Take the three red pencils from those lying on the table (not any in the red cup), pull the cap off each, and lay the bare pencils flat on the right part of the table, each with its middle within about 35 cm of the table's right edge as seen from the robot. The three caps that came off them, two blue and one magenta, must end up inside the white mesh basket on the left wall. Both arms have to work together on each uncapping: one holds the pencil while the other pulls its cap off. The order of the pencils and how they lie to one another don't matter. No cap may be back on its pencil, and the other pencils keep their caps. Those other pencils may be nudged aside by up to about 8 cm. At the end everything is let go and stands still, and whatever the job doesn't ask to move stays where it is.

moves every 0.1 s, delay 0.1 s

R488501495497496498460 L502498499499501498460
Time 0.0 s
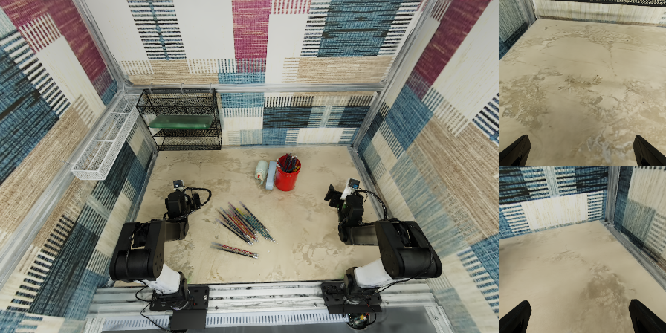C551 R604694377523525594597506475091 L429706373480549585598502522091

R475502490494492496460 L503496497498503496460
R450503479488483492460 L507490494496505491476
R433504471484477488460 L509483493495507487500
R423510464479473485467 L512477491493510482500
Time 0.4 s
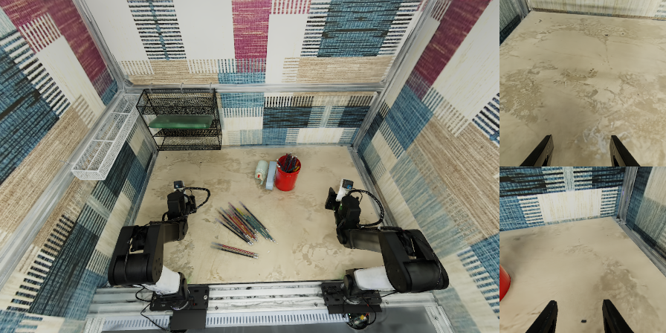C551 R593693374512528595599502487033 L431706371485553583598498518049

R422519460474473482487 L516476490490512479500
R424524460472473480500 L521478486487515476500
R425519461473473479500 L524481482485516474500
R428515461474474479500 L526483478483517472500
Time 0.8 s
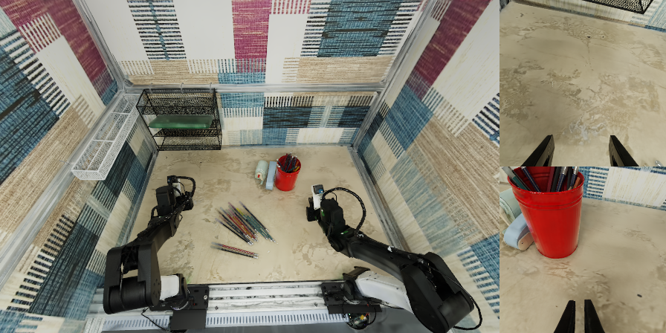C551 R564695363485547587597489522010 L433698369504559581598481509048

R428514460475474479500 L528482476483518471500
R429516460475474479500 L529479475484518471500
R429516458476473479500 L530476475485519471500
R428514457476472480500 L530476475485519472500
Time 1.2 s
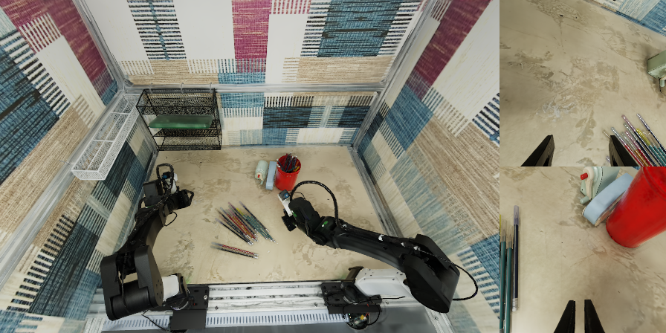C551 R536698351471569567581481555010 L438691365531565569590457500048

R426511456476471481500 L530477475484520471500
R426510455476470482500 L529477474484519471500
R427510454476469482500 L528475473485519471500
R430512453476469482500 L526475473487517473500
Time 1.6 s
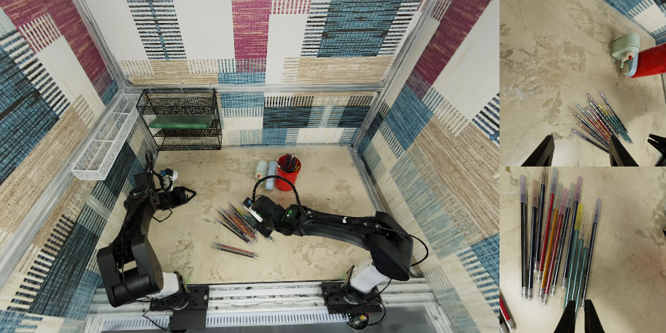C551 R509700340468585541557484580010 L444685360557563553576436495048

R433513452476470481500 L524474475489515475500
R445518455481476484500 L521476478491513478500
R457523457485482486500 L518477481492511481500
R476525464489489489500 L514480485494508484500
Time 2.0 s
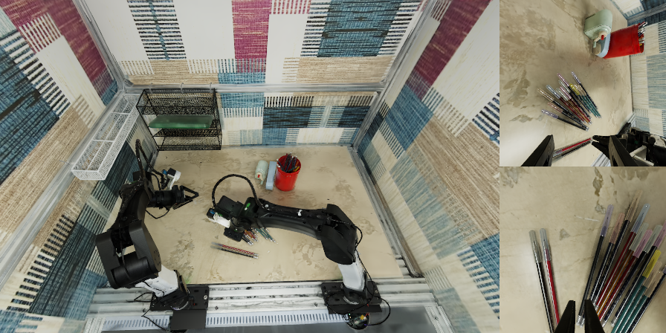C551 R483703330471594516532494594010 L449680355575555537561421493048

R483521473493494492500 L511482488495506487500
R494513484495497495500 L507485491497503490500
R498505491497499497500 L505488494498501492500
R500501494498499498500 L503490497499500494500
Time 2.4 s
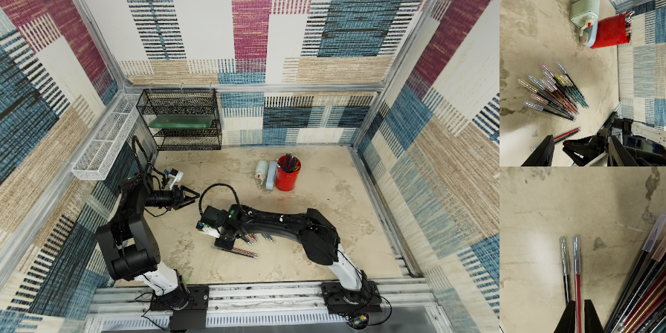C551 R477709323477597509525497597010 L452677353581550531554416493048

R499500495 L502490498500500495500
R499500495 L502491499500500495500
R499500495 L502491499500500495500
R499502495 L501492500500500496500
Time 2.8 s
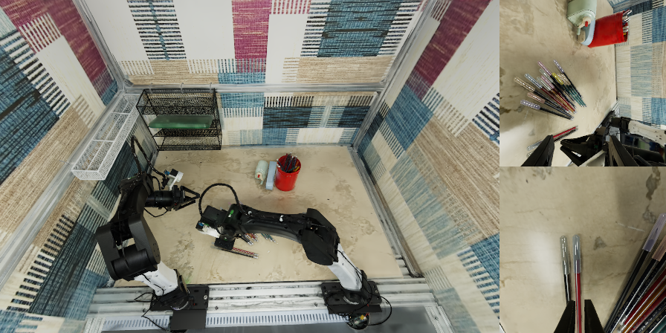C551 R477709323477597509525497597010 L452676352582548530552415493048

R501504495 L501495500
R501504496 L500498500
R501502498
hold
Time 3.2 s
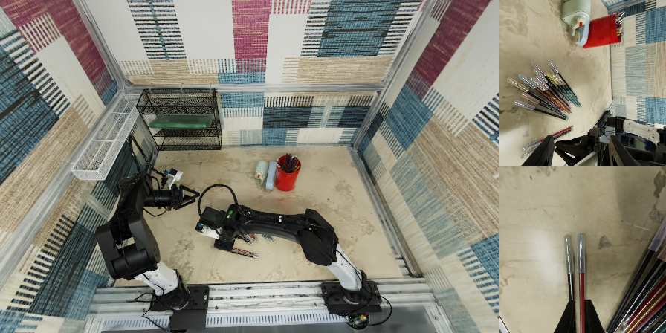C551 R477710322478597507524498597010 L452675352584546530550414493048

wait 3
R504508500499500499500
R509515500499500497500
R514523499499499496500
R519530499498499494500
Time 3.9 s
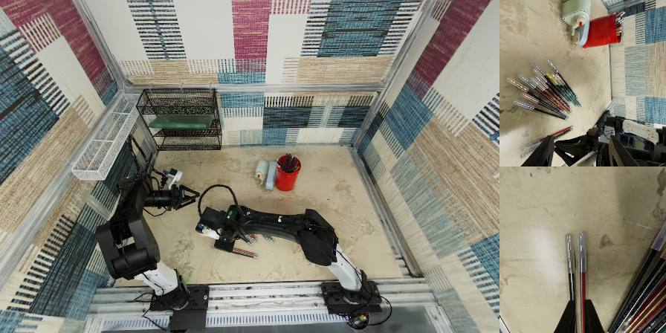C551 R478711321479598506524499597010 L452675352584546530550413493048

R516527501498499495500
R510520503499499497500
R506517504500499498500
R506518503499499497500
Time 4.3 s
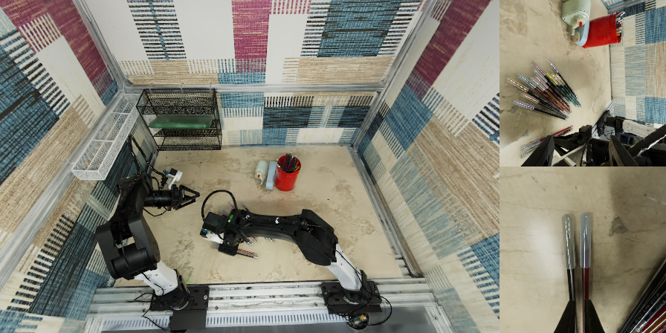C551 R481717320484599504524500597010 L452675352584546530550413493048

R508520503499499496500
R508521503499499495500
R507515503499499497500
R507511504
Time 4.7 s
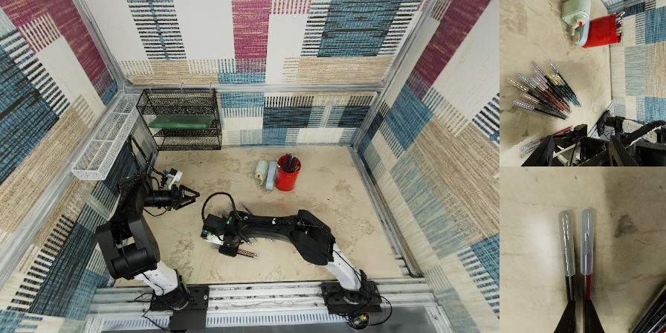C551 R482721319486599504523500597010 L452675352584546530550413493048

R507511504
R507511503
R506511503
R506511503
R506511503
R506511503
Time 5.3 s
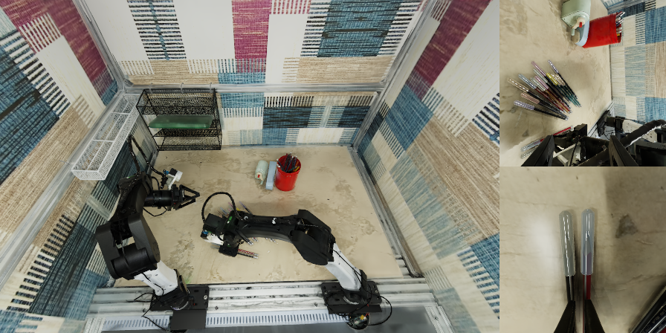C551 R482721319486599503522501597010 L452675352584546530550413493048

R506510502501500497500
R506510503501501497500
R506510503501501497500
R506510502501501497500
R506510502501501497500
R506510502501501497500
R505503503501501499500
R503496503502501500500
R502493505502501501500
R501489507503501502500
R501489507503501502500
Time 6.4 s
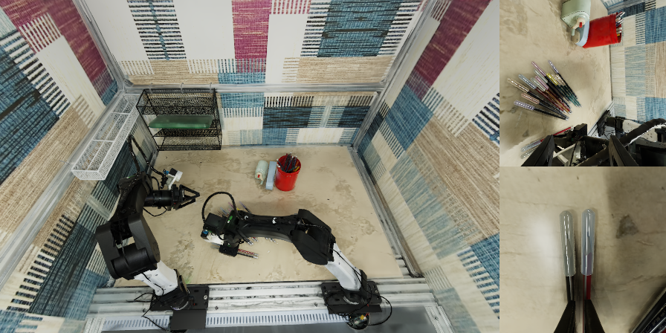C551 R482721320485599502522501598010 L452675352584546530550413493048

R501489507503501502500
R501490507503501502500
R501490506503501502500
R501489504
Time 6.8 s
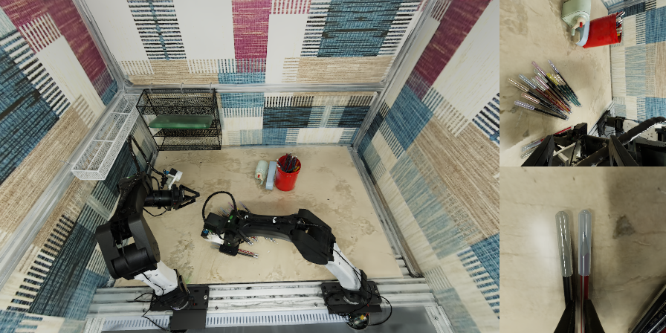C551 R482721320485599503523501597010 L452675352584546530550414493048

R498487502
R496485501
R496487501
R498491501
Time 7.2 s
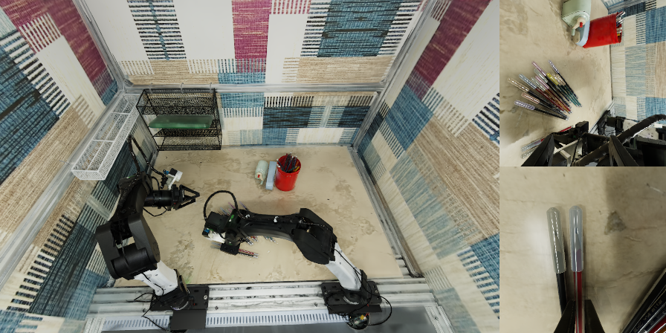C551 R483720321485599504523499597010 L452675352584546530550414493048

R499497500
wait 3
R500504500499500499500
R501508500499500498500
R502511499498500497500
R502515498498500496500
R503518498498500495500
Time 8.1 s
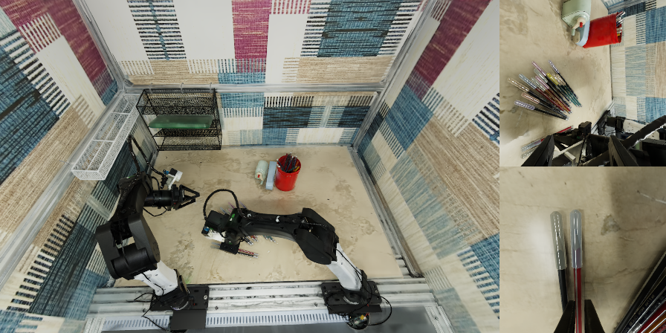C551 R482718322483599505523499597010 L452675352584546530550414493048

R503522498498500495500
R503522498498500495500
R503521498498500495500
R503519498498500496500
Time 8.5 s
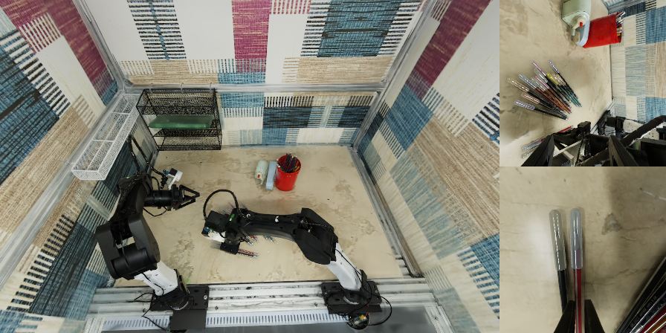C551 R483719321484599504523499597010 L452675352584546530550414493048

R503517499498500496500
R503517499498500496500
R502517498498500496500
R502515498499500496500
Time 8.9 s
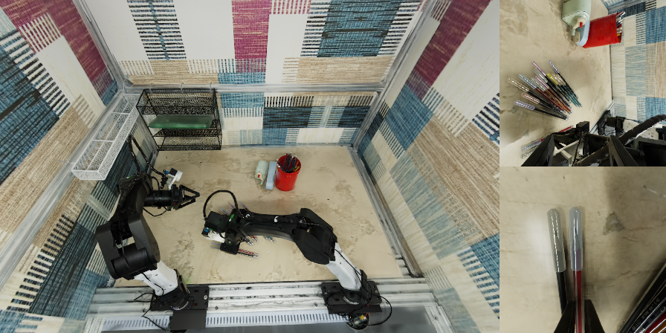C551 R483720321486599504523500597010 L452675352584546530550414493048

R502509499
R502503500
R502503500
R501503499
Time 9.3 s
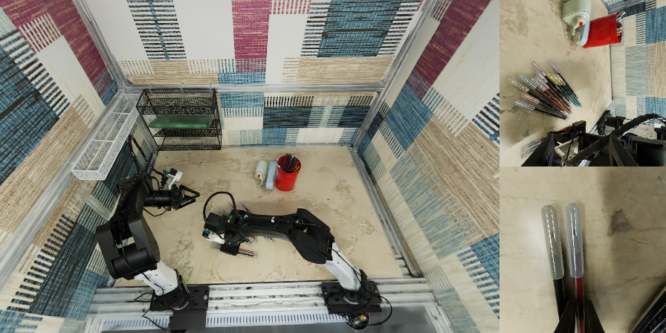C551 R483723321487599503523500597010 L452675352584546530550414493048

R501503499
R502503499
R502503500
R502503500
R501503500
R501503499
R501503500
R501503500500500500495
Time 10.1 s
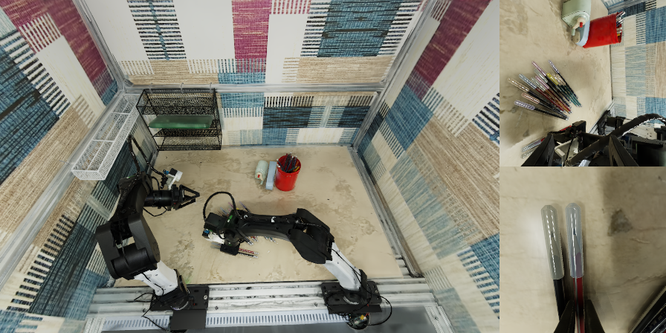C551 R483723321488599503523500597010 L452675352584546530550414493048

R501503500500500500495
R502503499500500500495
R501503499500500500495
R502503499500500500495
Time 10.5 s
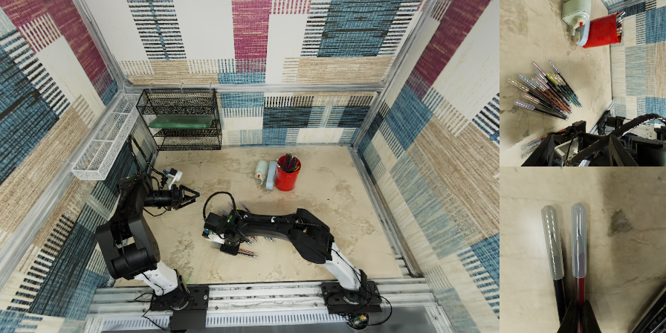C551 R483723321488599503523500597006 L452675352584546530550414493048

R502503500500500500504
R502503500
R502494500
R501484499
R502466502500499501500
R503448506500499503500
R505434521503498513500
R507425536505496524500
R511420548507495532500
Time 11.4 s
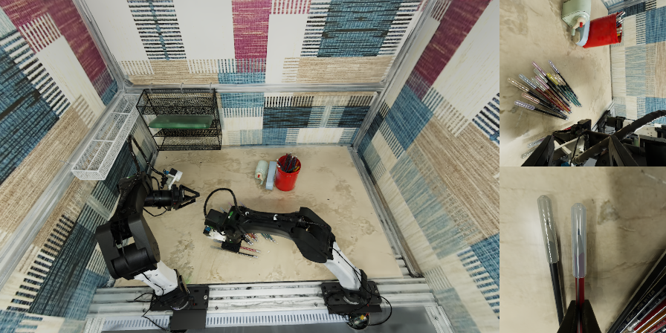C551 R486718324488599503523500597006 L452675352584546530550414493048

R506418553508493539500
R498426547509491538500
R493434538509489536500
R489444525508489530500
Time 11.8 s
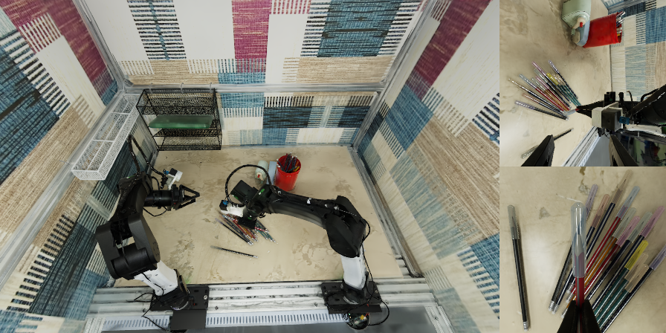C551 R495703342463593507524502597006 L452675352584546530550414493048

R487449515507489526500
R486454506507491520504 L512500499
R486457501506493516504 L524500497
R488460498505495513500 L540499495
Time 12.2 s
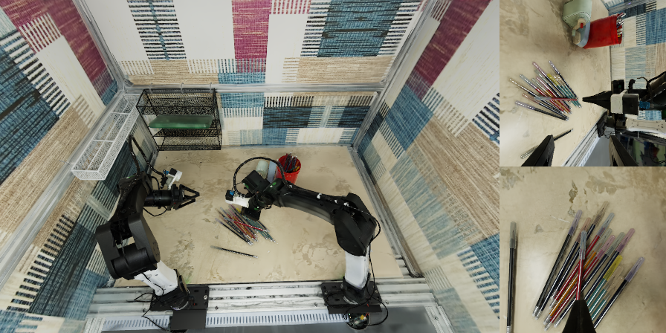C551 R494698348449586507519503598000 L453675352583546531550413494048

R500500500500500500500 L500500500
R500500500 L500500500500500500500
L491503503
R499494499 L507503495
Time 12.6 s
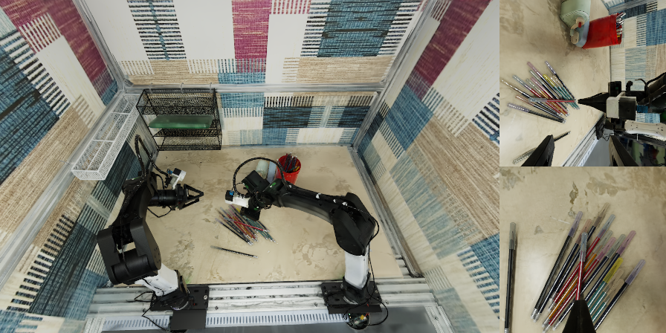C551 R494700348450586506518503598000 L456675353583546531550414495048

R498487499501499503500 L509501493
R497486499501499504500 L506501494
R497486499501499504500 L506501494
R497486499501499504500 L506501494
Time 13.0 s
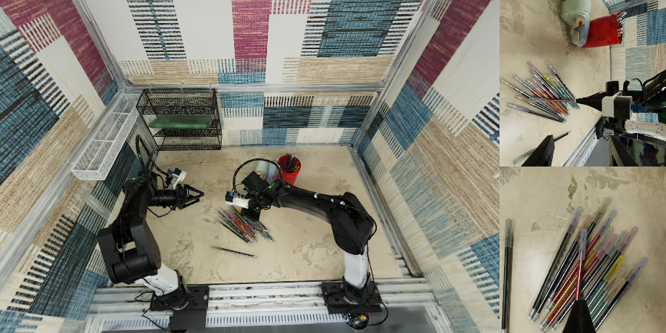C551 R494701348451587506519503598000 L456675353583546530550413495048

R497486499501499504500 L505500495
R497486499501499504500 L503499497
R498488500501499503500 L501499499
R498492500
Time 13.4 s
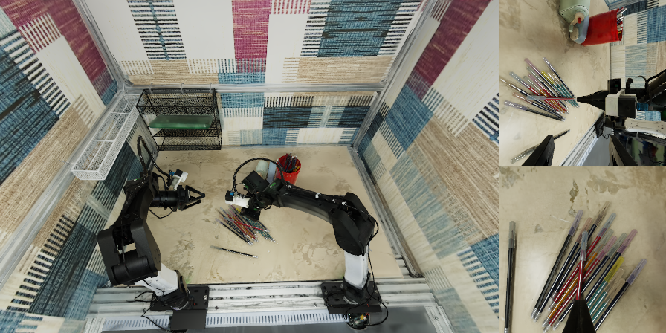C551 R494699348449586506518503598000 L457675351584546529550413495048

R499498500
hold
hold
R499508501500503494518
R497516500499505487518
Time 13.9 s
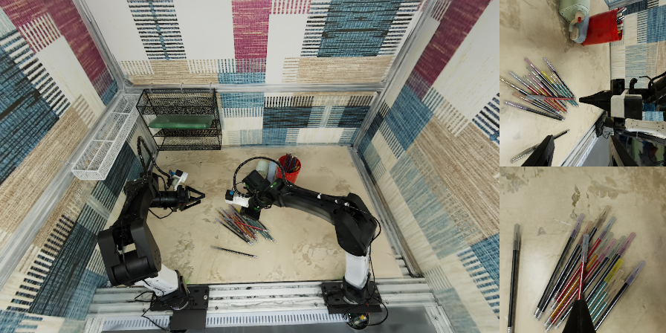C551 R494698347448585506518504598003 L457675351584546529550413495048

R495528500498508478512
R494544498497511470500
R500549495496511470500
R507546494496510473500
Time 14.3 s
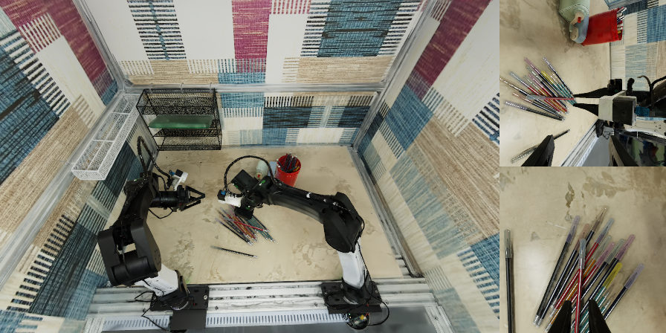C551 R489701348461592508523501597017 L457675351584546529550413495048

R513530496498508481500
R511517500500506488500
R508513500500503492500
R504511500500502494500
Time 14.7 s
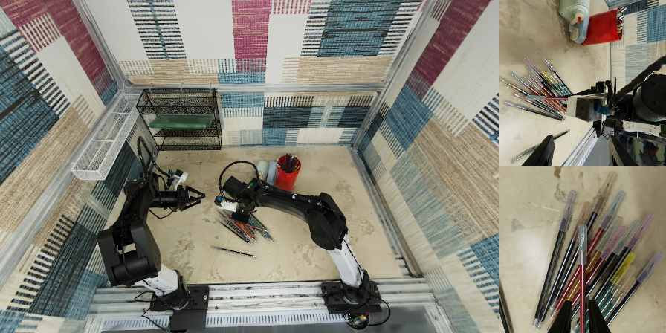C551 R490708347476597508528500596017 L457675351584546529550413495048

R502511500500501495500
R502511499500501496500
R502511498500500497500
R501507498
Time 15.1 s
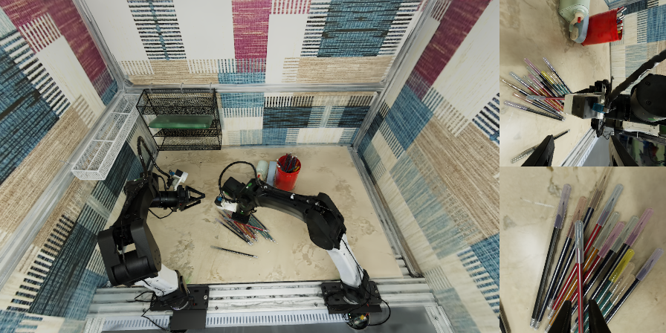C551 R491709347479597508530498595017 L457675351584546529550413495048

R501504499
R501503499
R501503499
R501503499
R500503499
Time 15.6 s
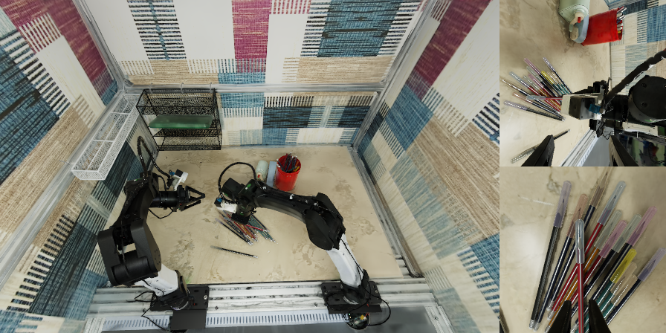C551 R491710347480598509530498595017 L457675351584546529550413495048

hold
hold
hold
hold
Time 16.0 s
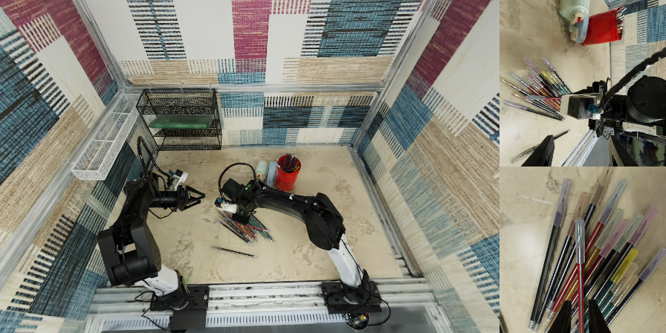C551 R491710347480598509530498595017 L457675351584546529550413495048

hold
R501508500498500498500
R502516500497501495500
R503519500497501495500
R502515500497501496500
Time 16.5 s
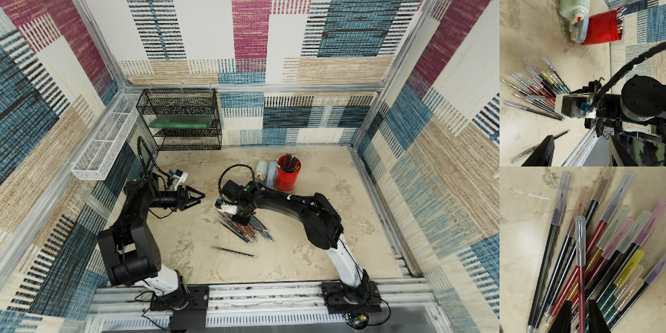C551 R492715347483598507530499595017 L457675351584546529550413495048

R501506501499501497500
R501503502499501498500
R501504501
R501505501499501498500
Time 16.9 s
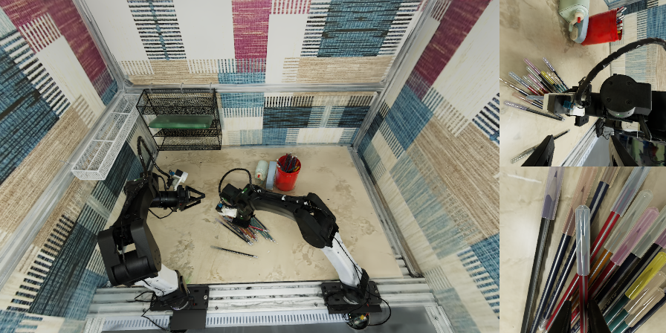C551 R493720346487599504530500595017 L458675351584546529550413495048

R500501502
R500500502
R500500502
R500500502
R500500502
R500500502
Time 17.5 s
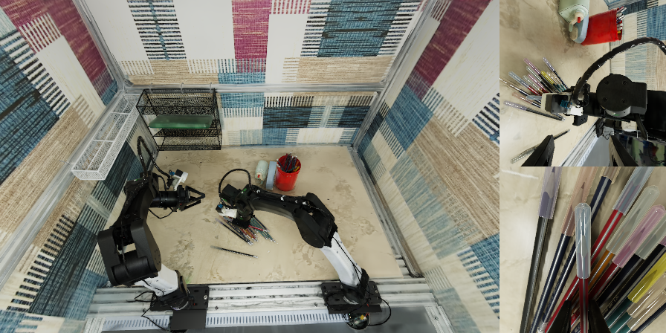C551 R493721346488599504530500595017 L458675351584546529550413494048

hold
hold
hold
hold
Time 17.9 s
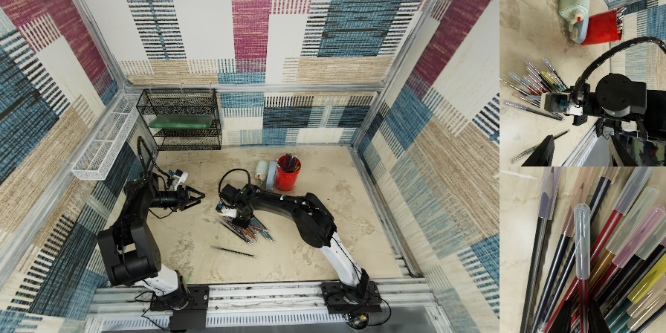C551 R493721346488599503530500595017 L458675351584546529550413494048

R500500501500500500494
R500500501500500500494
R500500501500500500491
R501500501500500500493
R501500500500500500495
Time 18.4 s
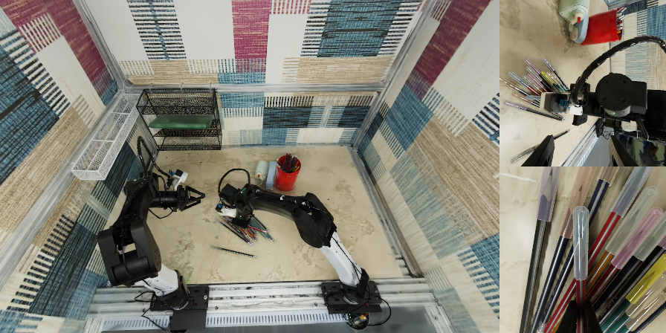C551 R493721346488599504530500595007 L458675351584546529550413494048

R501500500500500500495
R501500500500500500495
R501500500500500500495
R501500500500500500504
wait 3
R501492499
R501484499
R501468499500499501500
R500451501
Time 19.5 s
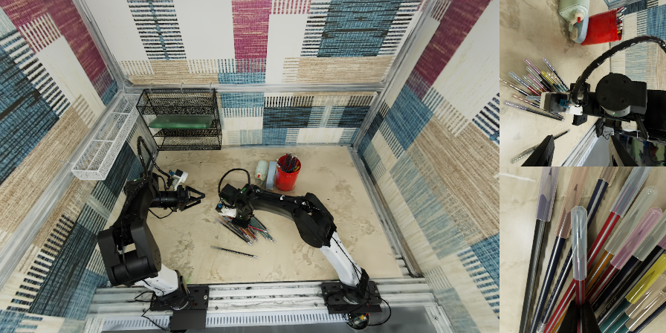C551 R493720346489599503530500595006 L458675351584546529550413494048

R497438502503496511500
R497432502505494520500
R499434499506491528500
R494433502509489535500
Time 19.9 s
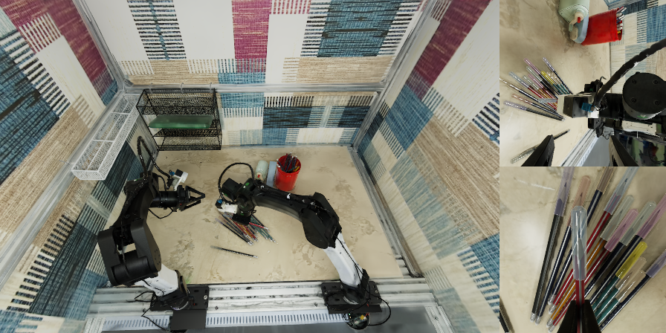C551 R494710346483598504528501596006 L458675351584546529550413494048

R486439505510489537500
R481446505510488535500
R479455505509489530500
R481461503508491525500
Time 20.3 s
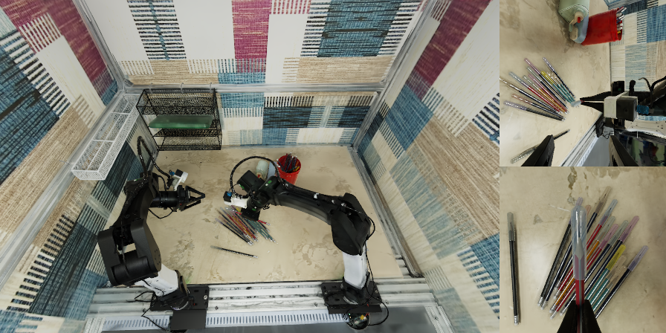C551 R495698346457590506521503598006 L458675351584546529550413494048

R484466502506493519500 L508499499
R487468501505495514500 L516499498
R489470501505496511500 L528497497
R492472500504497509500 L533493498502497500500
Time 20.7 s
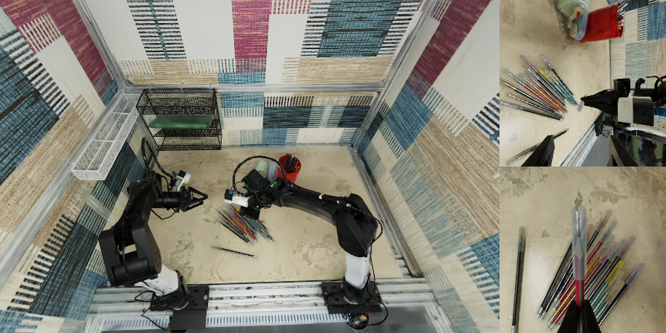C551 R493696347447585506517503599006 L461677350585546527549413495048

R494473500504497508500 L528492502503496501500
R494473500504498508500 L519493506502495501500
R495476500504498507500 L506496511502494502500
R496483501503499505500 L499500510501494502500
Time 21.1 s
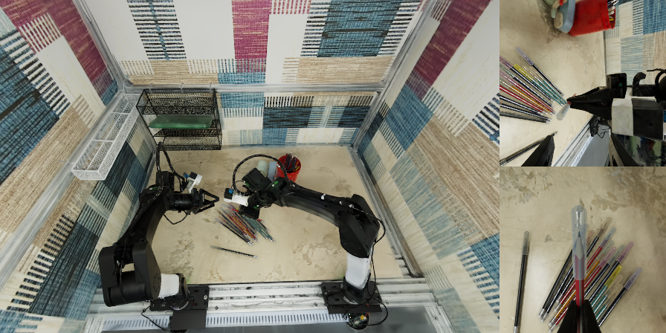C551 R492692347443582507515502599006 L472675348586544526547412493048

R498493500 L496500508501495503500
R499502500 L495499506501496503500
R500504500 L496498505502497503500
R500504501 L496498505502497503500
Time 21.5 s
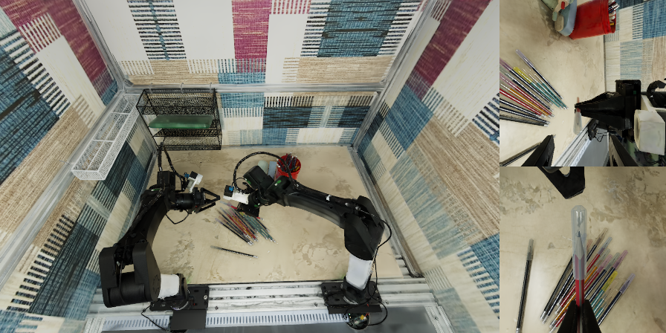C551 R491688347440580508514500599006 L472675349585544528547412495048

R500504500 L496498504502498503500
R500503500 L497499503502499502500
R500503500 L498500502
R500503501 L499499502
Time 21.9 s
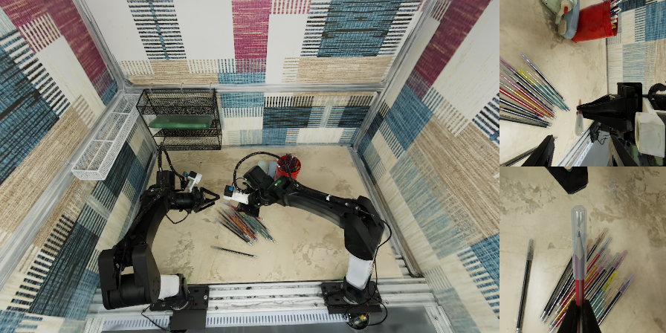C551 R491688347440580508514500599006 L471675349584546530549413495048

R500503501
R500503500
R500503500
R500503501
R500503501
R500503501 L506503500500500501494
L512507499500500501494
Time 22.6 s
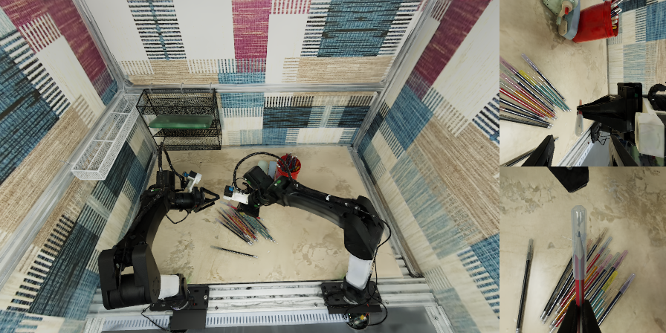C551 R491688347440580508514501599006 L471675350584546530550413495047

L518512498500500501488
L521517496499499501488
L518517497498498501489
L515515500499497500495
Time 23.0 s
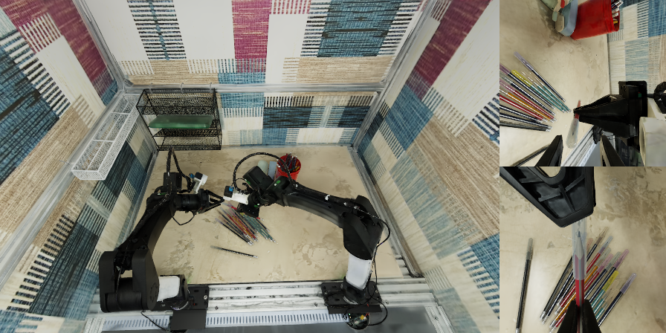C551 R491689347441580508514501599006 L477678349584547529551414493031

L508509502499497500500
L503506502499497500500
L500504502
L500504500
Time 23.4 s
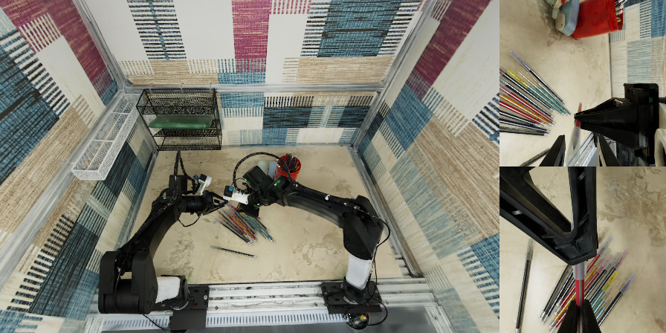C551 R491689347440580508514501599006 L480680349583547530551414493028

L501505498
L501505498
L501505497
L500503498
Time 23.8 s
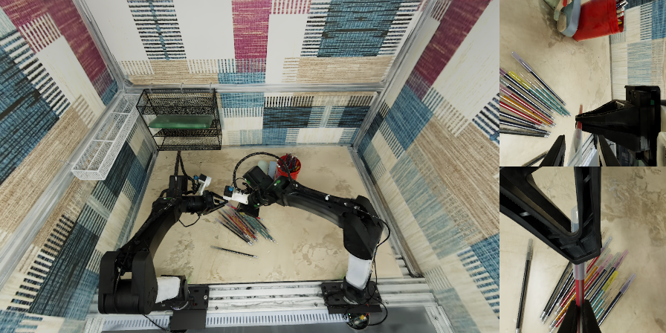C551 R491689347441580508514501599006 L480680349583547531551414494028

hold
hold
hold
L500501499500500500494
L499502500500500500494
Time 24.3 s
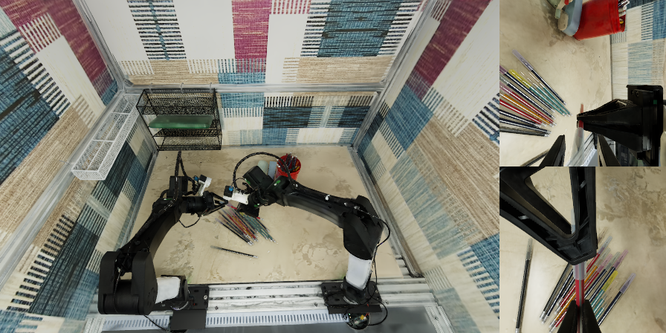C551 R491689347441580508514501599006 L480681349583547531551414495027

L499502500500500500488
L499501500501500500488
L499501500501500500489
L499500501500500500492
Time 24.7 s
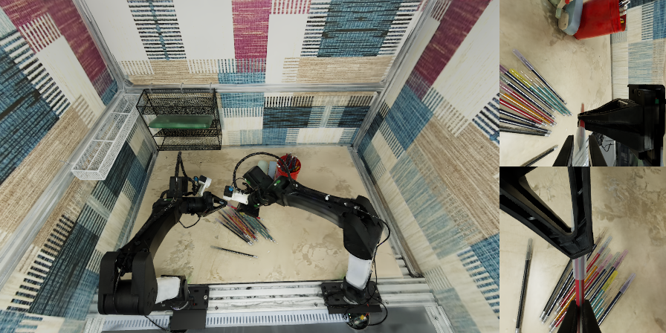C551 R491689347441580508514501599006 L480681349583547531551414495011

R505503499 L492494502501500500494
R510506498 L484489503501500500495
R515509497 L477484504500501500495
R520511497 L471480504500501500495
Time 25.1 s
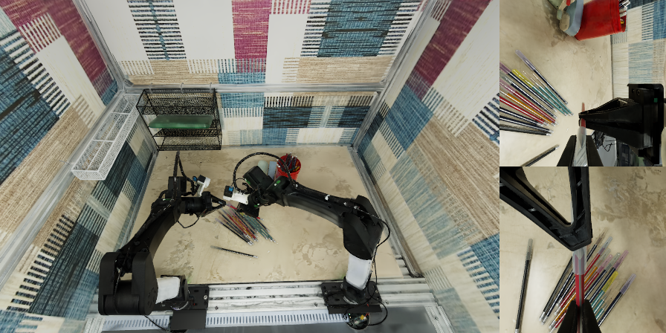C551 R491690347440580508514500599006 L477681349582548532552415495008

R526509496499502499500 L472476503501502500504
R527504496499502499500 L474474500502502501500
R544502501499506497500 L467464499504495507500
R561502505498509494500 L458456500506488513500
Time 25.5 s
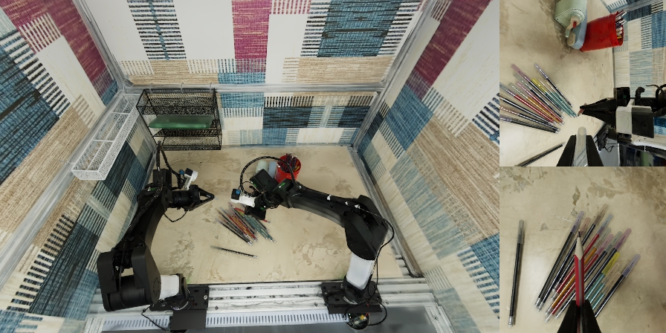C551 R499696347445583507517503598006 L467673352579550536555417494009

R579507507496513490500 L448445502509482520500
R588512506495514486500 L442439503511479524500
R591517503493514484500 L439440504510477526500
R593520500492514483500 L437445504508475526500
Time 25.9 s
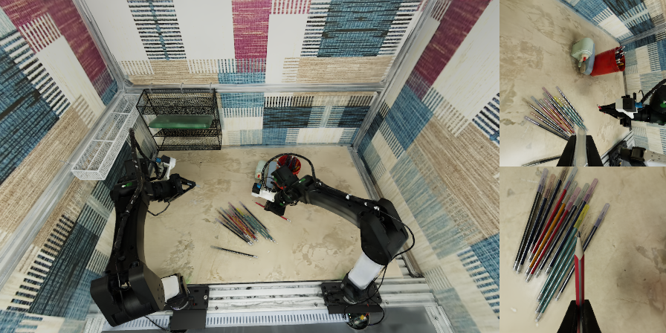C551 R522698354454588513534504594006 L451654355560556557570429495009

R593521499492513483500 L435448504507474527500
R593521498492513483500 L433447504508473527500
R592520497491513483500 L432445506509473527500
R591519497491512483500 L430446508509472527500
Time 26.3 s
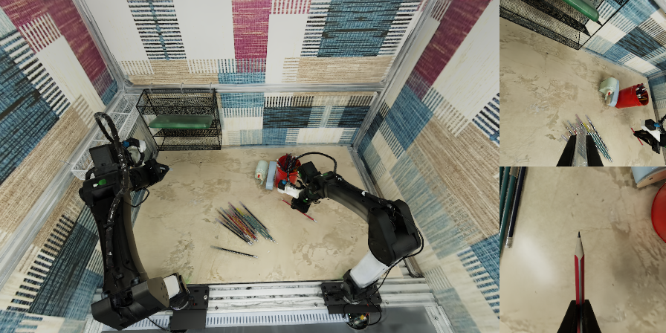C551 R552704359471595513552504585006 L432634357526558577586450508009

R582523494491510484500 L434453509508474524500
R573530492491507486500 L438458508507476523500
R552540488491503490500 L450467507506481518500
R537546486493499494500 L460471506505485515500
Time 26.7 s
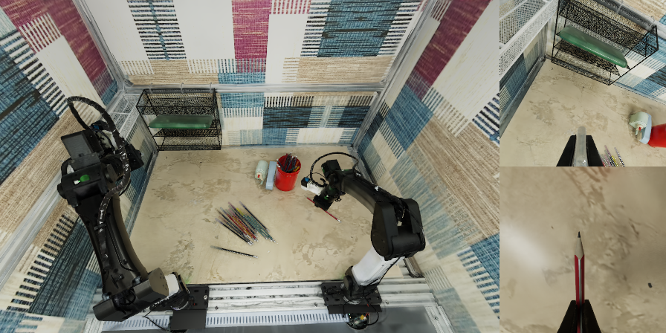C551 R578709363487598512565500576006 L415619359494553585592469526009

R520540487496497497500 L473481505503490511500
R509532491498497498500 L481487504502494507500
R502519495500497499500 L487492503502496505500
R500511495 L490494503502498504500
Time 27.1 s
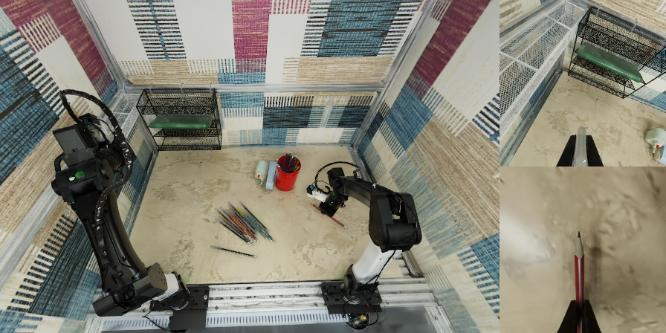C551 R586720361490599508566501575006 L409615359483550585591475533009

R500508493 L491494503502498504500
R500507490497499500500 L491494503502498504500
R500507488497499500500 L493495503501498503500
R500507487496499500500 L495496503
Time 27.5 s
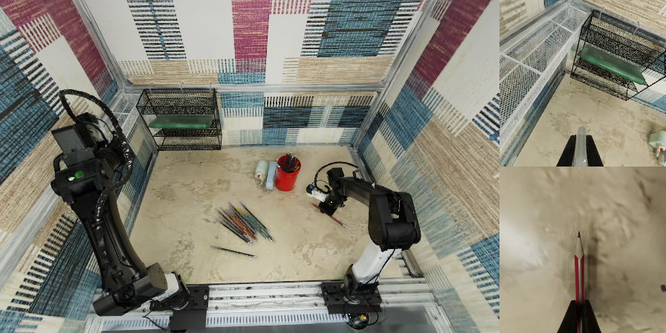C551 R585721362490599510565499576006 L408614360481549585591477534009

R500506489496499500500 L497497502
R500503493 L499498501
R500501496 L500498499
R500501497 L501498499
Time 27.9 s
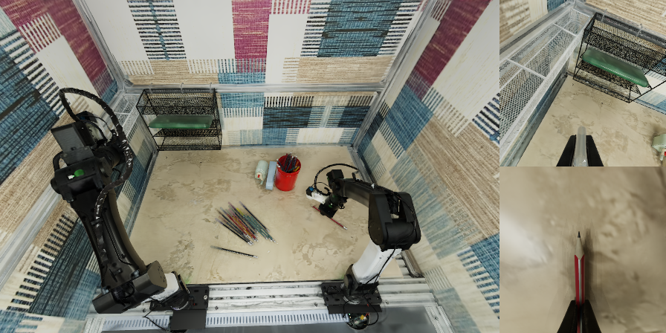C551 R586722360490599508564500576006 L407614360479549585591478535009

R500501497
R500501497
R500501498
hold
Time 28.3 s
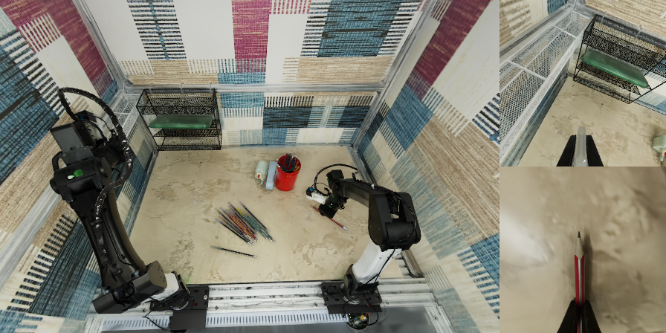C551 R586722360490599508564500577006 L407613360479548585591479535009

hold
hold
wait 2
R499499501501500500522
R499499501501500500522
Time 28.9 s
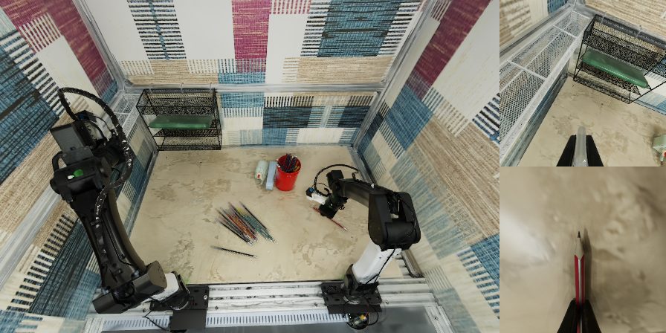C551 R586722360490599507564501577009 L407613360479548585591479535009

R500499501501500500515
hold
hold
hold
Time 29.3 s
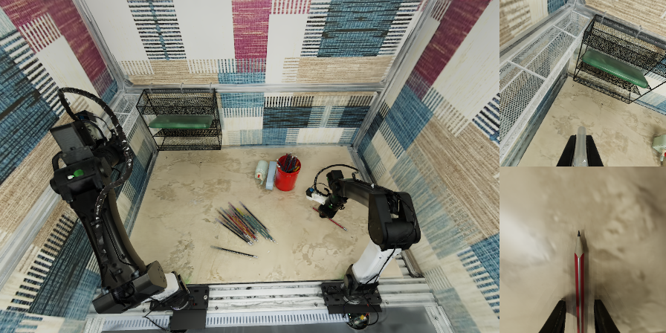C551 R586722359490599507564501577027 L407613360479548585591479535009

L494501500499500500500
L487502501498500501500
R500486501 L472503502495500504500
R500472500 L461506503492501505500
R494454501501500500494 L451509504490502507500
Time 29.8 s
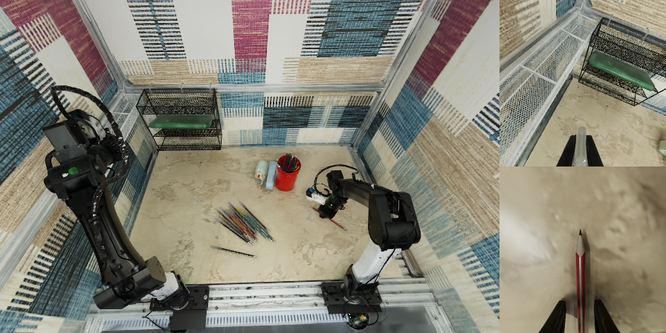C551 R586722359491599506564502577027 L401612360475549584591481537009

R488437505503500500494 L447512504488503507500
R464448503503501501488 L452513503487504507500
R440466495501502501488 L457513503487505506500
R420488487498503501491 L469520501487505503500
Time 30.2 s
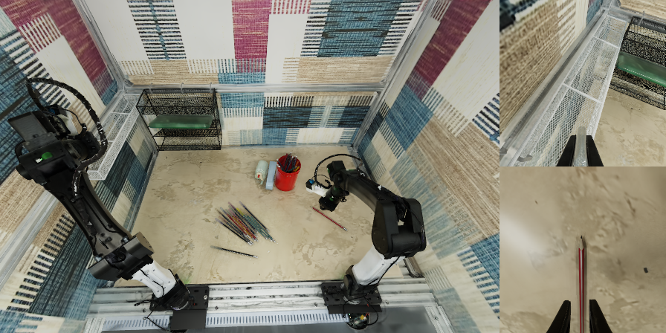C551 R580708361490599510563499577015 L381612362469554578591493541009

R414496489498506501500 L478526499486505500500
R413497497501510501500 L490534498485504497500
R412499501502512501500 L496536499486504495500
R411500503503512501500 L500539498486502494500
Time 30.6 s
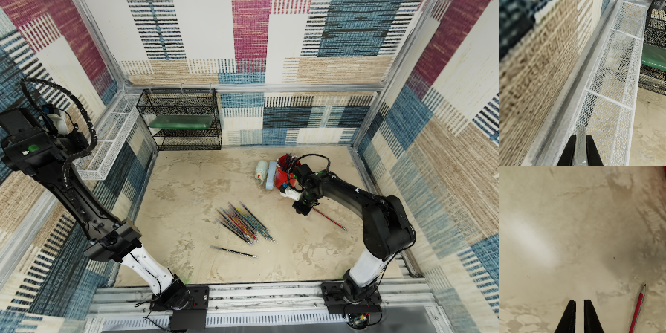C551 R551707355489599506560502580009 L373617363469561573592500539009

R409500504504512502500 L499539499486502494500
R408500505504512503500 L498537501487501494500
R408500503504512503500 L498531501489501495500
R410501502503511502500 L499524501492501496500
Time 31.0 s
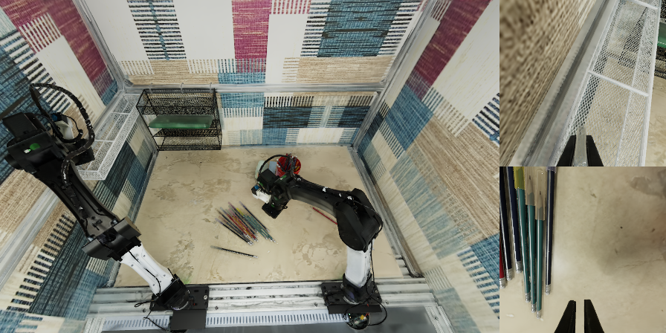C551 R521709353487599508564502577009 L372625362472570566592500538009

R414502499502510501500 L501517501494501497500
R427509498502509500500 L502512502496501498500
R440516497501508499500 L502511502496501498500
R459518497500506497500 L502511502497501498500
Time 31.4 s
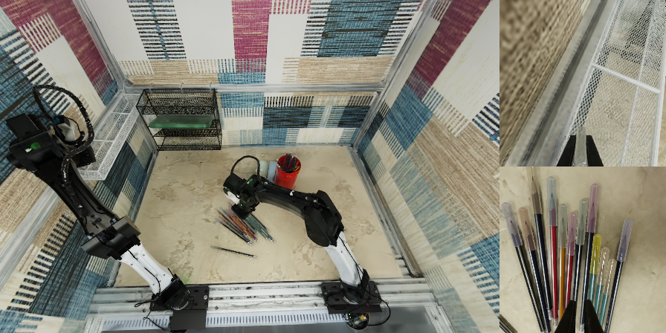C551 R492711353484598511567503574009 L372627362473572564592500539009

R471518499500505497500 L501511502497501498500
R486510499501504498500 L501510502498501498500
R494504499501503498500 L500502501
R497499500502502499500 L500500501
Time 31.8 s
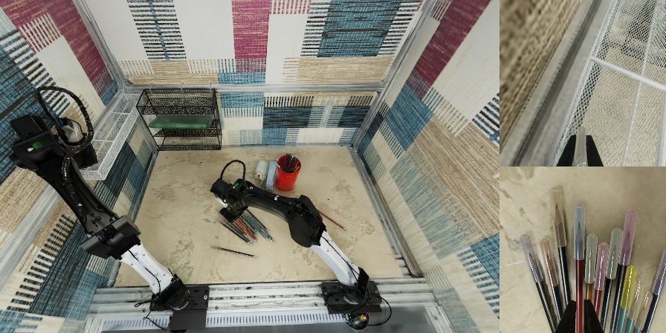C551 R484716352486598510570503572009 L372630362475574562592499538009

R496498501
R495499501
R495499501 L501499498
R495499501 L502499498
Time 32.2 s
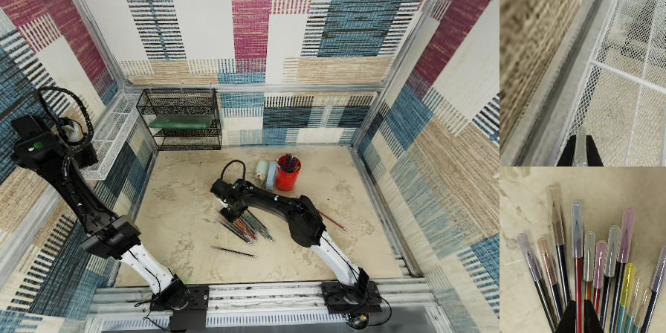C551 R484716352487599510571502571009 L372630363475574562593500538009

R496500500 L502499498
R498502500 L502499498
R500503500 L502499498
R501502500 L502499498
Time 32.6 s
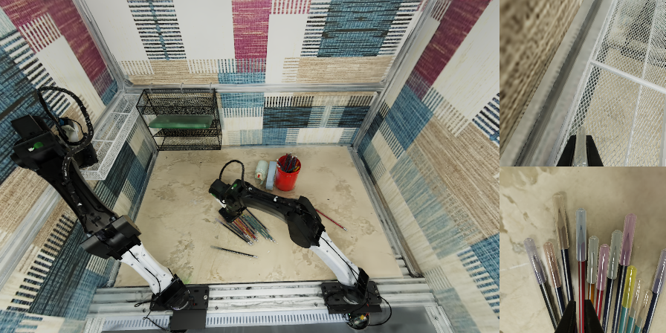C551 R482716352486598512571501571009 L372630363475574563593500538009

L502499499
L502499499
L502499499
R501504499499500499500 L507499499
R502509499 L513499499
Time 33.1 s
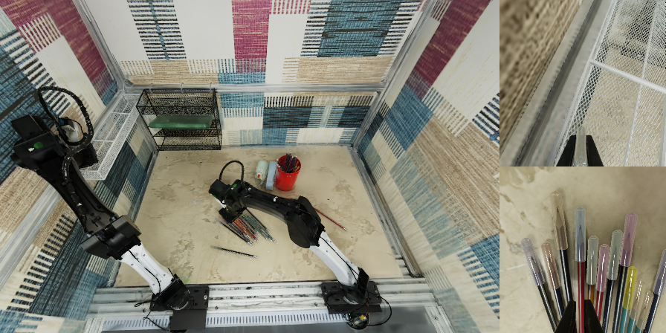C551 R483716352487598512571501571009 L372630362475574562593500538009

R502512498498500498500 L511499499500500500514
R503515498498500497500 L505499501500499500513
R503518498498500497500 L497499503500498501509
R503517498498500497500 L495501504
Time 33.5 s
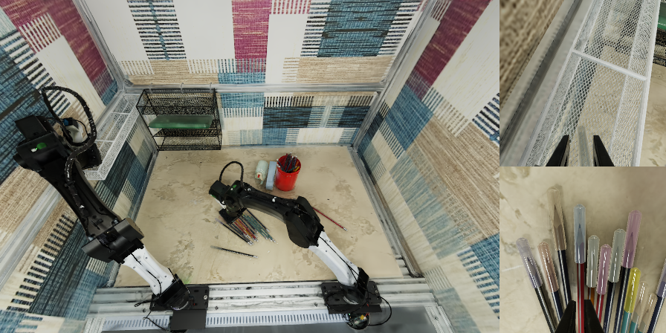C551 R483718352488599511571501571009 L377630361477574563593499536021

R503514498498500497500 L495490501505498502500
R503514498498500497500 L496478498510498504500
R502511499 L504463495517498506500
R502507499 L512447492523499508500
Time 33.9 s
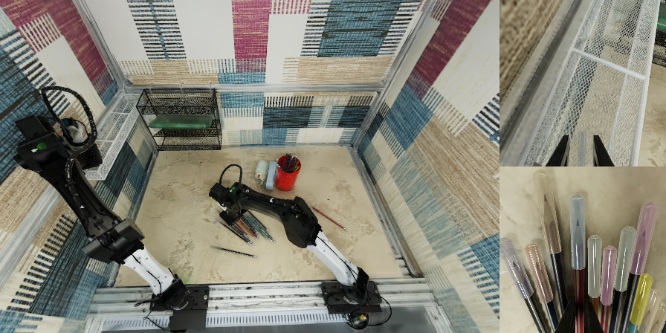C551 R484722351491599509571500571009 L377629361476574563593499537021

R501504499 L532452496525499504500
R501504499 L548463503525500499500
R501504499 L556480510522500493500
R501504499 L557487517520501491500
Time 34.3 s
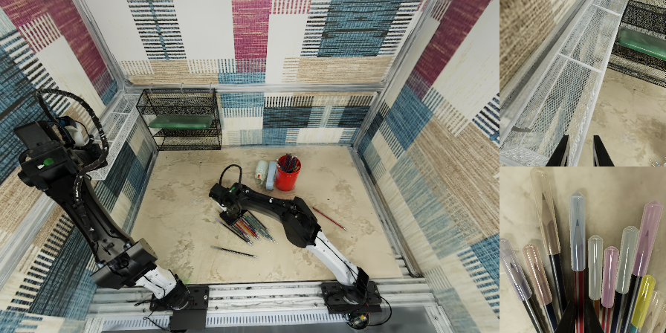C551 R484723351491599509571500571009 L390619355474561575593493537021

R501504499 L539488517517499493500
R501504499 L523489515514496495500
R501504499 L505488512511495498500
R501504499 L495489510508495499500
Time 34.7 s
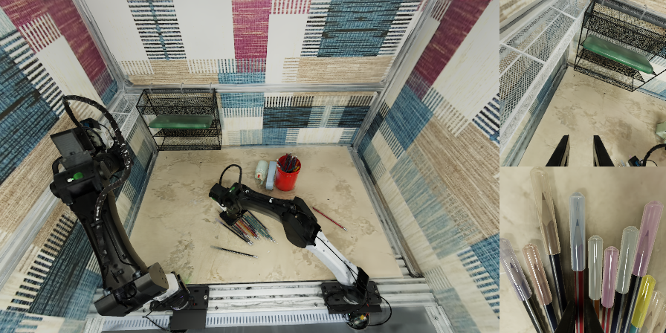C551 R484723351491599509571500571009 L407619358483553583593480532021

R501504499 L492490508506496501500
R501504499 L492492507505497502500
R501504499 L493493507504498502500
R501503499 L493494507504498502500
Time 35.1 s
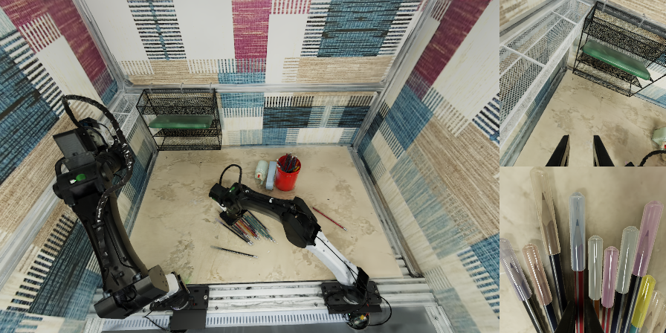C551 R484723351491599509571500571009 L407618359481551584591478534021

R501503499 L495495506503499502500
R501504499 L496497504
R501503500 L498499503
R501504499 L498501502
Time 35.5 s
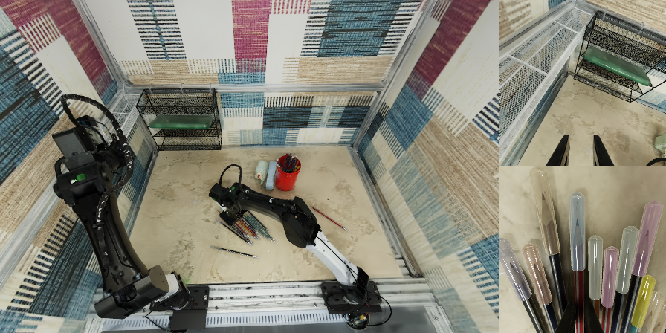C551 R484723351491599509571500571009 L406616360479548585591479534021

R501503499 L499502501
R501503499 L499503501
R501503500 L500503501
R501503500 L500502501
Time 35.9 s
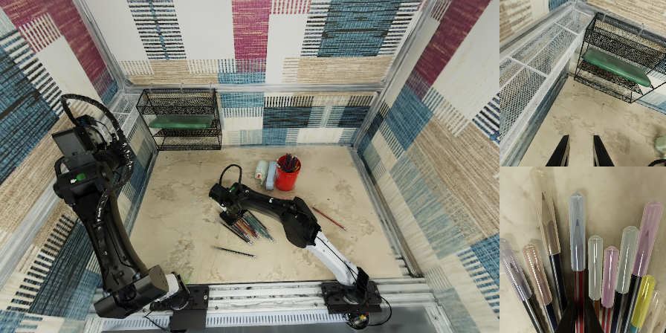C551 R484723351491599509571500571009 L406616360479548585591479534021

R501503499
R501503499
R501503500
R501503500
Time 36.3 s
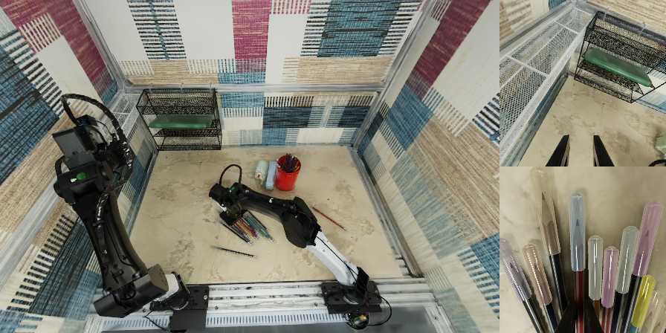C551 R484723351491599509571500571009 L405616360479548585591479534021

R501503499
R501503499500500500495
R501503500500500500495
R502503500500500500495
R502503500500500500495
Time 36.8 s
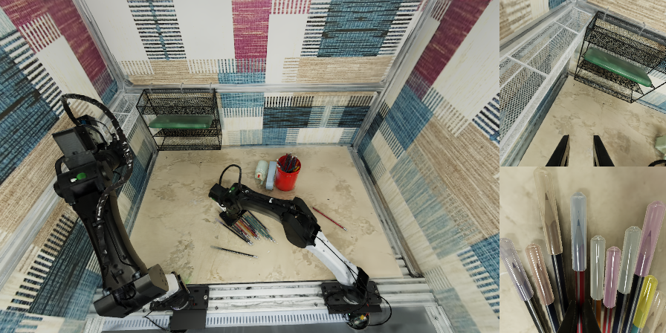C551 R483723351491599509571500571006 L405616360479548585591479534021

R502503500500500500495
R502503500500500500504
R502503500
R502493500
R502482500
R504462500501496503500 L508510498498504495527
R504443500503492506500 L516521497496508491527
R508431498507482514500 L533543494491517482514
R512418497511474522500 L548561492487525474500
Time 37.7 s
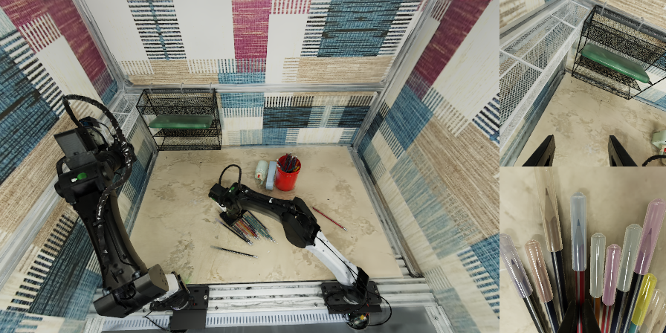C551 R485722350493599508568499573006 L407620361485551584592475532047

R509409498515467532500 L559570488485530469500
R497403508519464541500 L564571486485533467500
R490412511520465541500 L567570485486535465500
R488423509519466538500 L568568486487535464500
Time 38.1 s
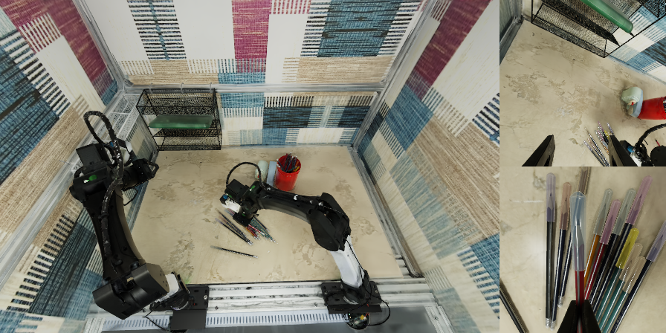C551 R494708345474596507546506589006 L422643358522565573587452515047

R486435506517471532500 L568569487487536463500
R487442503514476527500 L569567486487536463500
R486446502512483521500 L569552486490530467500
R488450503510489517500 L568537486494524472500
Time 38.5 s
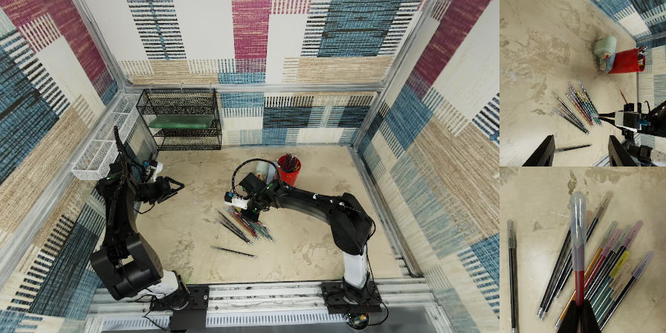C551 R494701346453588505522506597006 L440668355565561546568426502047

R490452503509493515500 L567514487499515480500
R493454503508496513500 L563500491503508486500
R494455503507497512500 L550491495504502491500
R495455504507498512500 L538485499504499493500
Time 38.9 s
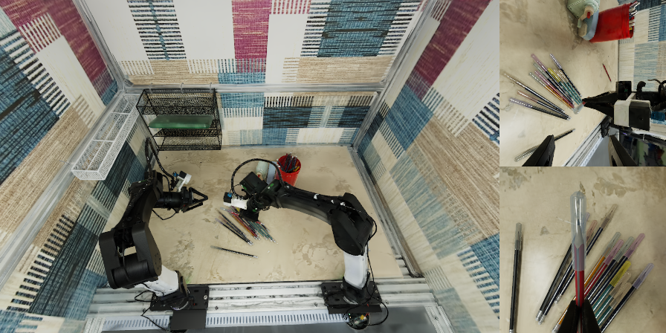C551 R492700346449586504516505599006 L462679350581551528554416496047

R496458504506498511500 L521486504503497494500
R497467504505499509500 L510492503500498494500
R498480502503499505500 L504496501498498495500
R498492500 L503497498499500496500
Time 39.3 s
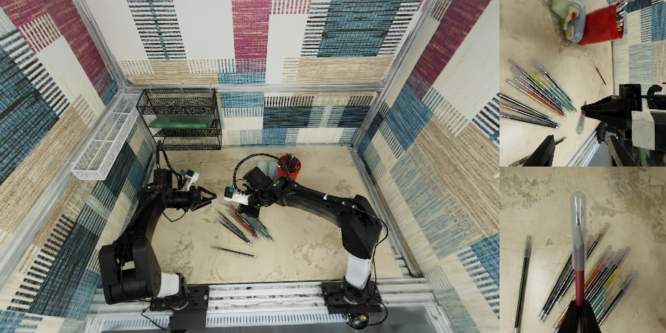C551 R491690347441581507514501599006 L468676351582549531553415494047

L504497497499500496500
L504497496499501496500
L504498495499501496500
L503497496
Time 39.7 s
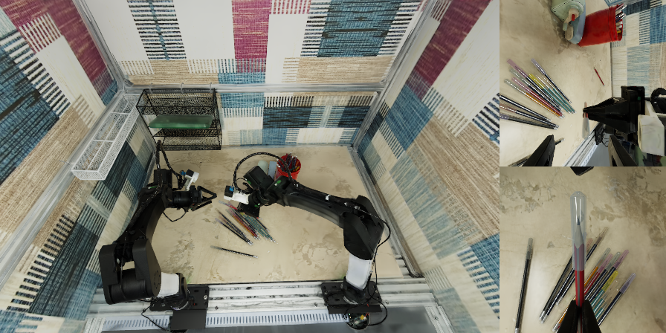C551 R491689347440580508514501599006 L468676351582548531551414495047

L502498497
L501498498
L500498499
hold
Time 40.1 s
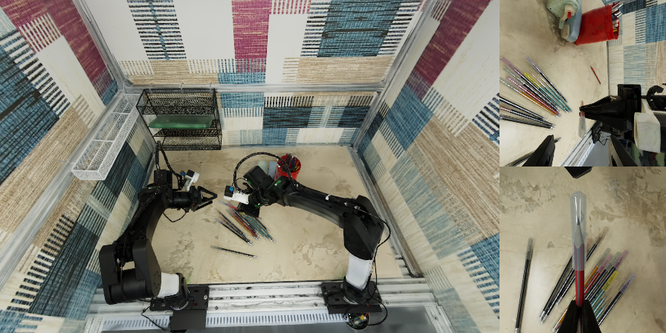C551 R491689347440580508514501599006 L469675351584546531549413495047

hold
R501502500
R501502500
R501502500
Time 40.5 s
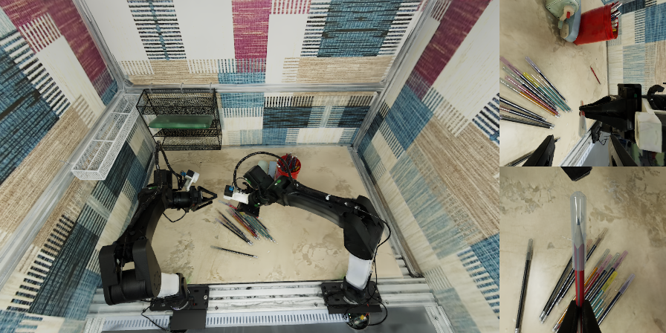C551 R491688347440580508514501599006 L469675351584545530549413495047

R501502500
R500502501
hold
L506504499501500501494
L513507498501500501494
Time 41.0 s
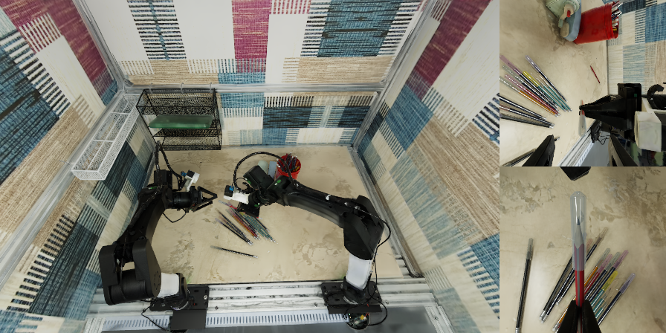C551 R491688347440580508514501599006 L469675350584545530549413495046

L519512498501499501488
L522514500500498502488
L518513504501497503490
L514511508501496503495
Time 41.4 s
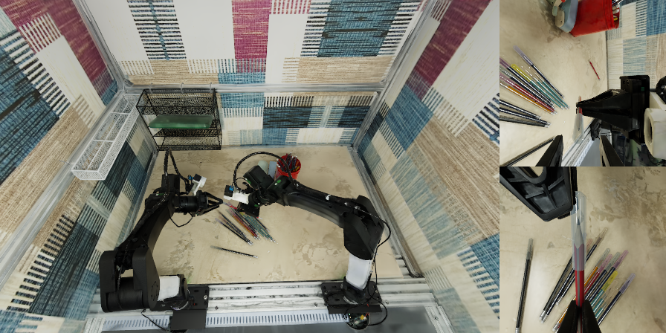C551 R491688347440580508514501599006 L476678347585545527548413494031

L506507510502495502500
L501505510502495502500
L499503509502496502500
L499501508502497502500
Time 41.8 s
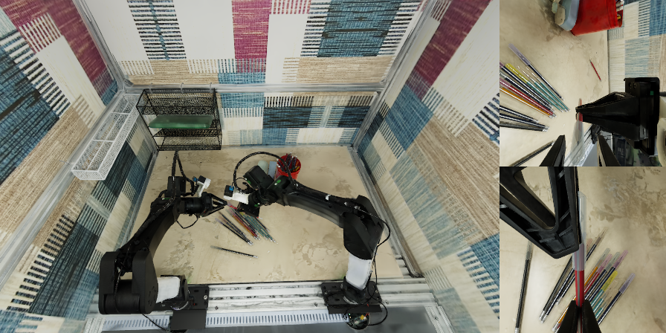C551 R491689347440580508514501599006 L479680347584546528549413495028

L499502506501497502500
L499502505501497502500
L499502504
L499502502
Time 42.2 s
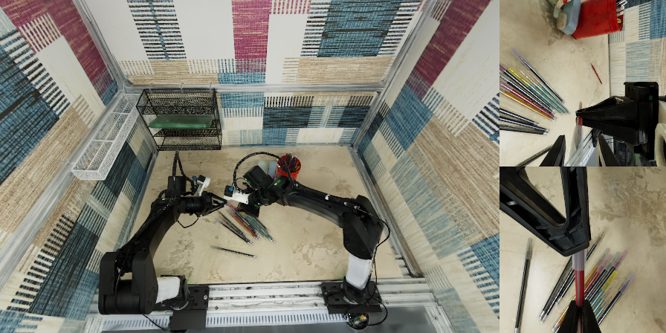C551 R491689347441580508514501599006 L479680349583546530550413495028

L499501502
hold
hold
hold
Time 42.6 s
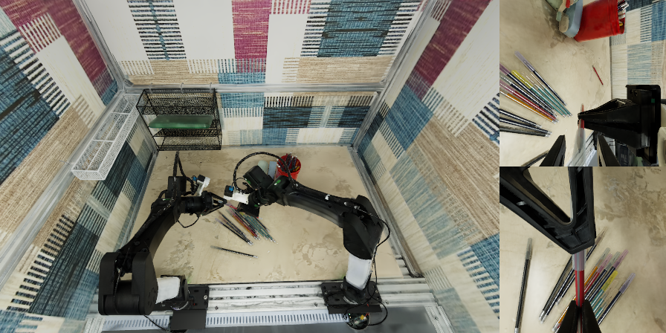C551 R491689347441580508514501599006 L479680349583547532551414495028

hold
L500500499500501500494
L500500499500501500494
L500500499500501500488
L500500499500501500488
L500500499500501500490
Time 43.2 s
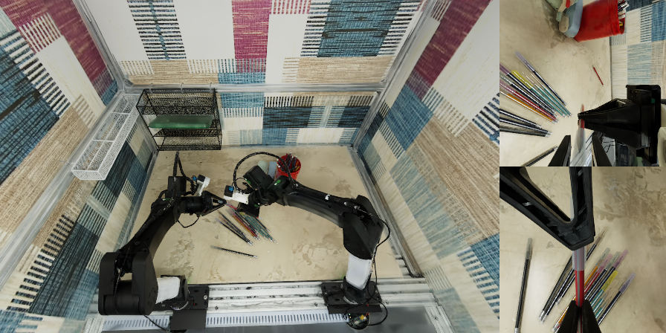C551 R491689347441580508514501599006 L479681349583547532551414495015

L500500499500501500493
L501499499500501499494
L501499499500501499495
L501499499499501499495
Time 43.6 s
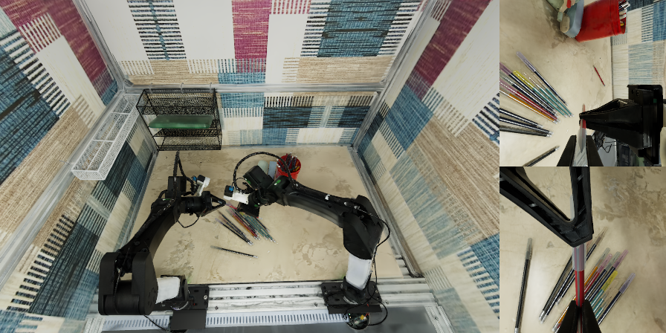C551 R491689347441580508514501599006 L478681349582547532551414495008

L501499499500500499495
L501499499499500499504
hold
hold
hold
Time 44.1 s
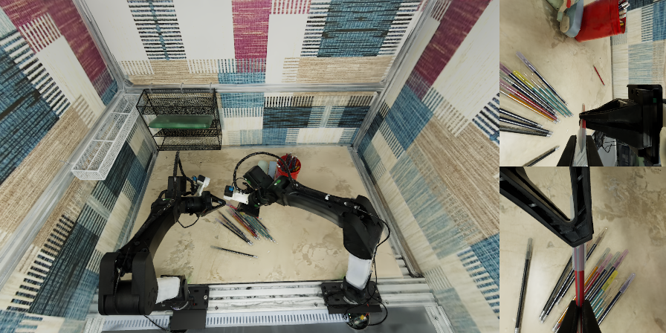C551 R491689347441580508514501599006 L478681349582547532551414495008

R505503499 L492494501
R510506499 L484489502
R514509498 L476484503
R520511497 L471480503
R525509496500502499500 L471475502503501501500
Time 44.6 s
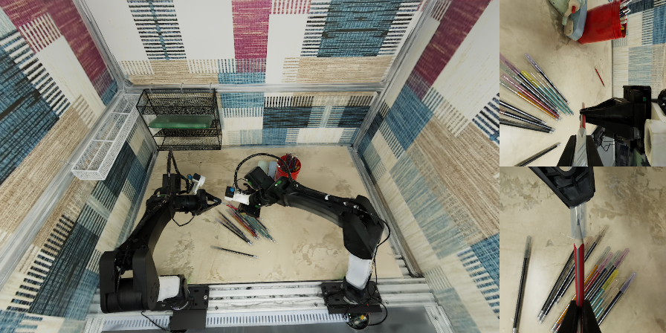C551 R493691347441580507514501599006 L473679350581548532552414498009

R528506495500503499500 L472470501505499504500
R545504496499506496500 L461462502507491513500
R561503498498510493500 L450454504509484520500
R578507499497514489500 L439444505512478527500
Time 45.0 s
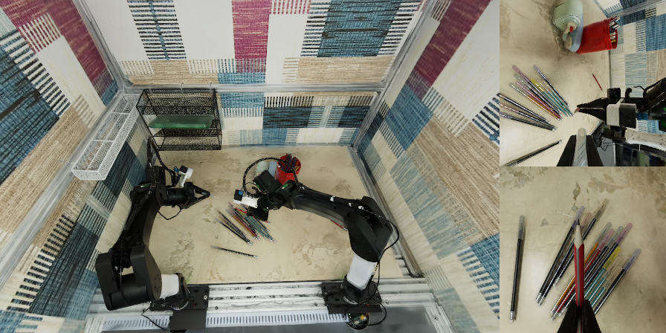C551 R503696347445583508519503598006 L463668353578549539555416495009

R588512496495515486500 L433440506513474531500
R593518492493515484500 L430442506511472532500
R595521490492515483500 L427446507510470532500
R595523488491515482500 L424448508509469532500
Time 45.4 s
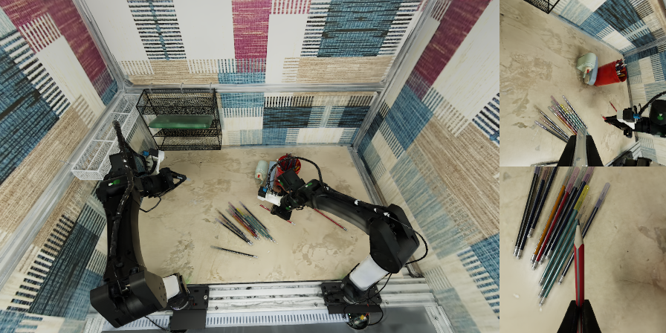C551 R529699350457589514537504593006 L444645355552557564575434498009

R595523487491514482500 L423446509510468532500
R594523485490514482500 L420445510510468532500
R593522484490513482500 L416446512509468532500
R583525483491511484500 L408454513505471531500
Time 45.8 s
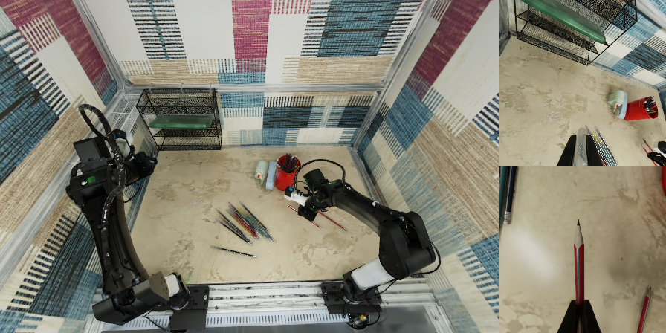C551 R559705351475596514556503583006 L425626358515556582590457513009

R573527482492508486500 L403460514502474530500
R553533482493503490500 L400476514496481527500
R538538485495499494500 L402490513490487524500
R520537489497497497500 L419507509486493518500
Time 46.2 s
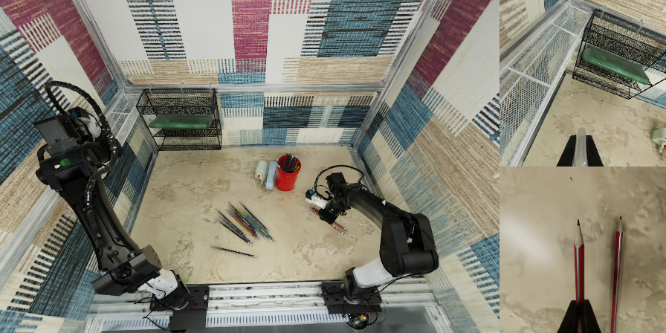C551 R581713350488599510567500574006 L397613364483552583593480531009

R509533491498496499500 L438519505483496514500
R503519494499497499500 L465533499481498507500
R501510495 L480536496481498503500
R501506493 L488536493482497501500
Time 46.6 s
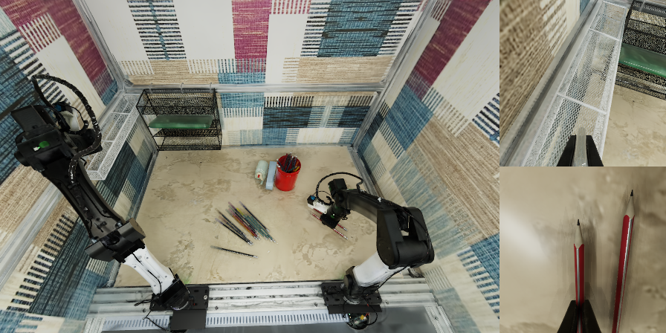C551 R585721349490599509565499576006 L380618368477562575594494534009

R501506489497499500500 L489532495485496501500
R501506488496499500500 L489522496490496502500
R501506487496499500500 L489513497493496503500
R501506488496499500500 L490506498496496504500
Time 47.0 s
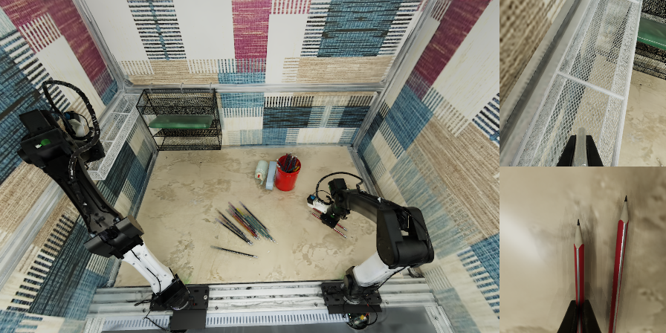C551 R585721350490599510565499576006 L379627366479571567594495535009

R501504490497499500500 L490502499498496504500
R501501494 L490501501498496504500
R500500497 L490501501498497504500
L491501501499497504500
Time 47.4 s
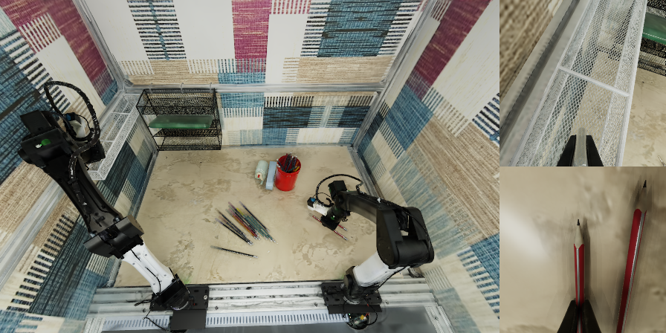C551 R585723348490599508564500577006 L378628366478572565593497536009

L494502501499498502500
L496501501
L498495501
L499495501
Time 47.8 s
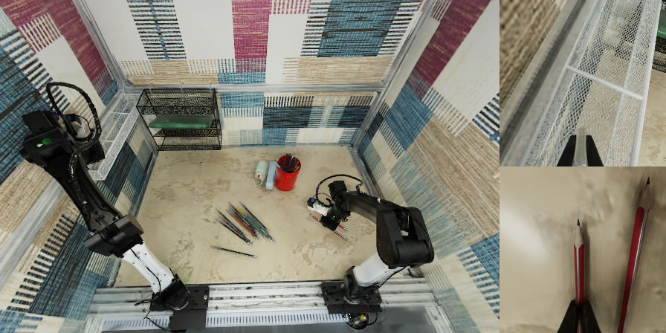C551 R585723347490599508564500577006 L376629366475574563593499538009

L500497501
hold
hold
R499499501500500500522 L500501501500500500516
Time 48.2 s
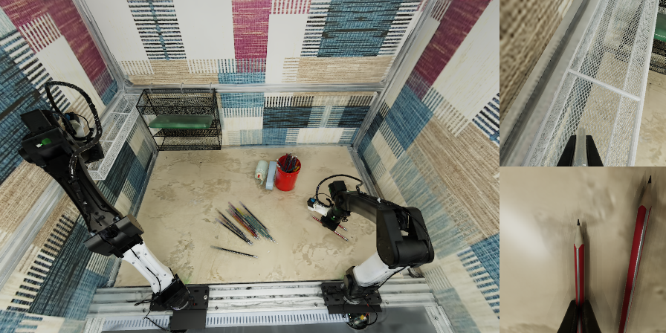C551 R585723347490599507564501577006 L376628366474573564593500538009

R500499501500500500522 L500501501500500500516
R500499501500500500515 L500501500500500500511
hold
R500499502
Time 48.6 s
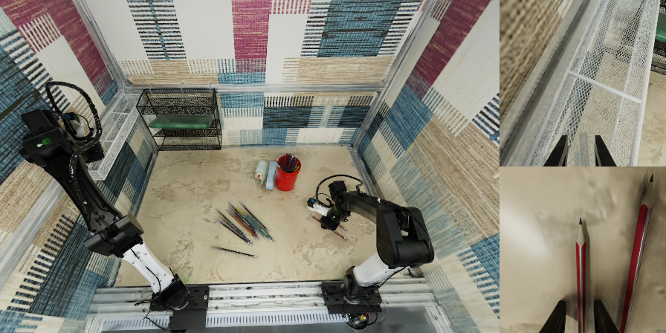C551 R585723347490599507564501577027 L376628366474573564593500538023

L501497499
R500499502 L502497499
R500499502 L502497498
R500487502 L504486496505500502500
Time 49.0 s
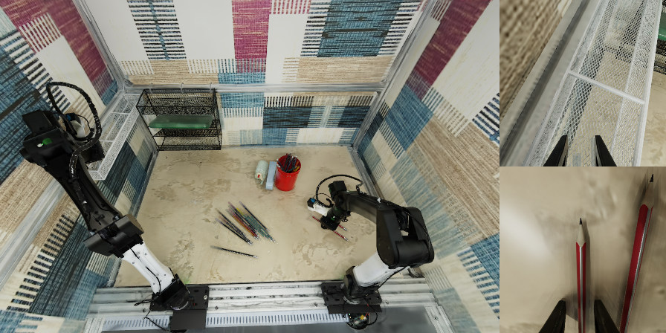C551 R585723347490599507564501577027 L376629366475573563593499538023

R500475502 L505473493510500504500
R496457503 L515460489516500505500
R492445503 L523451488522500505500
R471456501501502501494 L544463490523500498500
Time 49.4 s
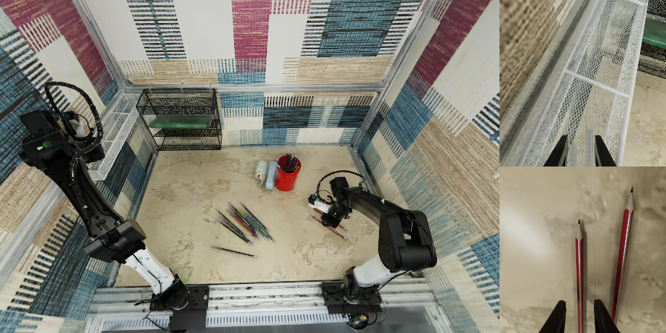C551 R585715348490599508564500577027 L379624364473568568593500537023

R451473496499502501494 L559474494523500493500
R431493493497504501488 L569497498517504485524
R424501498497507500488 L571511501513508479524
R420504505499510500490 L562532501503513473513
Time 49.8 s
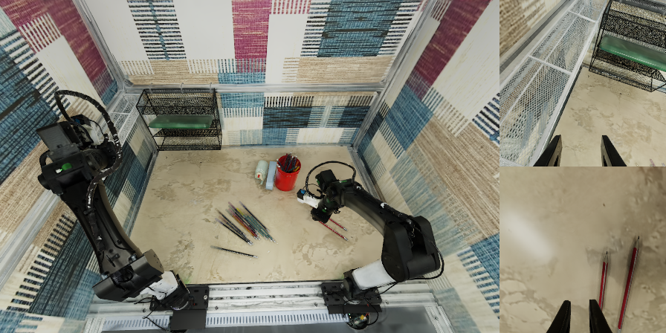C551 R568706347488599509560501580015 L400619358479557580593488534041

R419505510501511501500 L557548501496518470500
R418505513503512501500 L555559501490523467500
R416504515504512502500 L557566498487527466500
R414504516504512502500 L560566494486529465500
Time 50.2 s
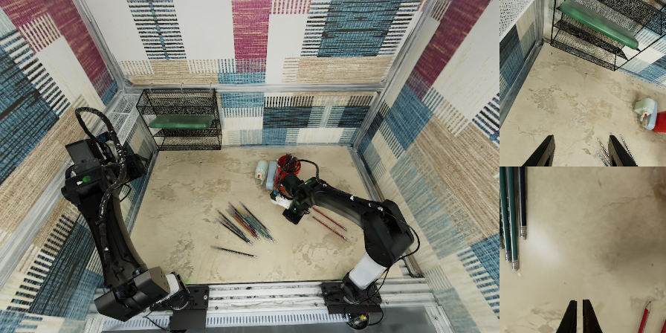C551 R541707346488599506562502579007 L417635358508562578591463520047

R414505514504511502500 L562566492485531465500
R418506513504511502500 L563567491485532464500
R422509509503510501500 L562566490485533464500
R435516507502509500500 L557557488487529466500
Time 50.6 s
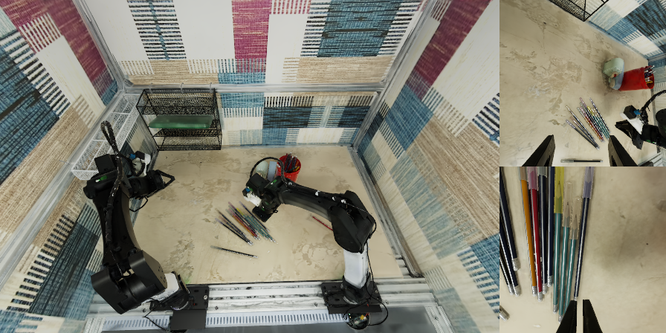C551 R512708350485598510565503576007 L433657356549564559578437504047

R445522506501507499500 L551547489489526469500
R462524504500506498500 L540530490493519475500
R473522504501505498500 L530518491496514479500
R486515502501504498500 L519506493498508485500
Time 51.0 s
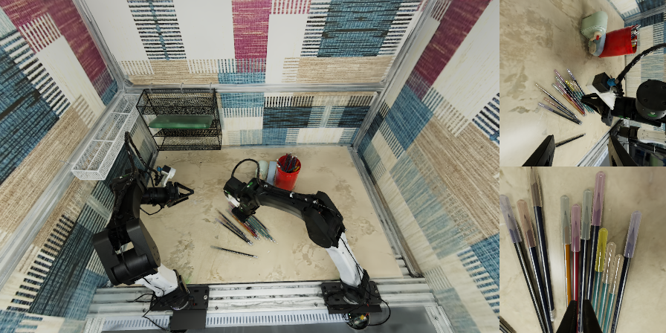C551 R494713351484598510568503573007 L447675354576554536560420496047

R492509502502503498500 L512499494498504489500
R495506503502502499500 L509497495497502491500
R495506503 L507497495496501492500
R495507502 L507498494495501492500
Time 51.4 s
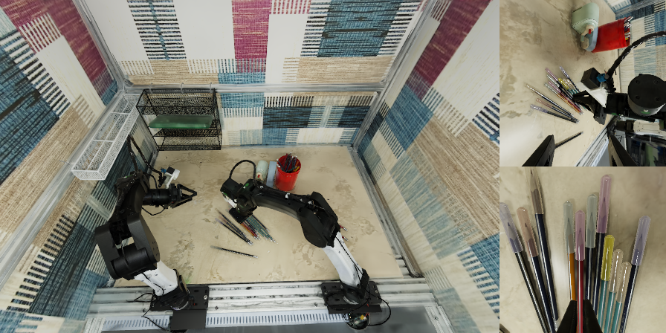C551 R492714351485598511570503572007 L449676354580550533556418491047

R495507502 L507498494495501492500
R496506502 L506498495495500493500
R497504502 L504498497497500495500
R497501502 L502499498498500497500
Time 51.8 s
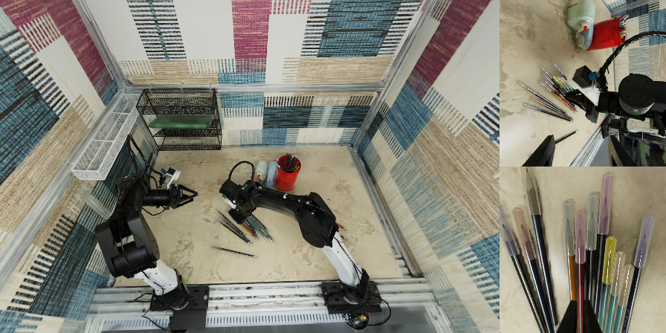C551 R492716351487599511570501571007 L450675353583547532551415493047

R497499503
R497499502
R498499501
hold
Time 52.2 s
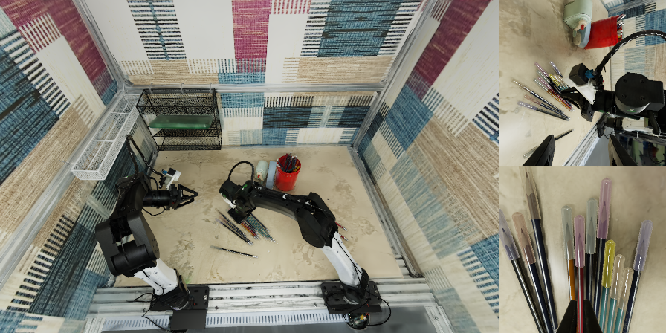C551 R491716351486598512571501571007 L451675353584545531549413494047

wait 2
R501506498499500499500
R502511498498500498500
R502514497498500497500
R503514497498500497500
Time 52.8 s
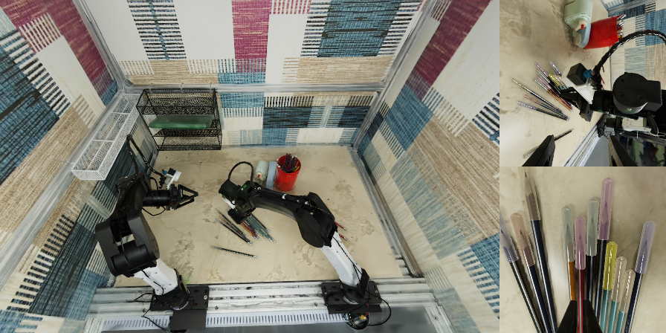C551 R491717351487598512571501571007 L451675353584545531549413494047

R503512497498500497500
R503510498
R503510498498500498500
R503511498498500497500
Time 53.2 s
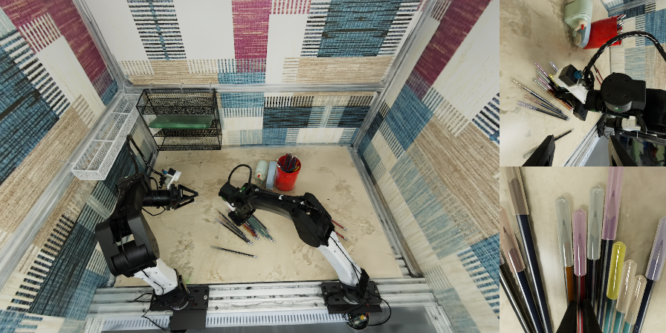C551 R492721351489599510571500571007 L451675353584545531549413494047

R504509498498500497500
R504507498
R505507497
R505507497
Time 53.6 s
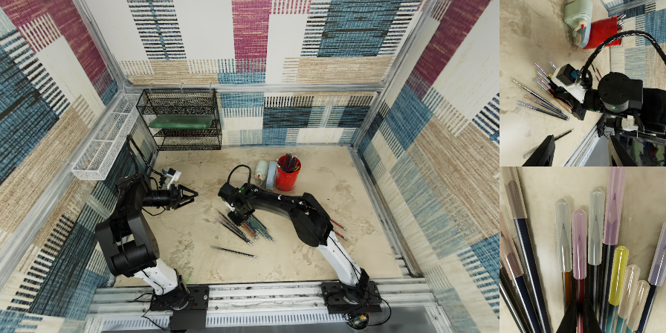C551 R491722351490599510571500571007 L451675353584545531549413494047

R505507497
R505507497
R505506497
R505506497
R505505497
R505505497
R504504498
R504504498
R504504498
R504503498
R504503498
R504503498
R504503498
R504503498
R504503498
R504503498
R504503498499500499495
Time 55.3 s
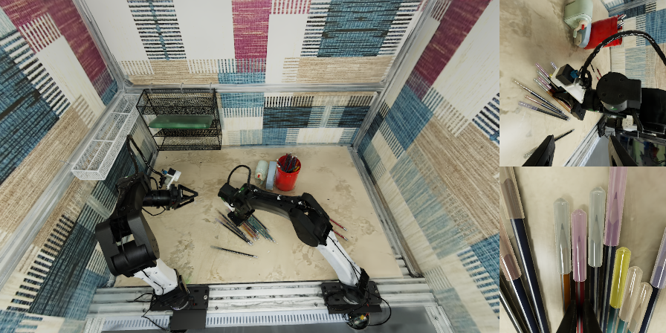C551 R491723351490599510571500571007 L451675353584546531549413494047

R504503498499500499495
R504503498499500499495
R503503498499500499495
R503503498499500499495
R503503498499500499504
R503503498
R503493498
R503482498
R503463497501496502500
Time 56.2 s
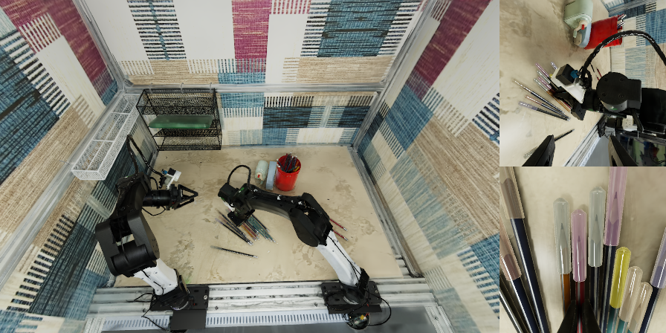C551 R492722351490599510571500571006 L451675353584546531550413494047

R502444498503492506500
R497431499508482515500
R493420500512474525500
R487414503516467534500
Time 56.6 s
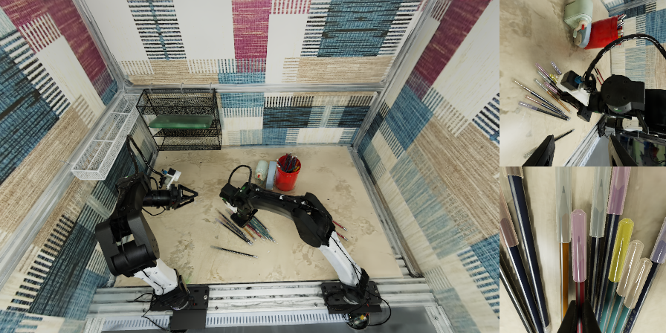C551 R497719347493600506564500577006 L451675353584546531550413494047

R477412509520464541500
R472419513520465541500
R470426512520467539500
R470435510518472534500
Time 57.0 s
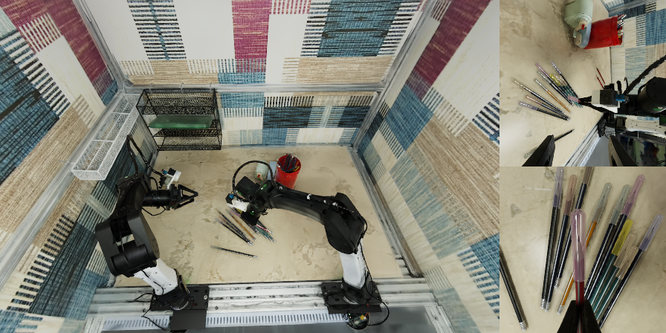C551 R499705345468594506538507592006 L451675353584546531550413494047

R473440508516477529500
R476444509514485524500 L513500498
R479448509512490520500 L526500497
R482451509511494518500 L543500494
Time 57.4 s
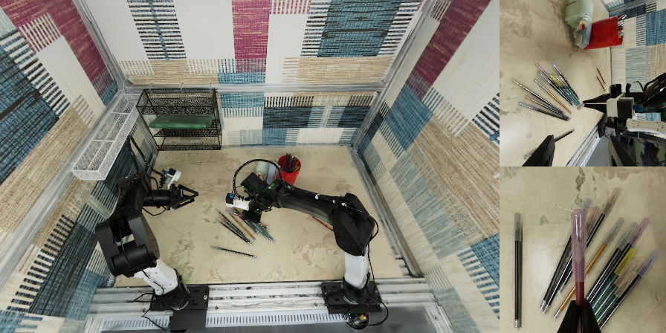C551 R496701344453588503519507598006 L452676353584546530550413494047

R484452509510496516500 L552497495
R485453510510497515500 L544496500502497500500
R486453510509498515500 L532497505501495500500
R487456510509499514500 L514497511501494500500
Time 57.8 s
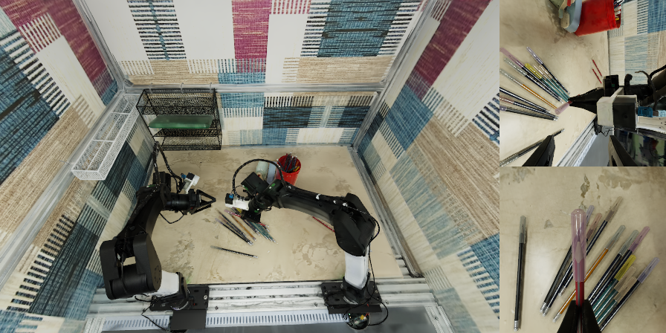C551 R494699344450586503515506599006 L469677348585546525549413492047

R489464508507499511500 L504498511501494500500
R492478506505500507500 L499498509501496500500
R495492503502500503500 L499498504
R498499502 L500498502
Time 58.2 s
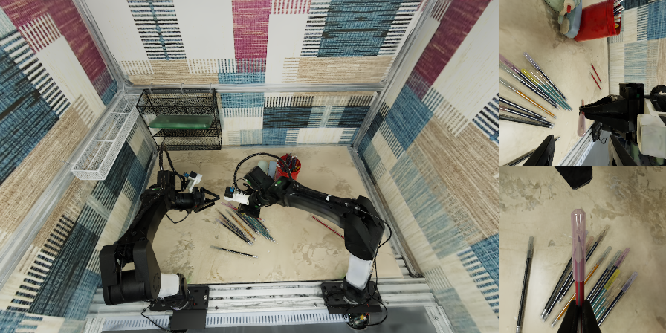C551 R492689346441580508514501599006 L471677350584546529549413495047

L500498502
L500498501
hold
hold
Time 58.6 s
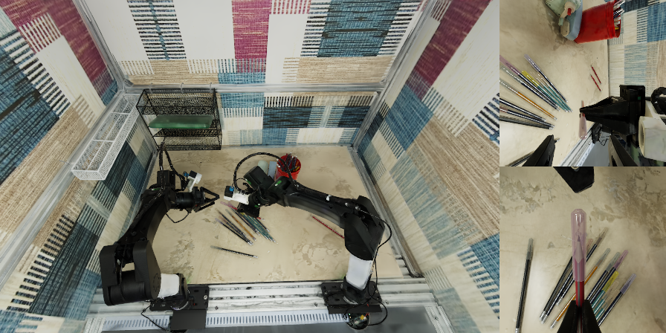C551 R491688347440580508514500599006 L471676351584546530550413495047

R500502500
R500502500
R501502500
R501503500
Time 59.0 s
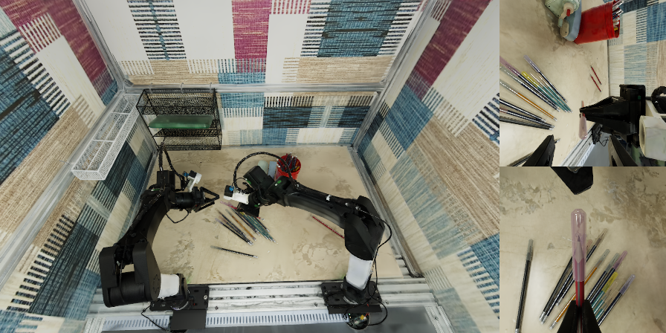C551 R491688347440579508514500599006 L471676350583546530550413495047

R501504500
R501504500
R501504500 L506504499500500500494
R501503500 L513508498500500500494
R501503500 L519511497500499501488
R501503500 L520511499501498501488
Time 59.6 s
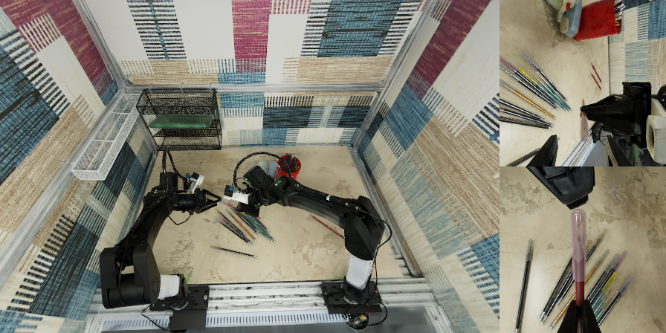C551 R491688347440579508514500599006 L474678349584546529550413495040

R501503500 L517508503502497501490
R501503500 L514506506503497501495
R500503500 L507502509503497501500
R500503500 L502499509503497500500
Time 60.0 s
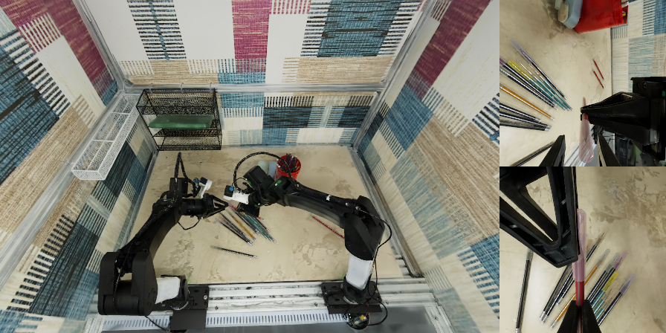C551 R491688347440579508514500599006 L480682347583548528551414495028

R500502500 L499497508502497500500
L498498506
L499498504
L499499504
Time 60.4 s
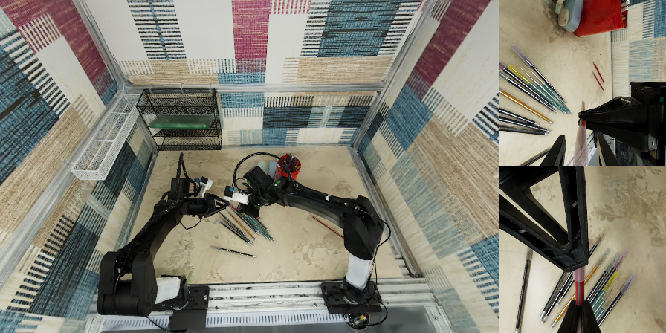C551 R491689347440580508514501599006 L481682348583547530551414495028

L499499503
L499499502
hold
hold
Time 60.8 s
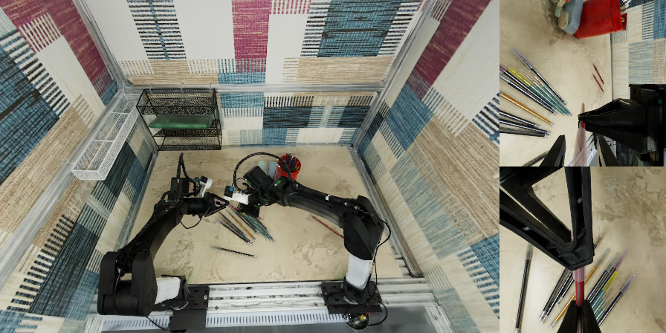C551 R491689347440580508514500599006 L481682349583547531551414495028

hold
L500500500500500500494
L500500500500500500494
L500500500500500500488
L500500500500500500488
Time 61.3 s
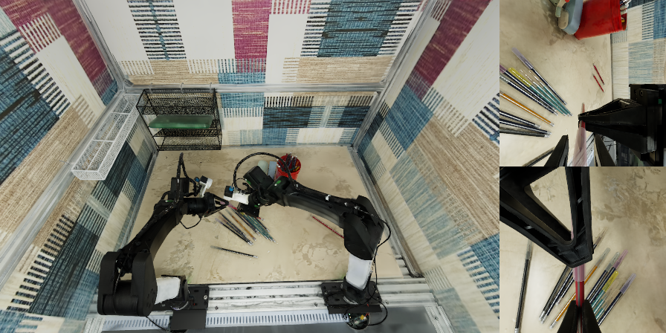C551 R491689347440580508514500599006 L481682349583547531551414495020

L500500500500500500490
L500500500500500500493
L500499500500501500494
L500499500500501500495
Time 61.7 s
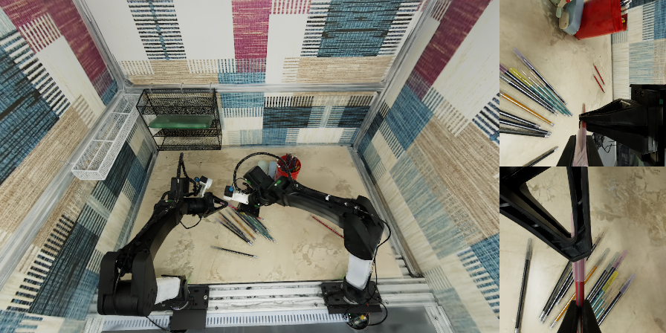C551 R491689347440580508514500599006 L480682349582547531551414495009

L500499500500501500495
L501499500500501500495
L501499500500501500504
hold
hold
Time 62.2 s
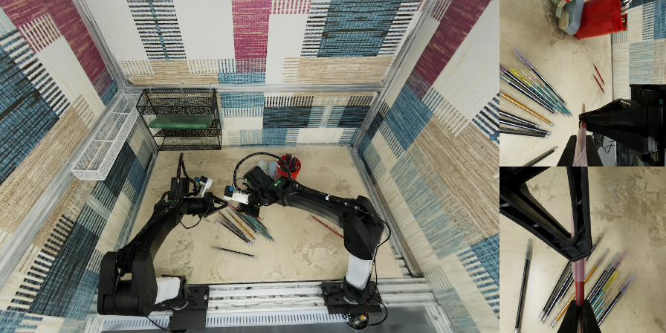C551 R491689347440580508514500599006 L480682349582547531551414495008

hold
R505503499 L492494501
R510506499 L483489503
R515509498 L475484503
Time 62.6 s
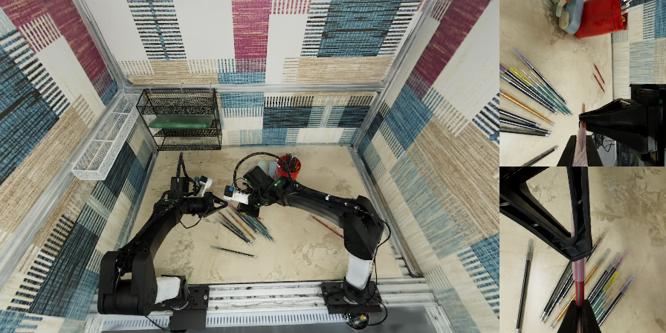C551 R491689347440579508514501599006 L480681349582548530552415495008

R521513496 L471482502
R525510493499500498500 L471477500502500501500
R526506492500501499500 L472473499503498503500
R542503491500505496500 L461463499506491510500
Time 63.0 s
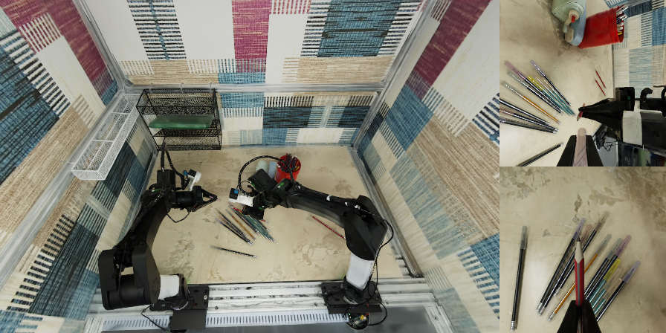C551 R497695347443582507516503599006 L469675352580549534554416494008

R559504489499509494500 L451453500508484517500
R576507488497513490500 L441442502511478523500
R587513486495515487500 L436438503512475527500
R591518483494516484500 L433442503510473528500
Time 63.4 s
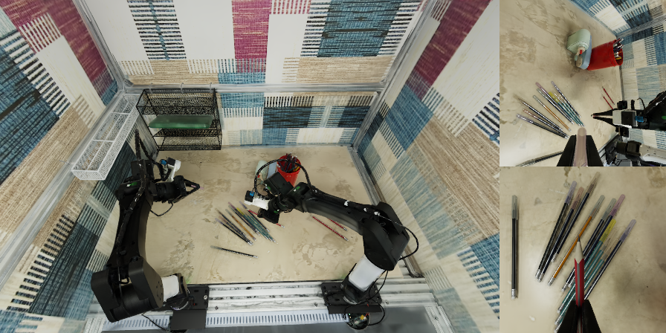C551 R515696345449586511527504596006 L454657355565555553567426494009

R593522480492516483500 L431448505508472528500
R593523478492515482500 L429450505508471527500
R593523477492515482500 L428448507509470527500
R593524475491514482500 L424448509509470527500
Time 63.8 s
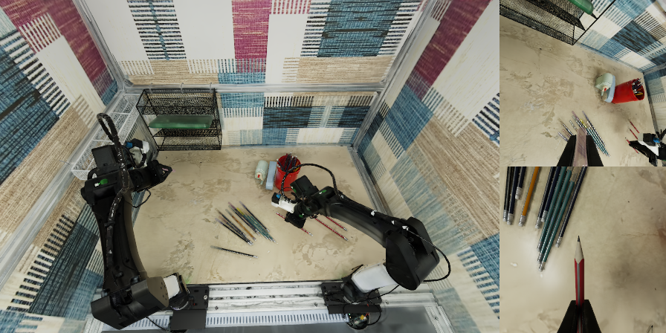C551 R543702342465593514547504588006 L434635357531558575586448505009

R593524474491513482500 L422448512509470527500
R583528475491510483500 L415455515506473527500
R573530475492507485500 L411461518503476527500
R553536479494501490500 L407477522497482525500
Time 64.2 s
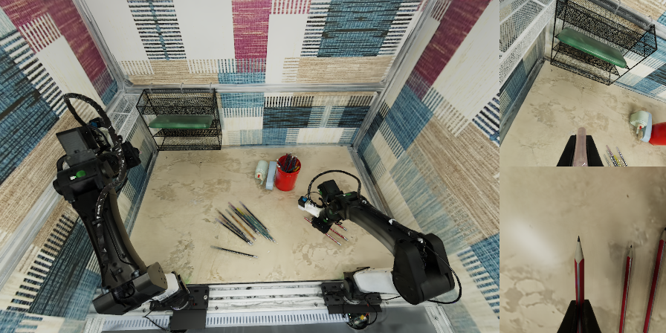C551 R572708339483598512564502576006 L412617361495553585593471524009

R538539484496498494500 L408491524492488522500
R521535491499495497500 L424508520487493516500
R509530496500495498500 L441520515485496511500
R503519497500495499500 L467533506483498504500
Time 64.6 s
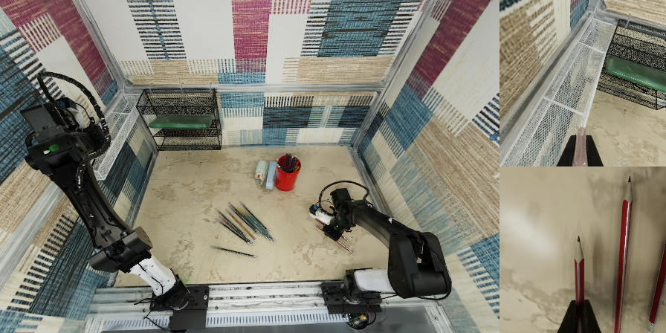C551 R584719335490599507567501574006 L384613370474554580593492535009

R501511497501496499500 L483539500483499500500
R501507495500497499500 L491538496484498497500
R502506491 L493534497486497497500
R502506489497498499500 L493524499491497498500
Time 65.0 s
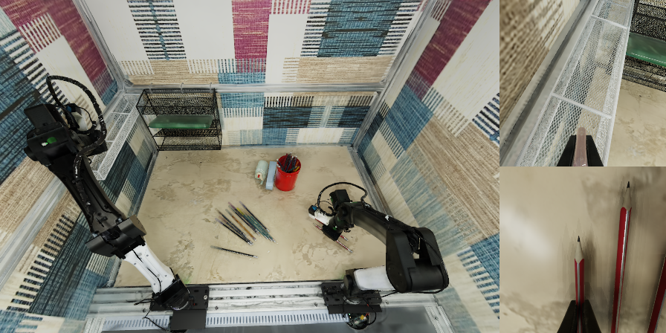C551 R584721337490599510566499575006 L379623371475566571594498535009

R502506488497498499500 L494515500494497500500
R501505490497498500500 L494507500497497501500
R501503494 L494506501498497501500
R500500497 L494505502
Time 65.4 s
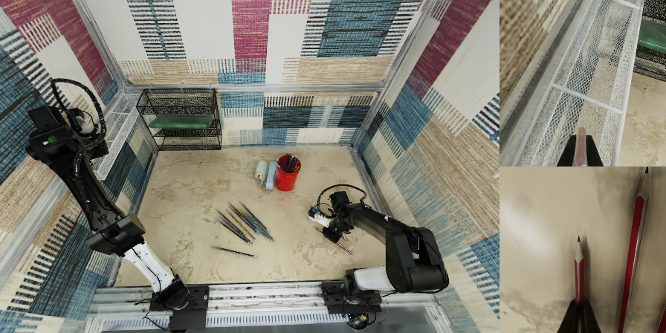C551 R584723335490599508564500576006 L379627370475570567593499536009

R500500498 L494504502
L495504503
L496502503
L497501503
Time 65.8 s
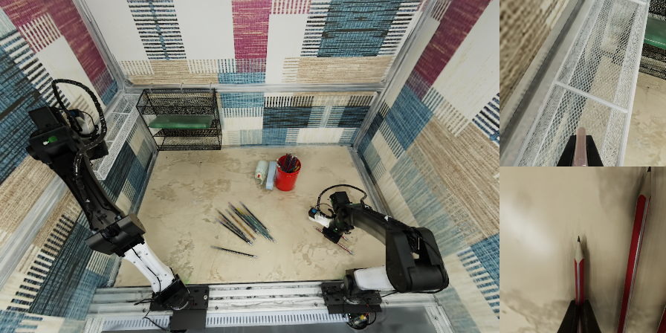C551 R584723335490599508564500577006 L378628370474571565593500537009

L498499503
L499499503
L499500502
hold
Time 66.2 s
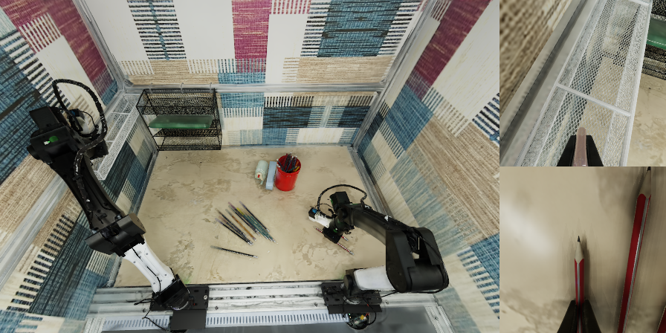C551 R584723335490599508564500577006 L377628370473571565593501538009

hold
hold
hold
hold
R500500500500500500522 L500500499500500499516
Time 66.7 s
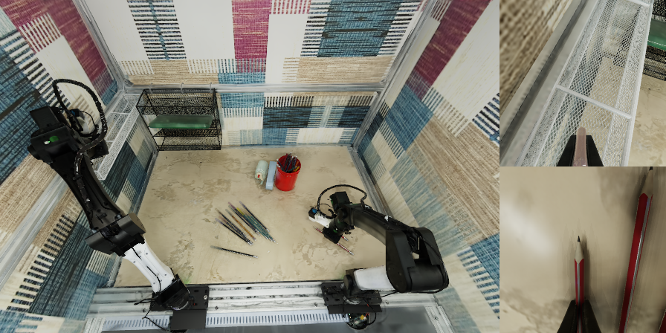C551 R584723335490599508564501577006 L377628370473571565593500538009

R500500500500500500522 L500500500500500499516
R500500500500500500515 L501500500500500500511
L502498499
L502498497
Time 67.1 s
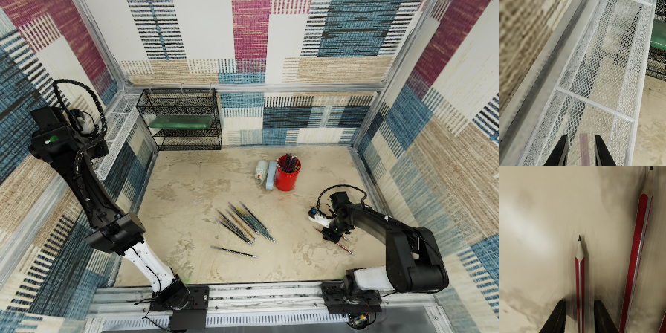C551 R584723335490599507564501577027 L377628371473571565592500538023

L502498497
L502498498
L502497498
R500492500 L504485495505501502500
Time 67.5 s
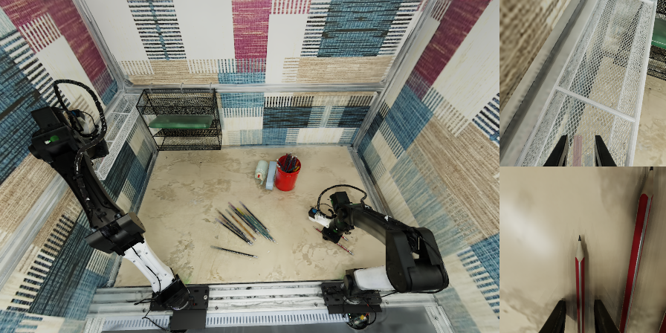C551 R584723335490599507564501577027 L377629371473571565592500538023

R500484500 L506475493509501504500
R500466501501500500532 L512460485515500506536
R500451505502500500532 L517446479519500508536
R500445506502500500517 L522451469516498507519
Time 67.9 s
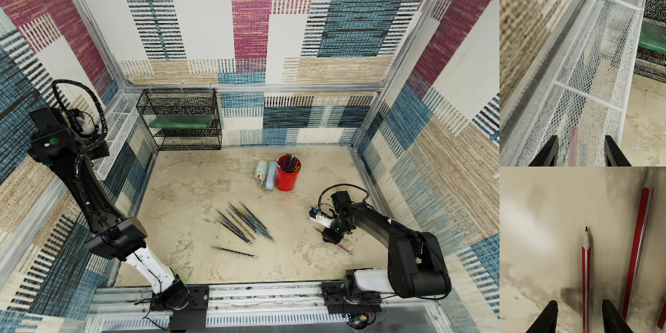C551 R584718334490599507564501577050 L380624368472567569593500538049

R500449501 L527463464511498504500
R500463495497500499500 L521481469505498502500
R500473494496500499500 L513492477
R500484495 L503501489
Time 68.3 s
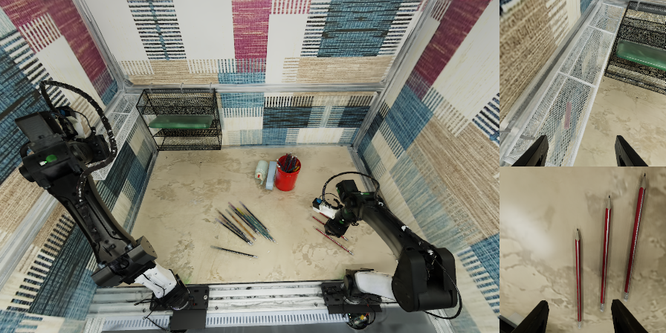C551 R584704336490599509564499577059 L389611356467556576592501539059

R500489498 L498506497499498498500
R500493501 L497506500
R500493504 L497503500
R500493506 L497502500
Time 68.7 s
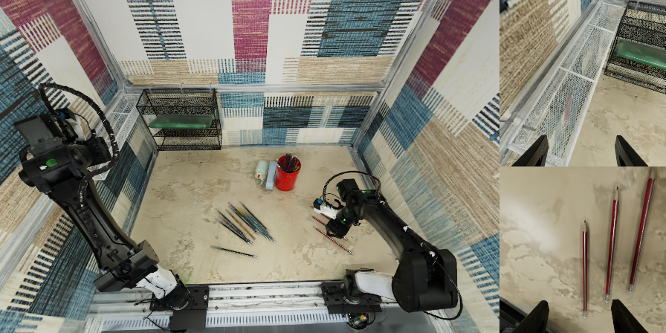C551 R584702333490599505564502577059 L390612355467557576592500540059

R500493507503500500500 L497502500
R500493507503500500500 L497502500
R500496505 L497502500
R500498502 L498501500
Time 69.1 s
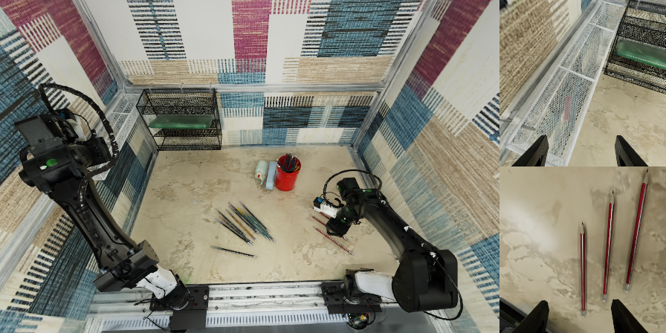C551 R584701334490599507564501577059 L390612355467557575592500540059

L498499500
L498498500
L499498500
L499498500
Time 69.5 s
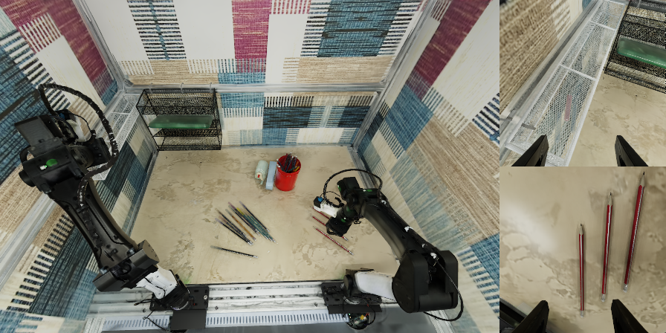C551 R584700335490599508564501577059 L390613355467557575591500540059

L499498501
hold
hold
hold
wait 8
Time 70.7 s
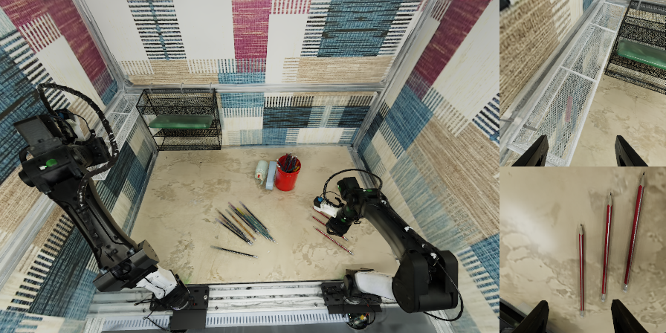C551 R584700335490599508564501577059 L389612355467557575591500540059

hold
hold
hold
hold
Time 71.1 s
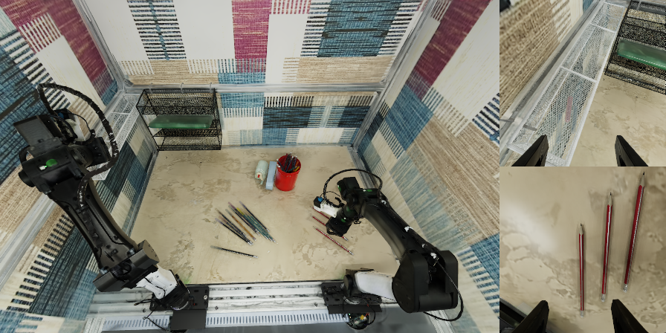C551 R584700335490599508564501577059 L389612355467557575591500540059

done
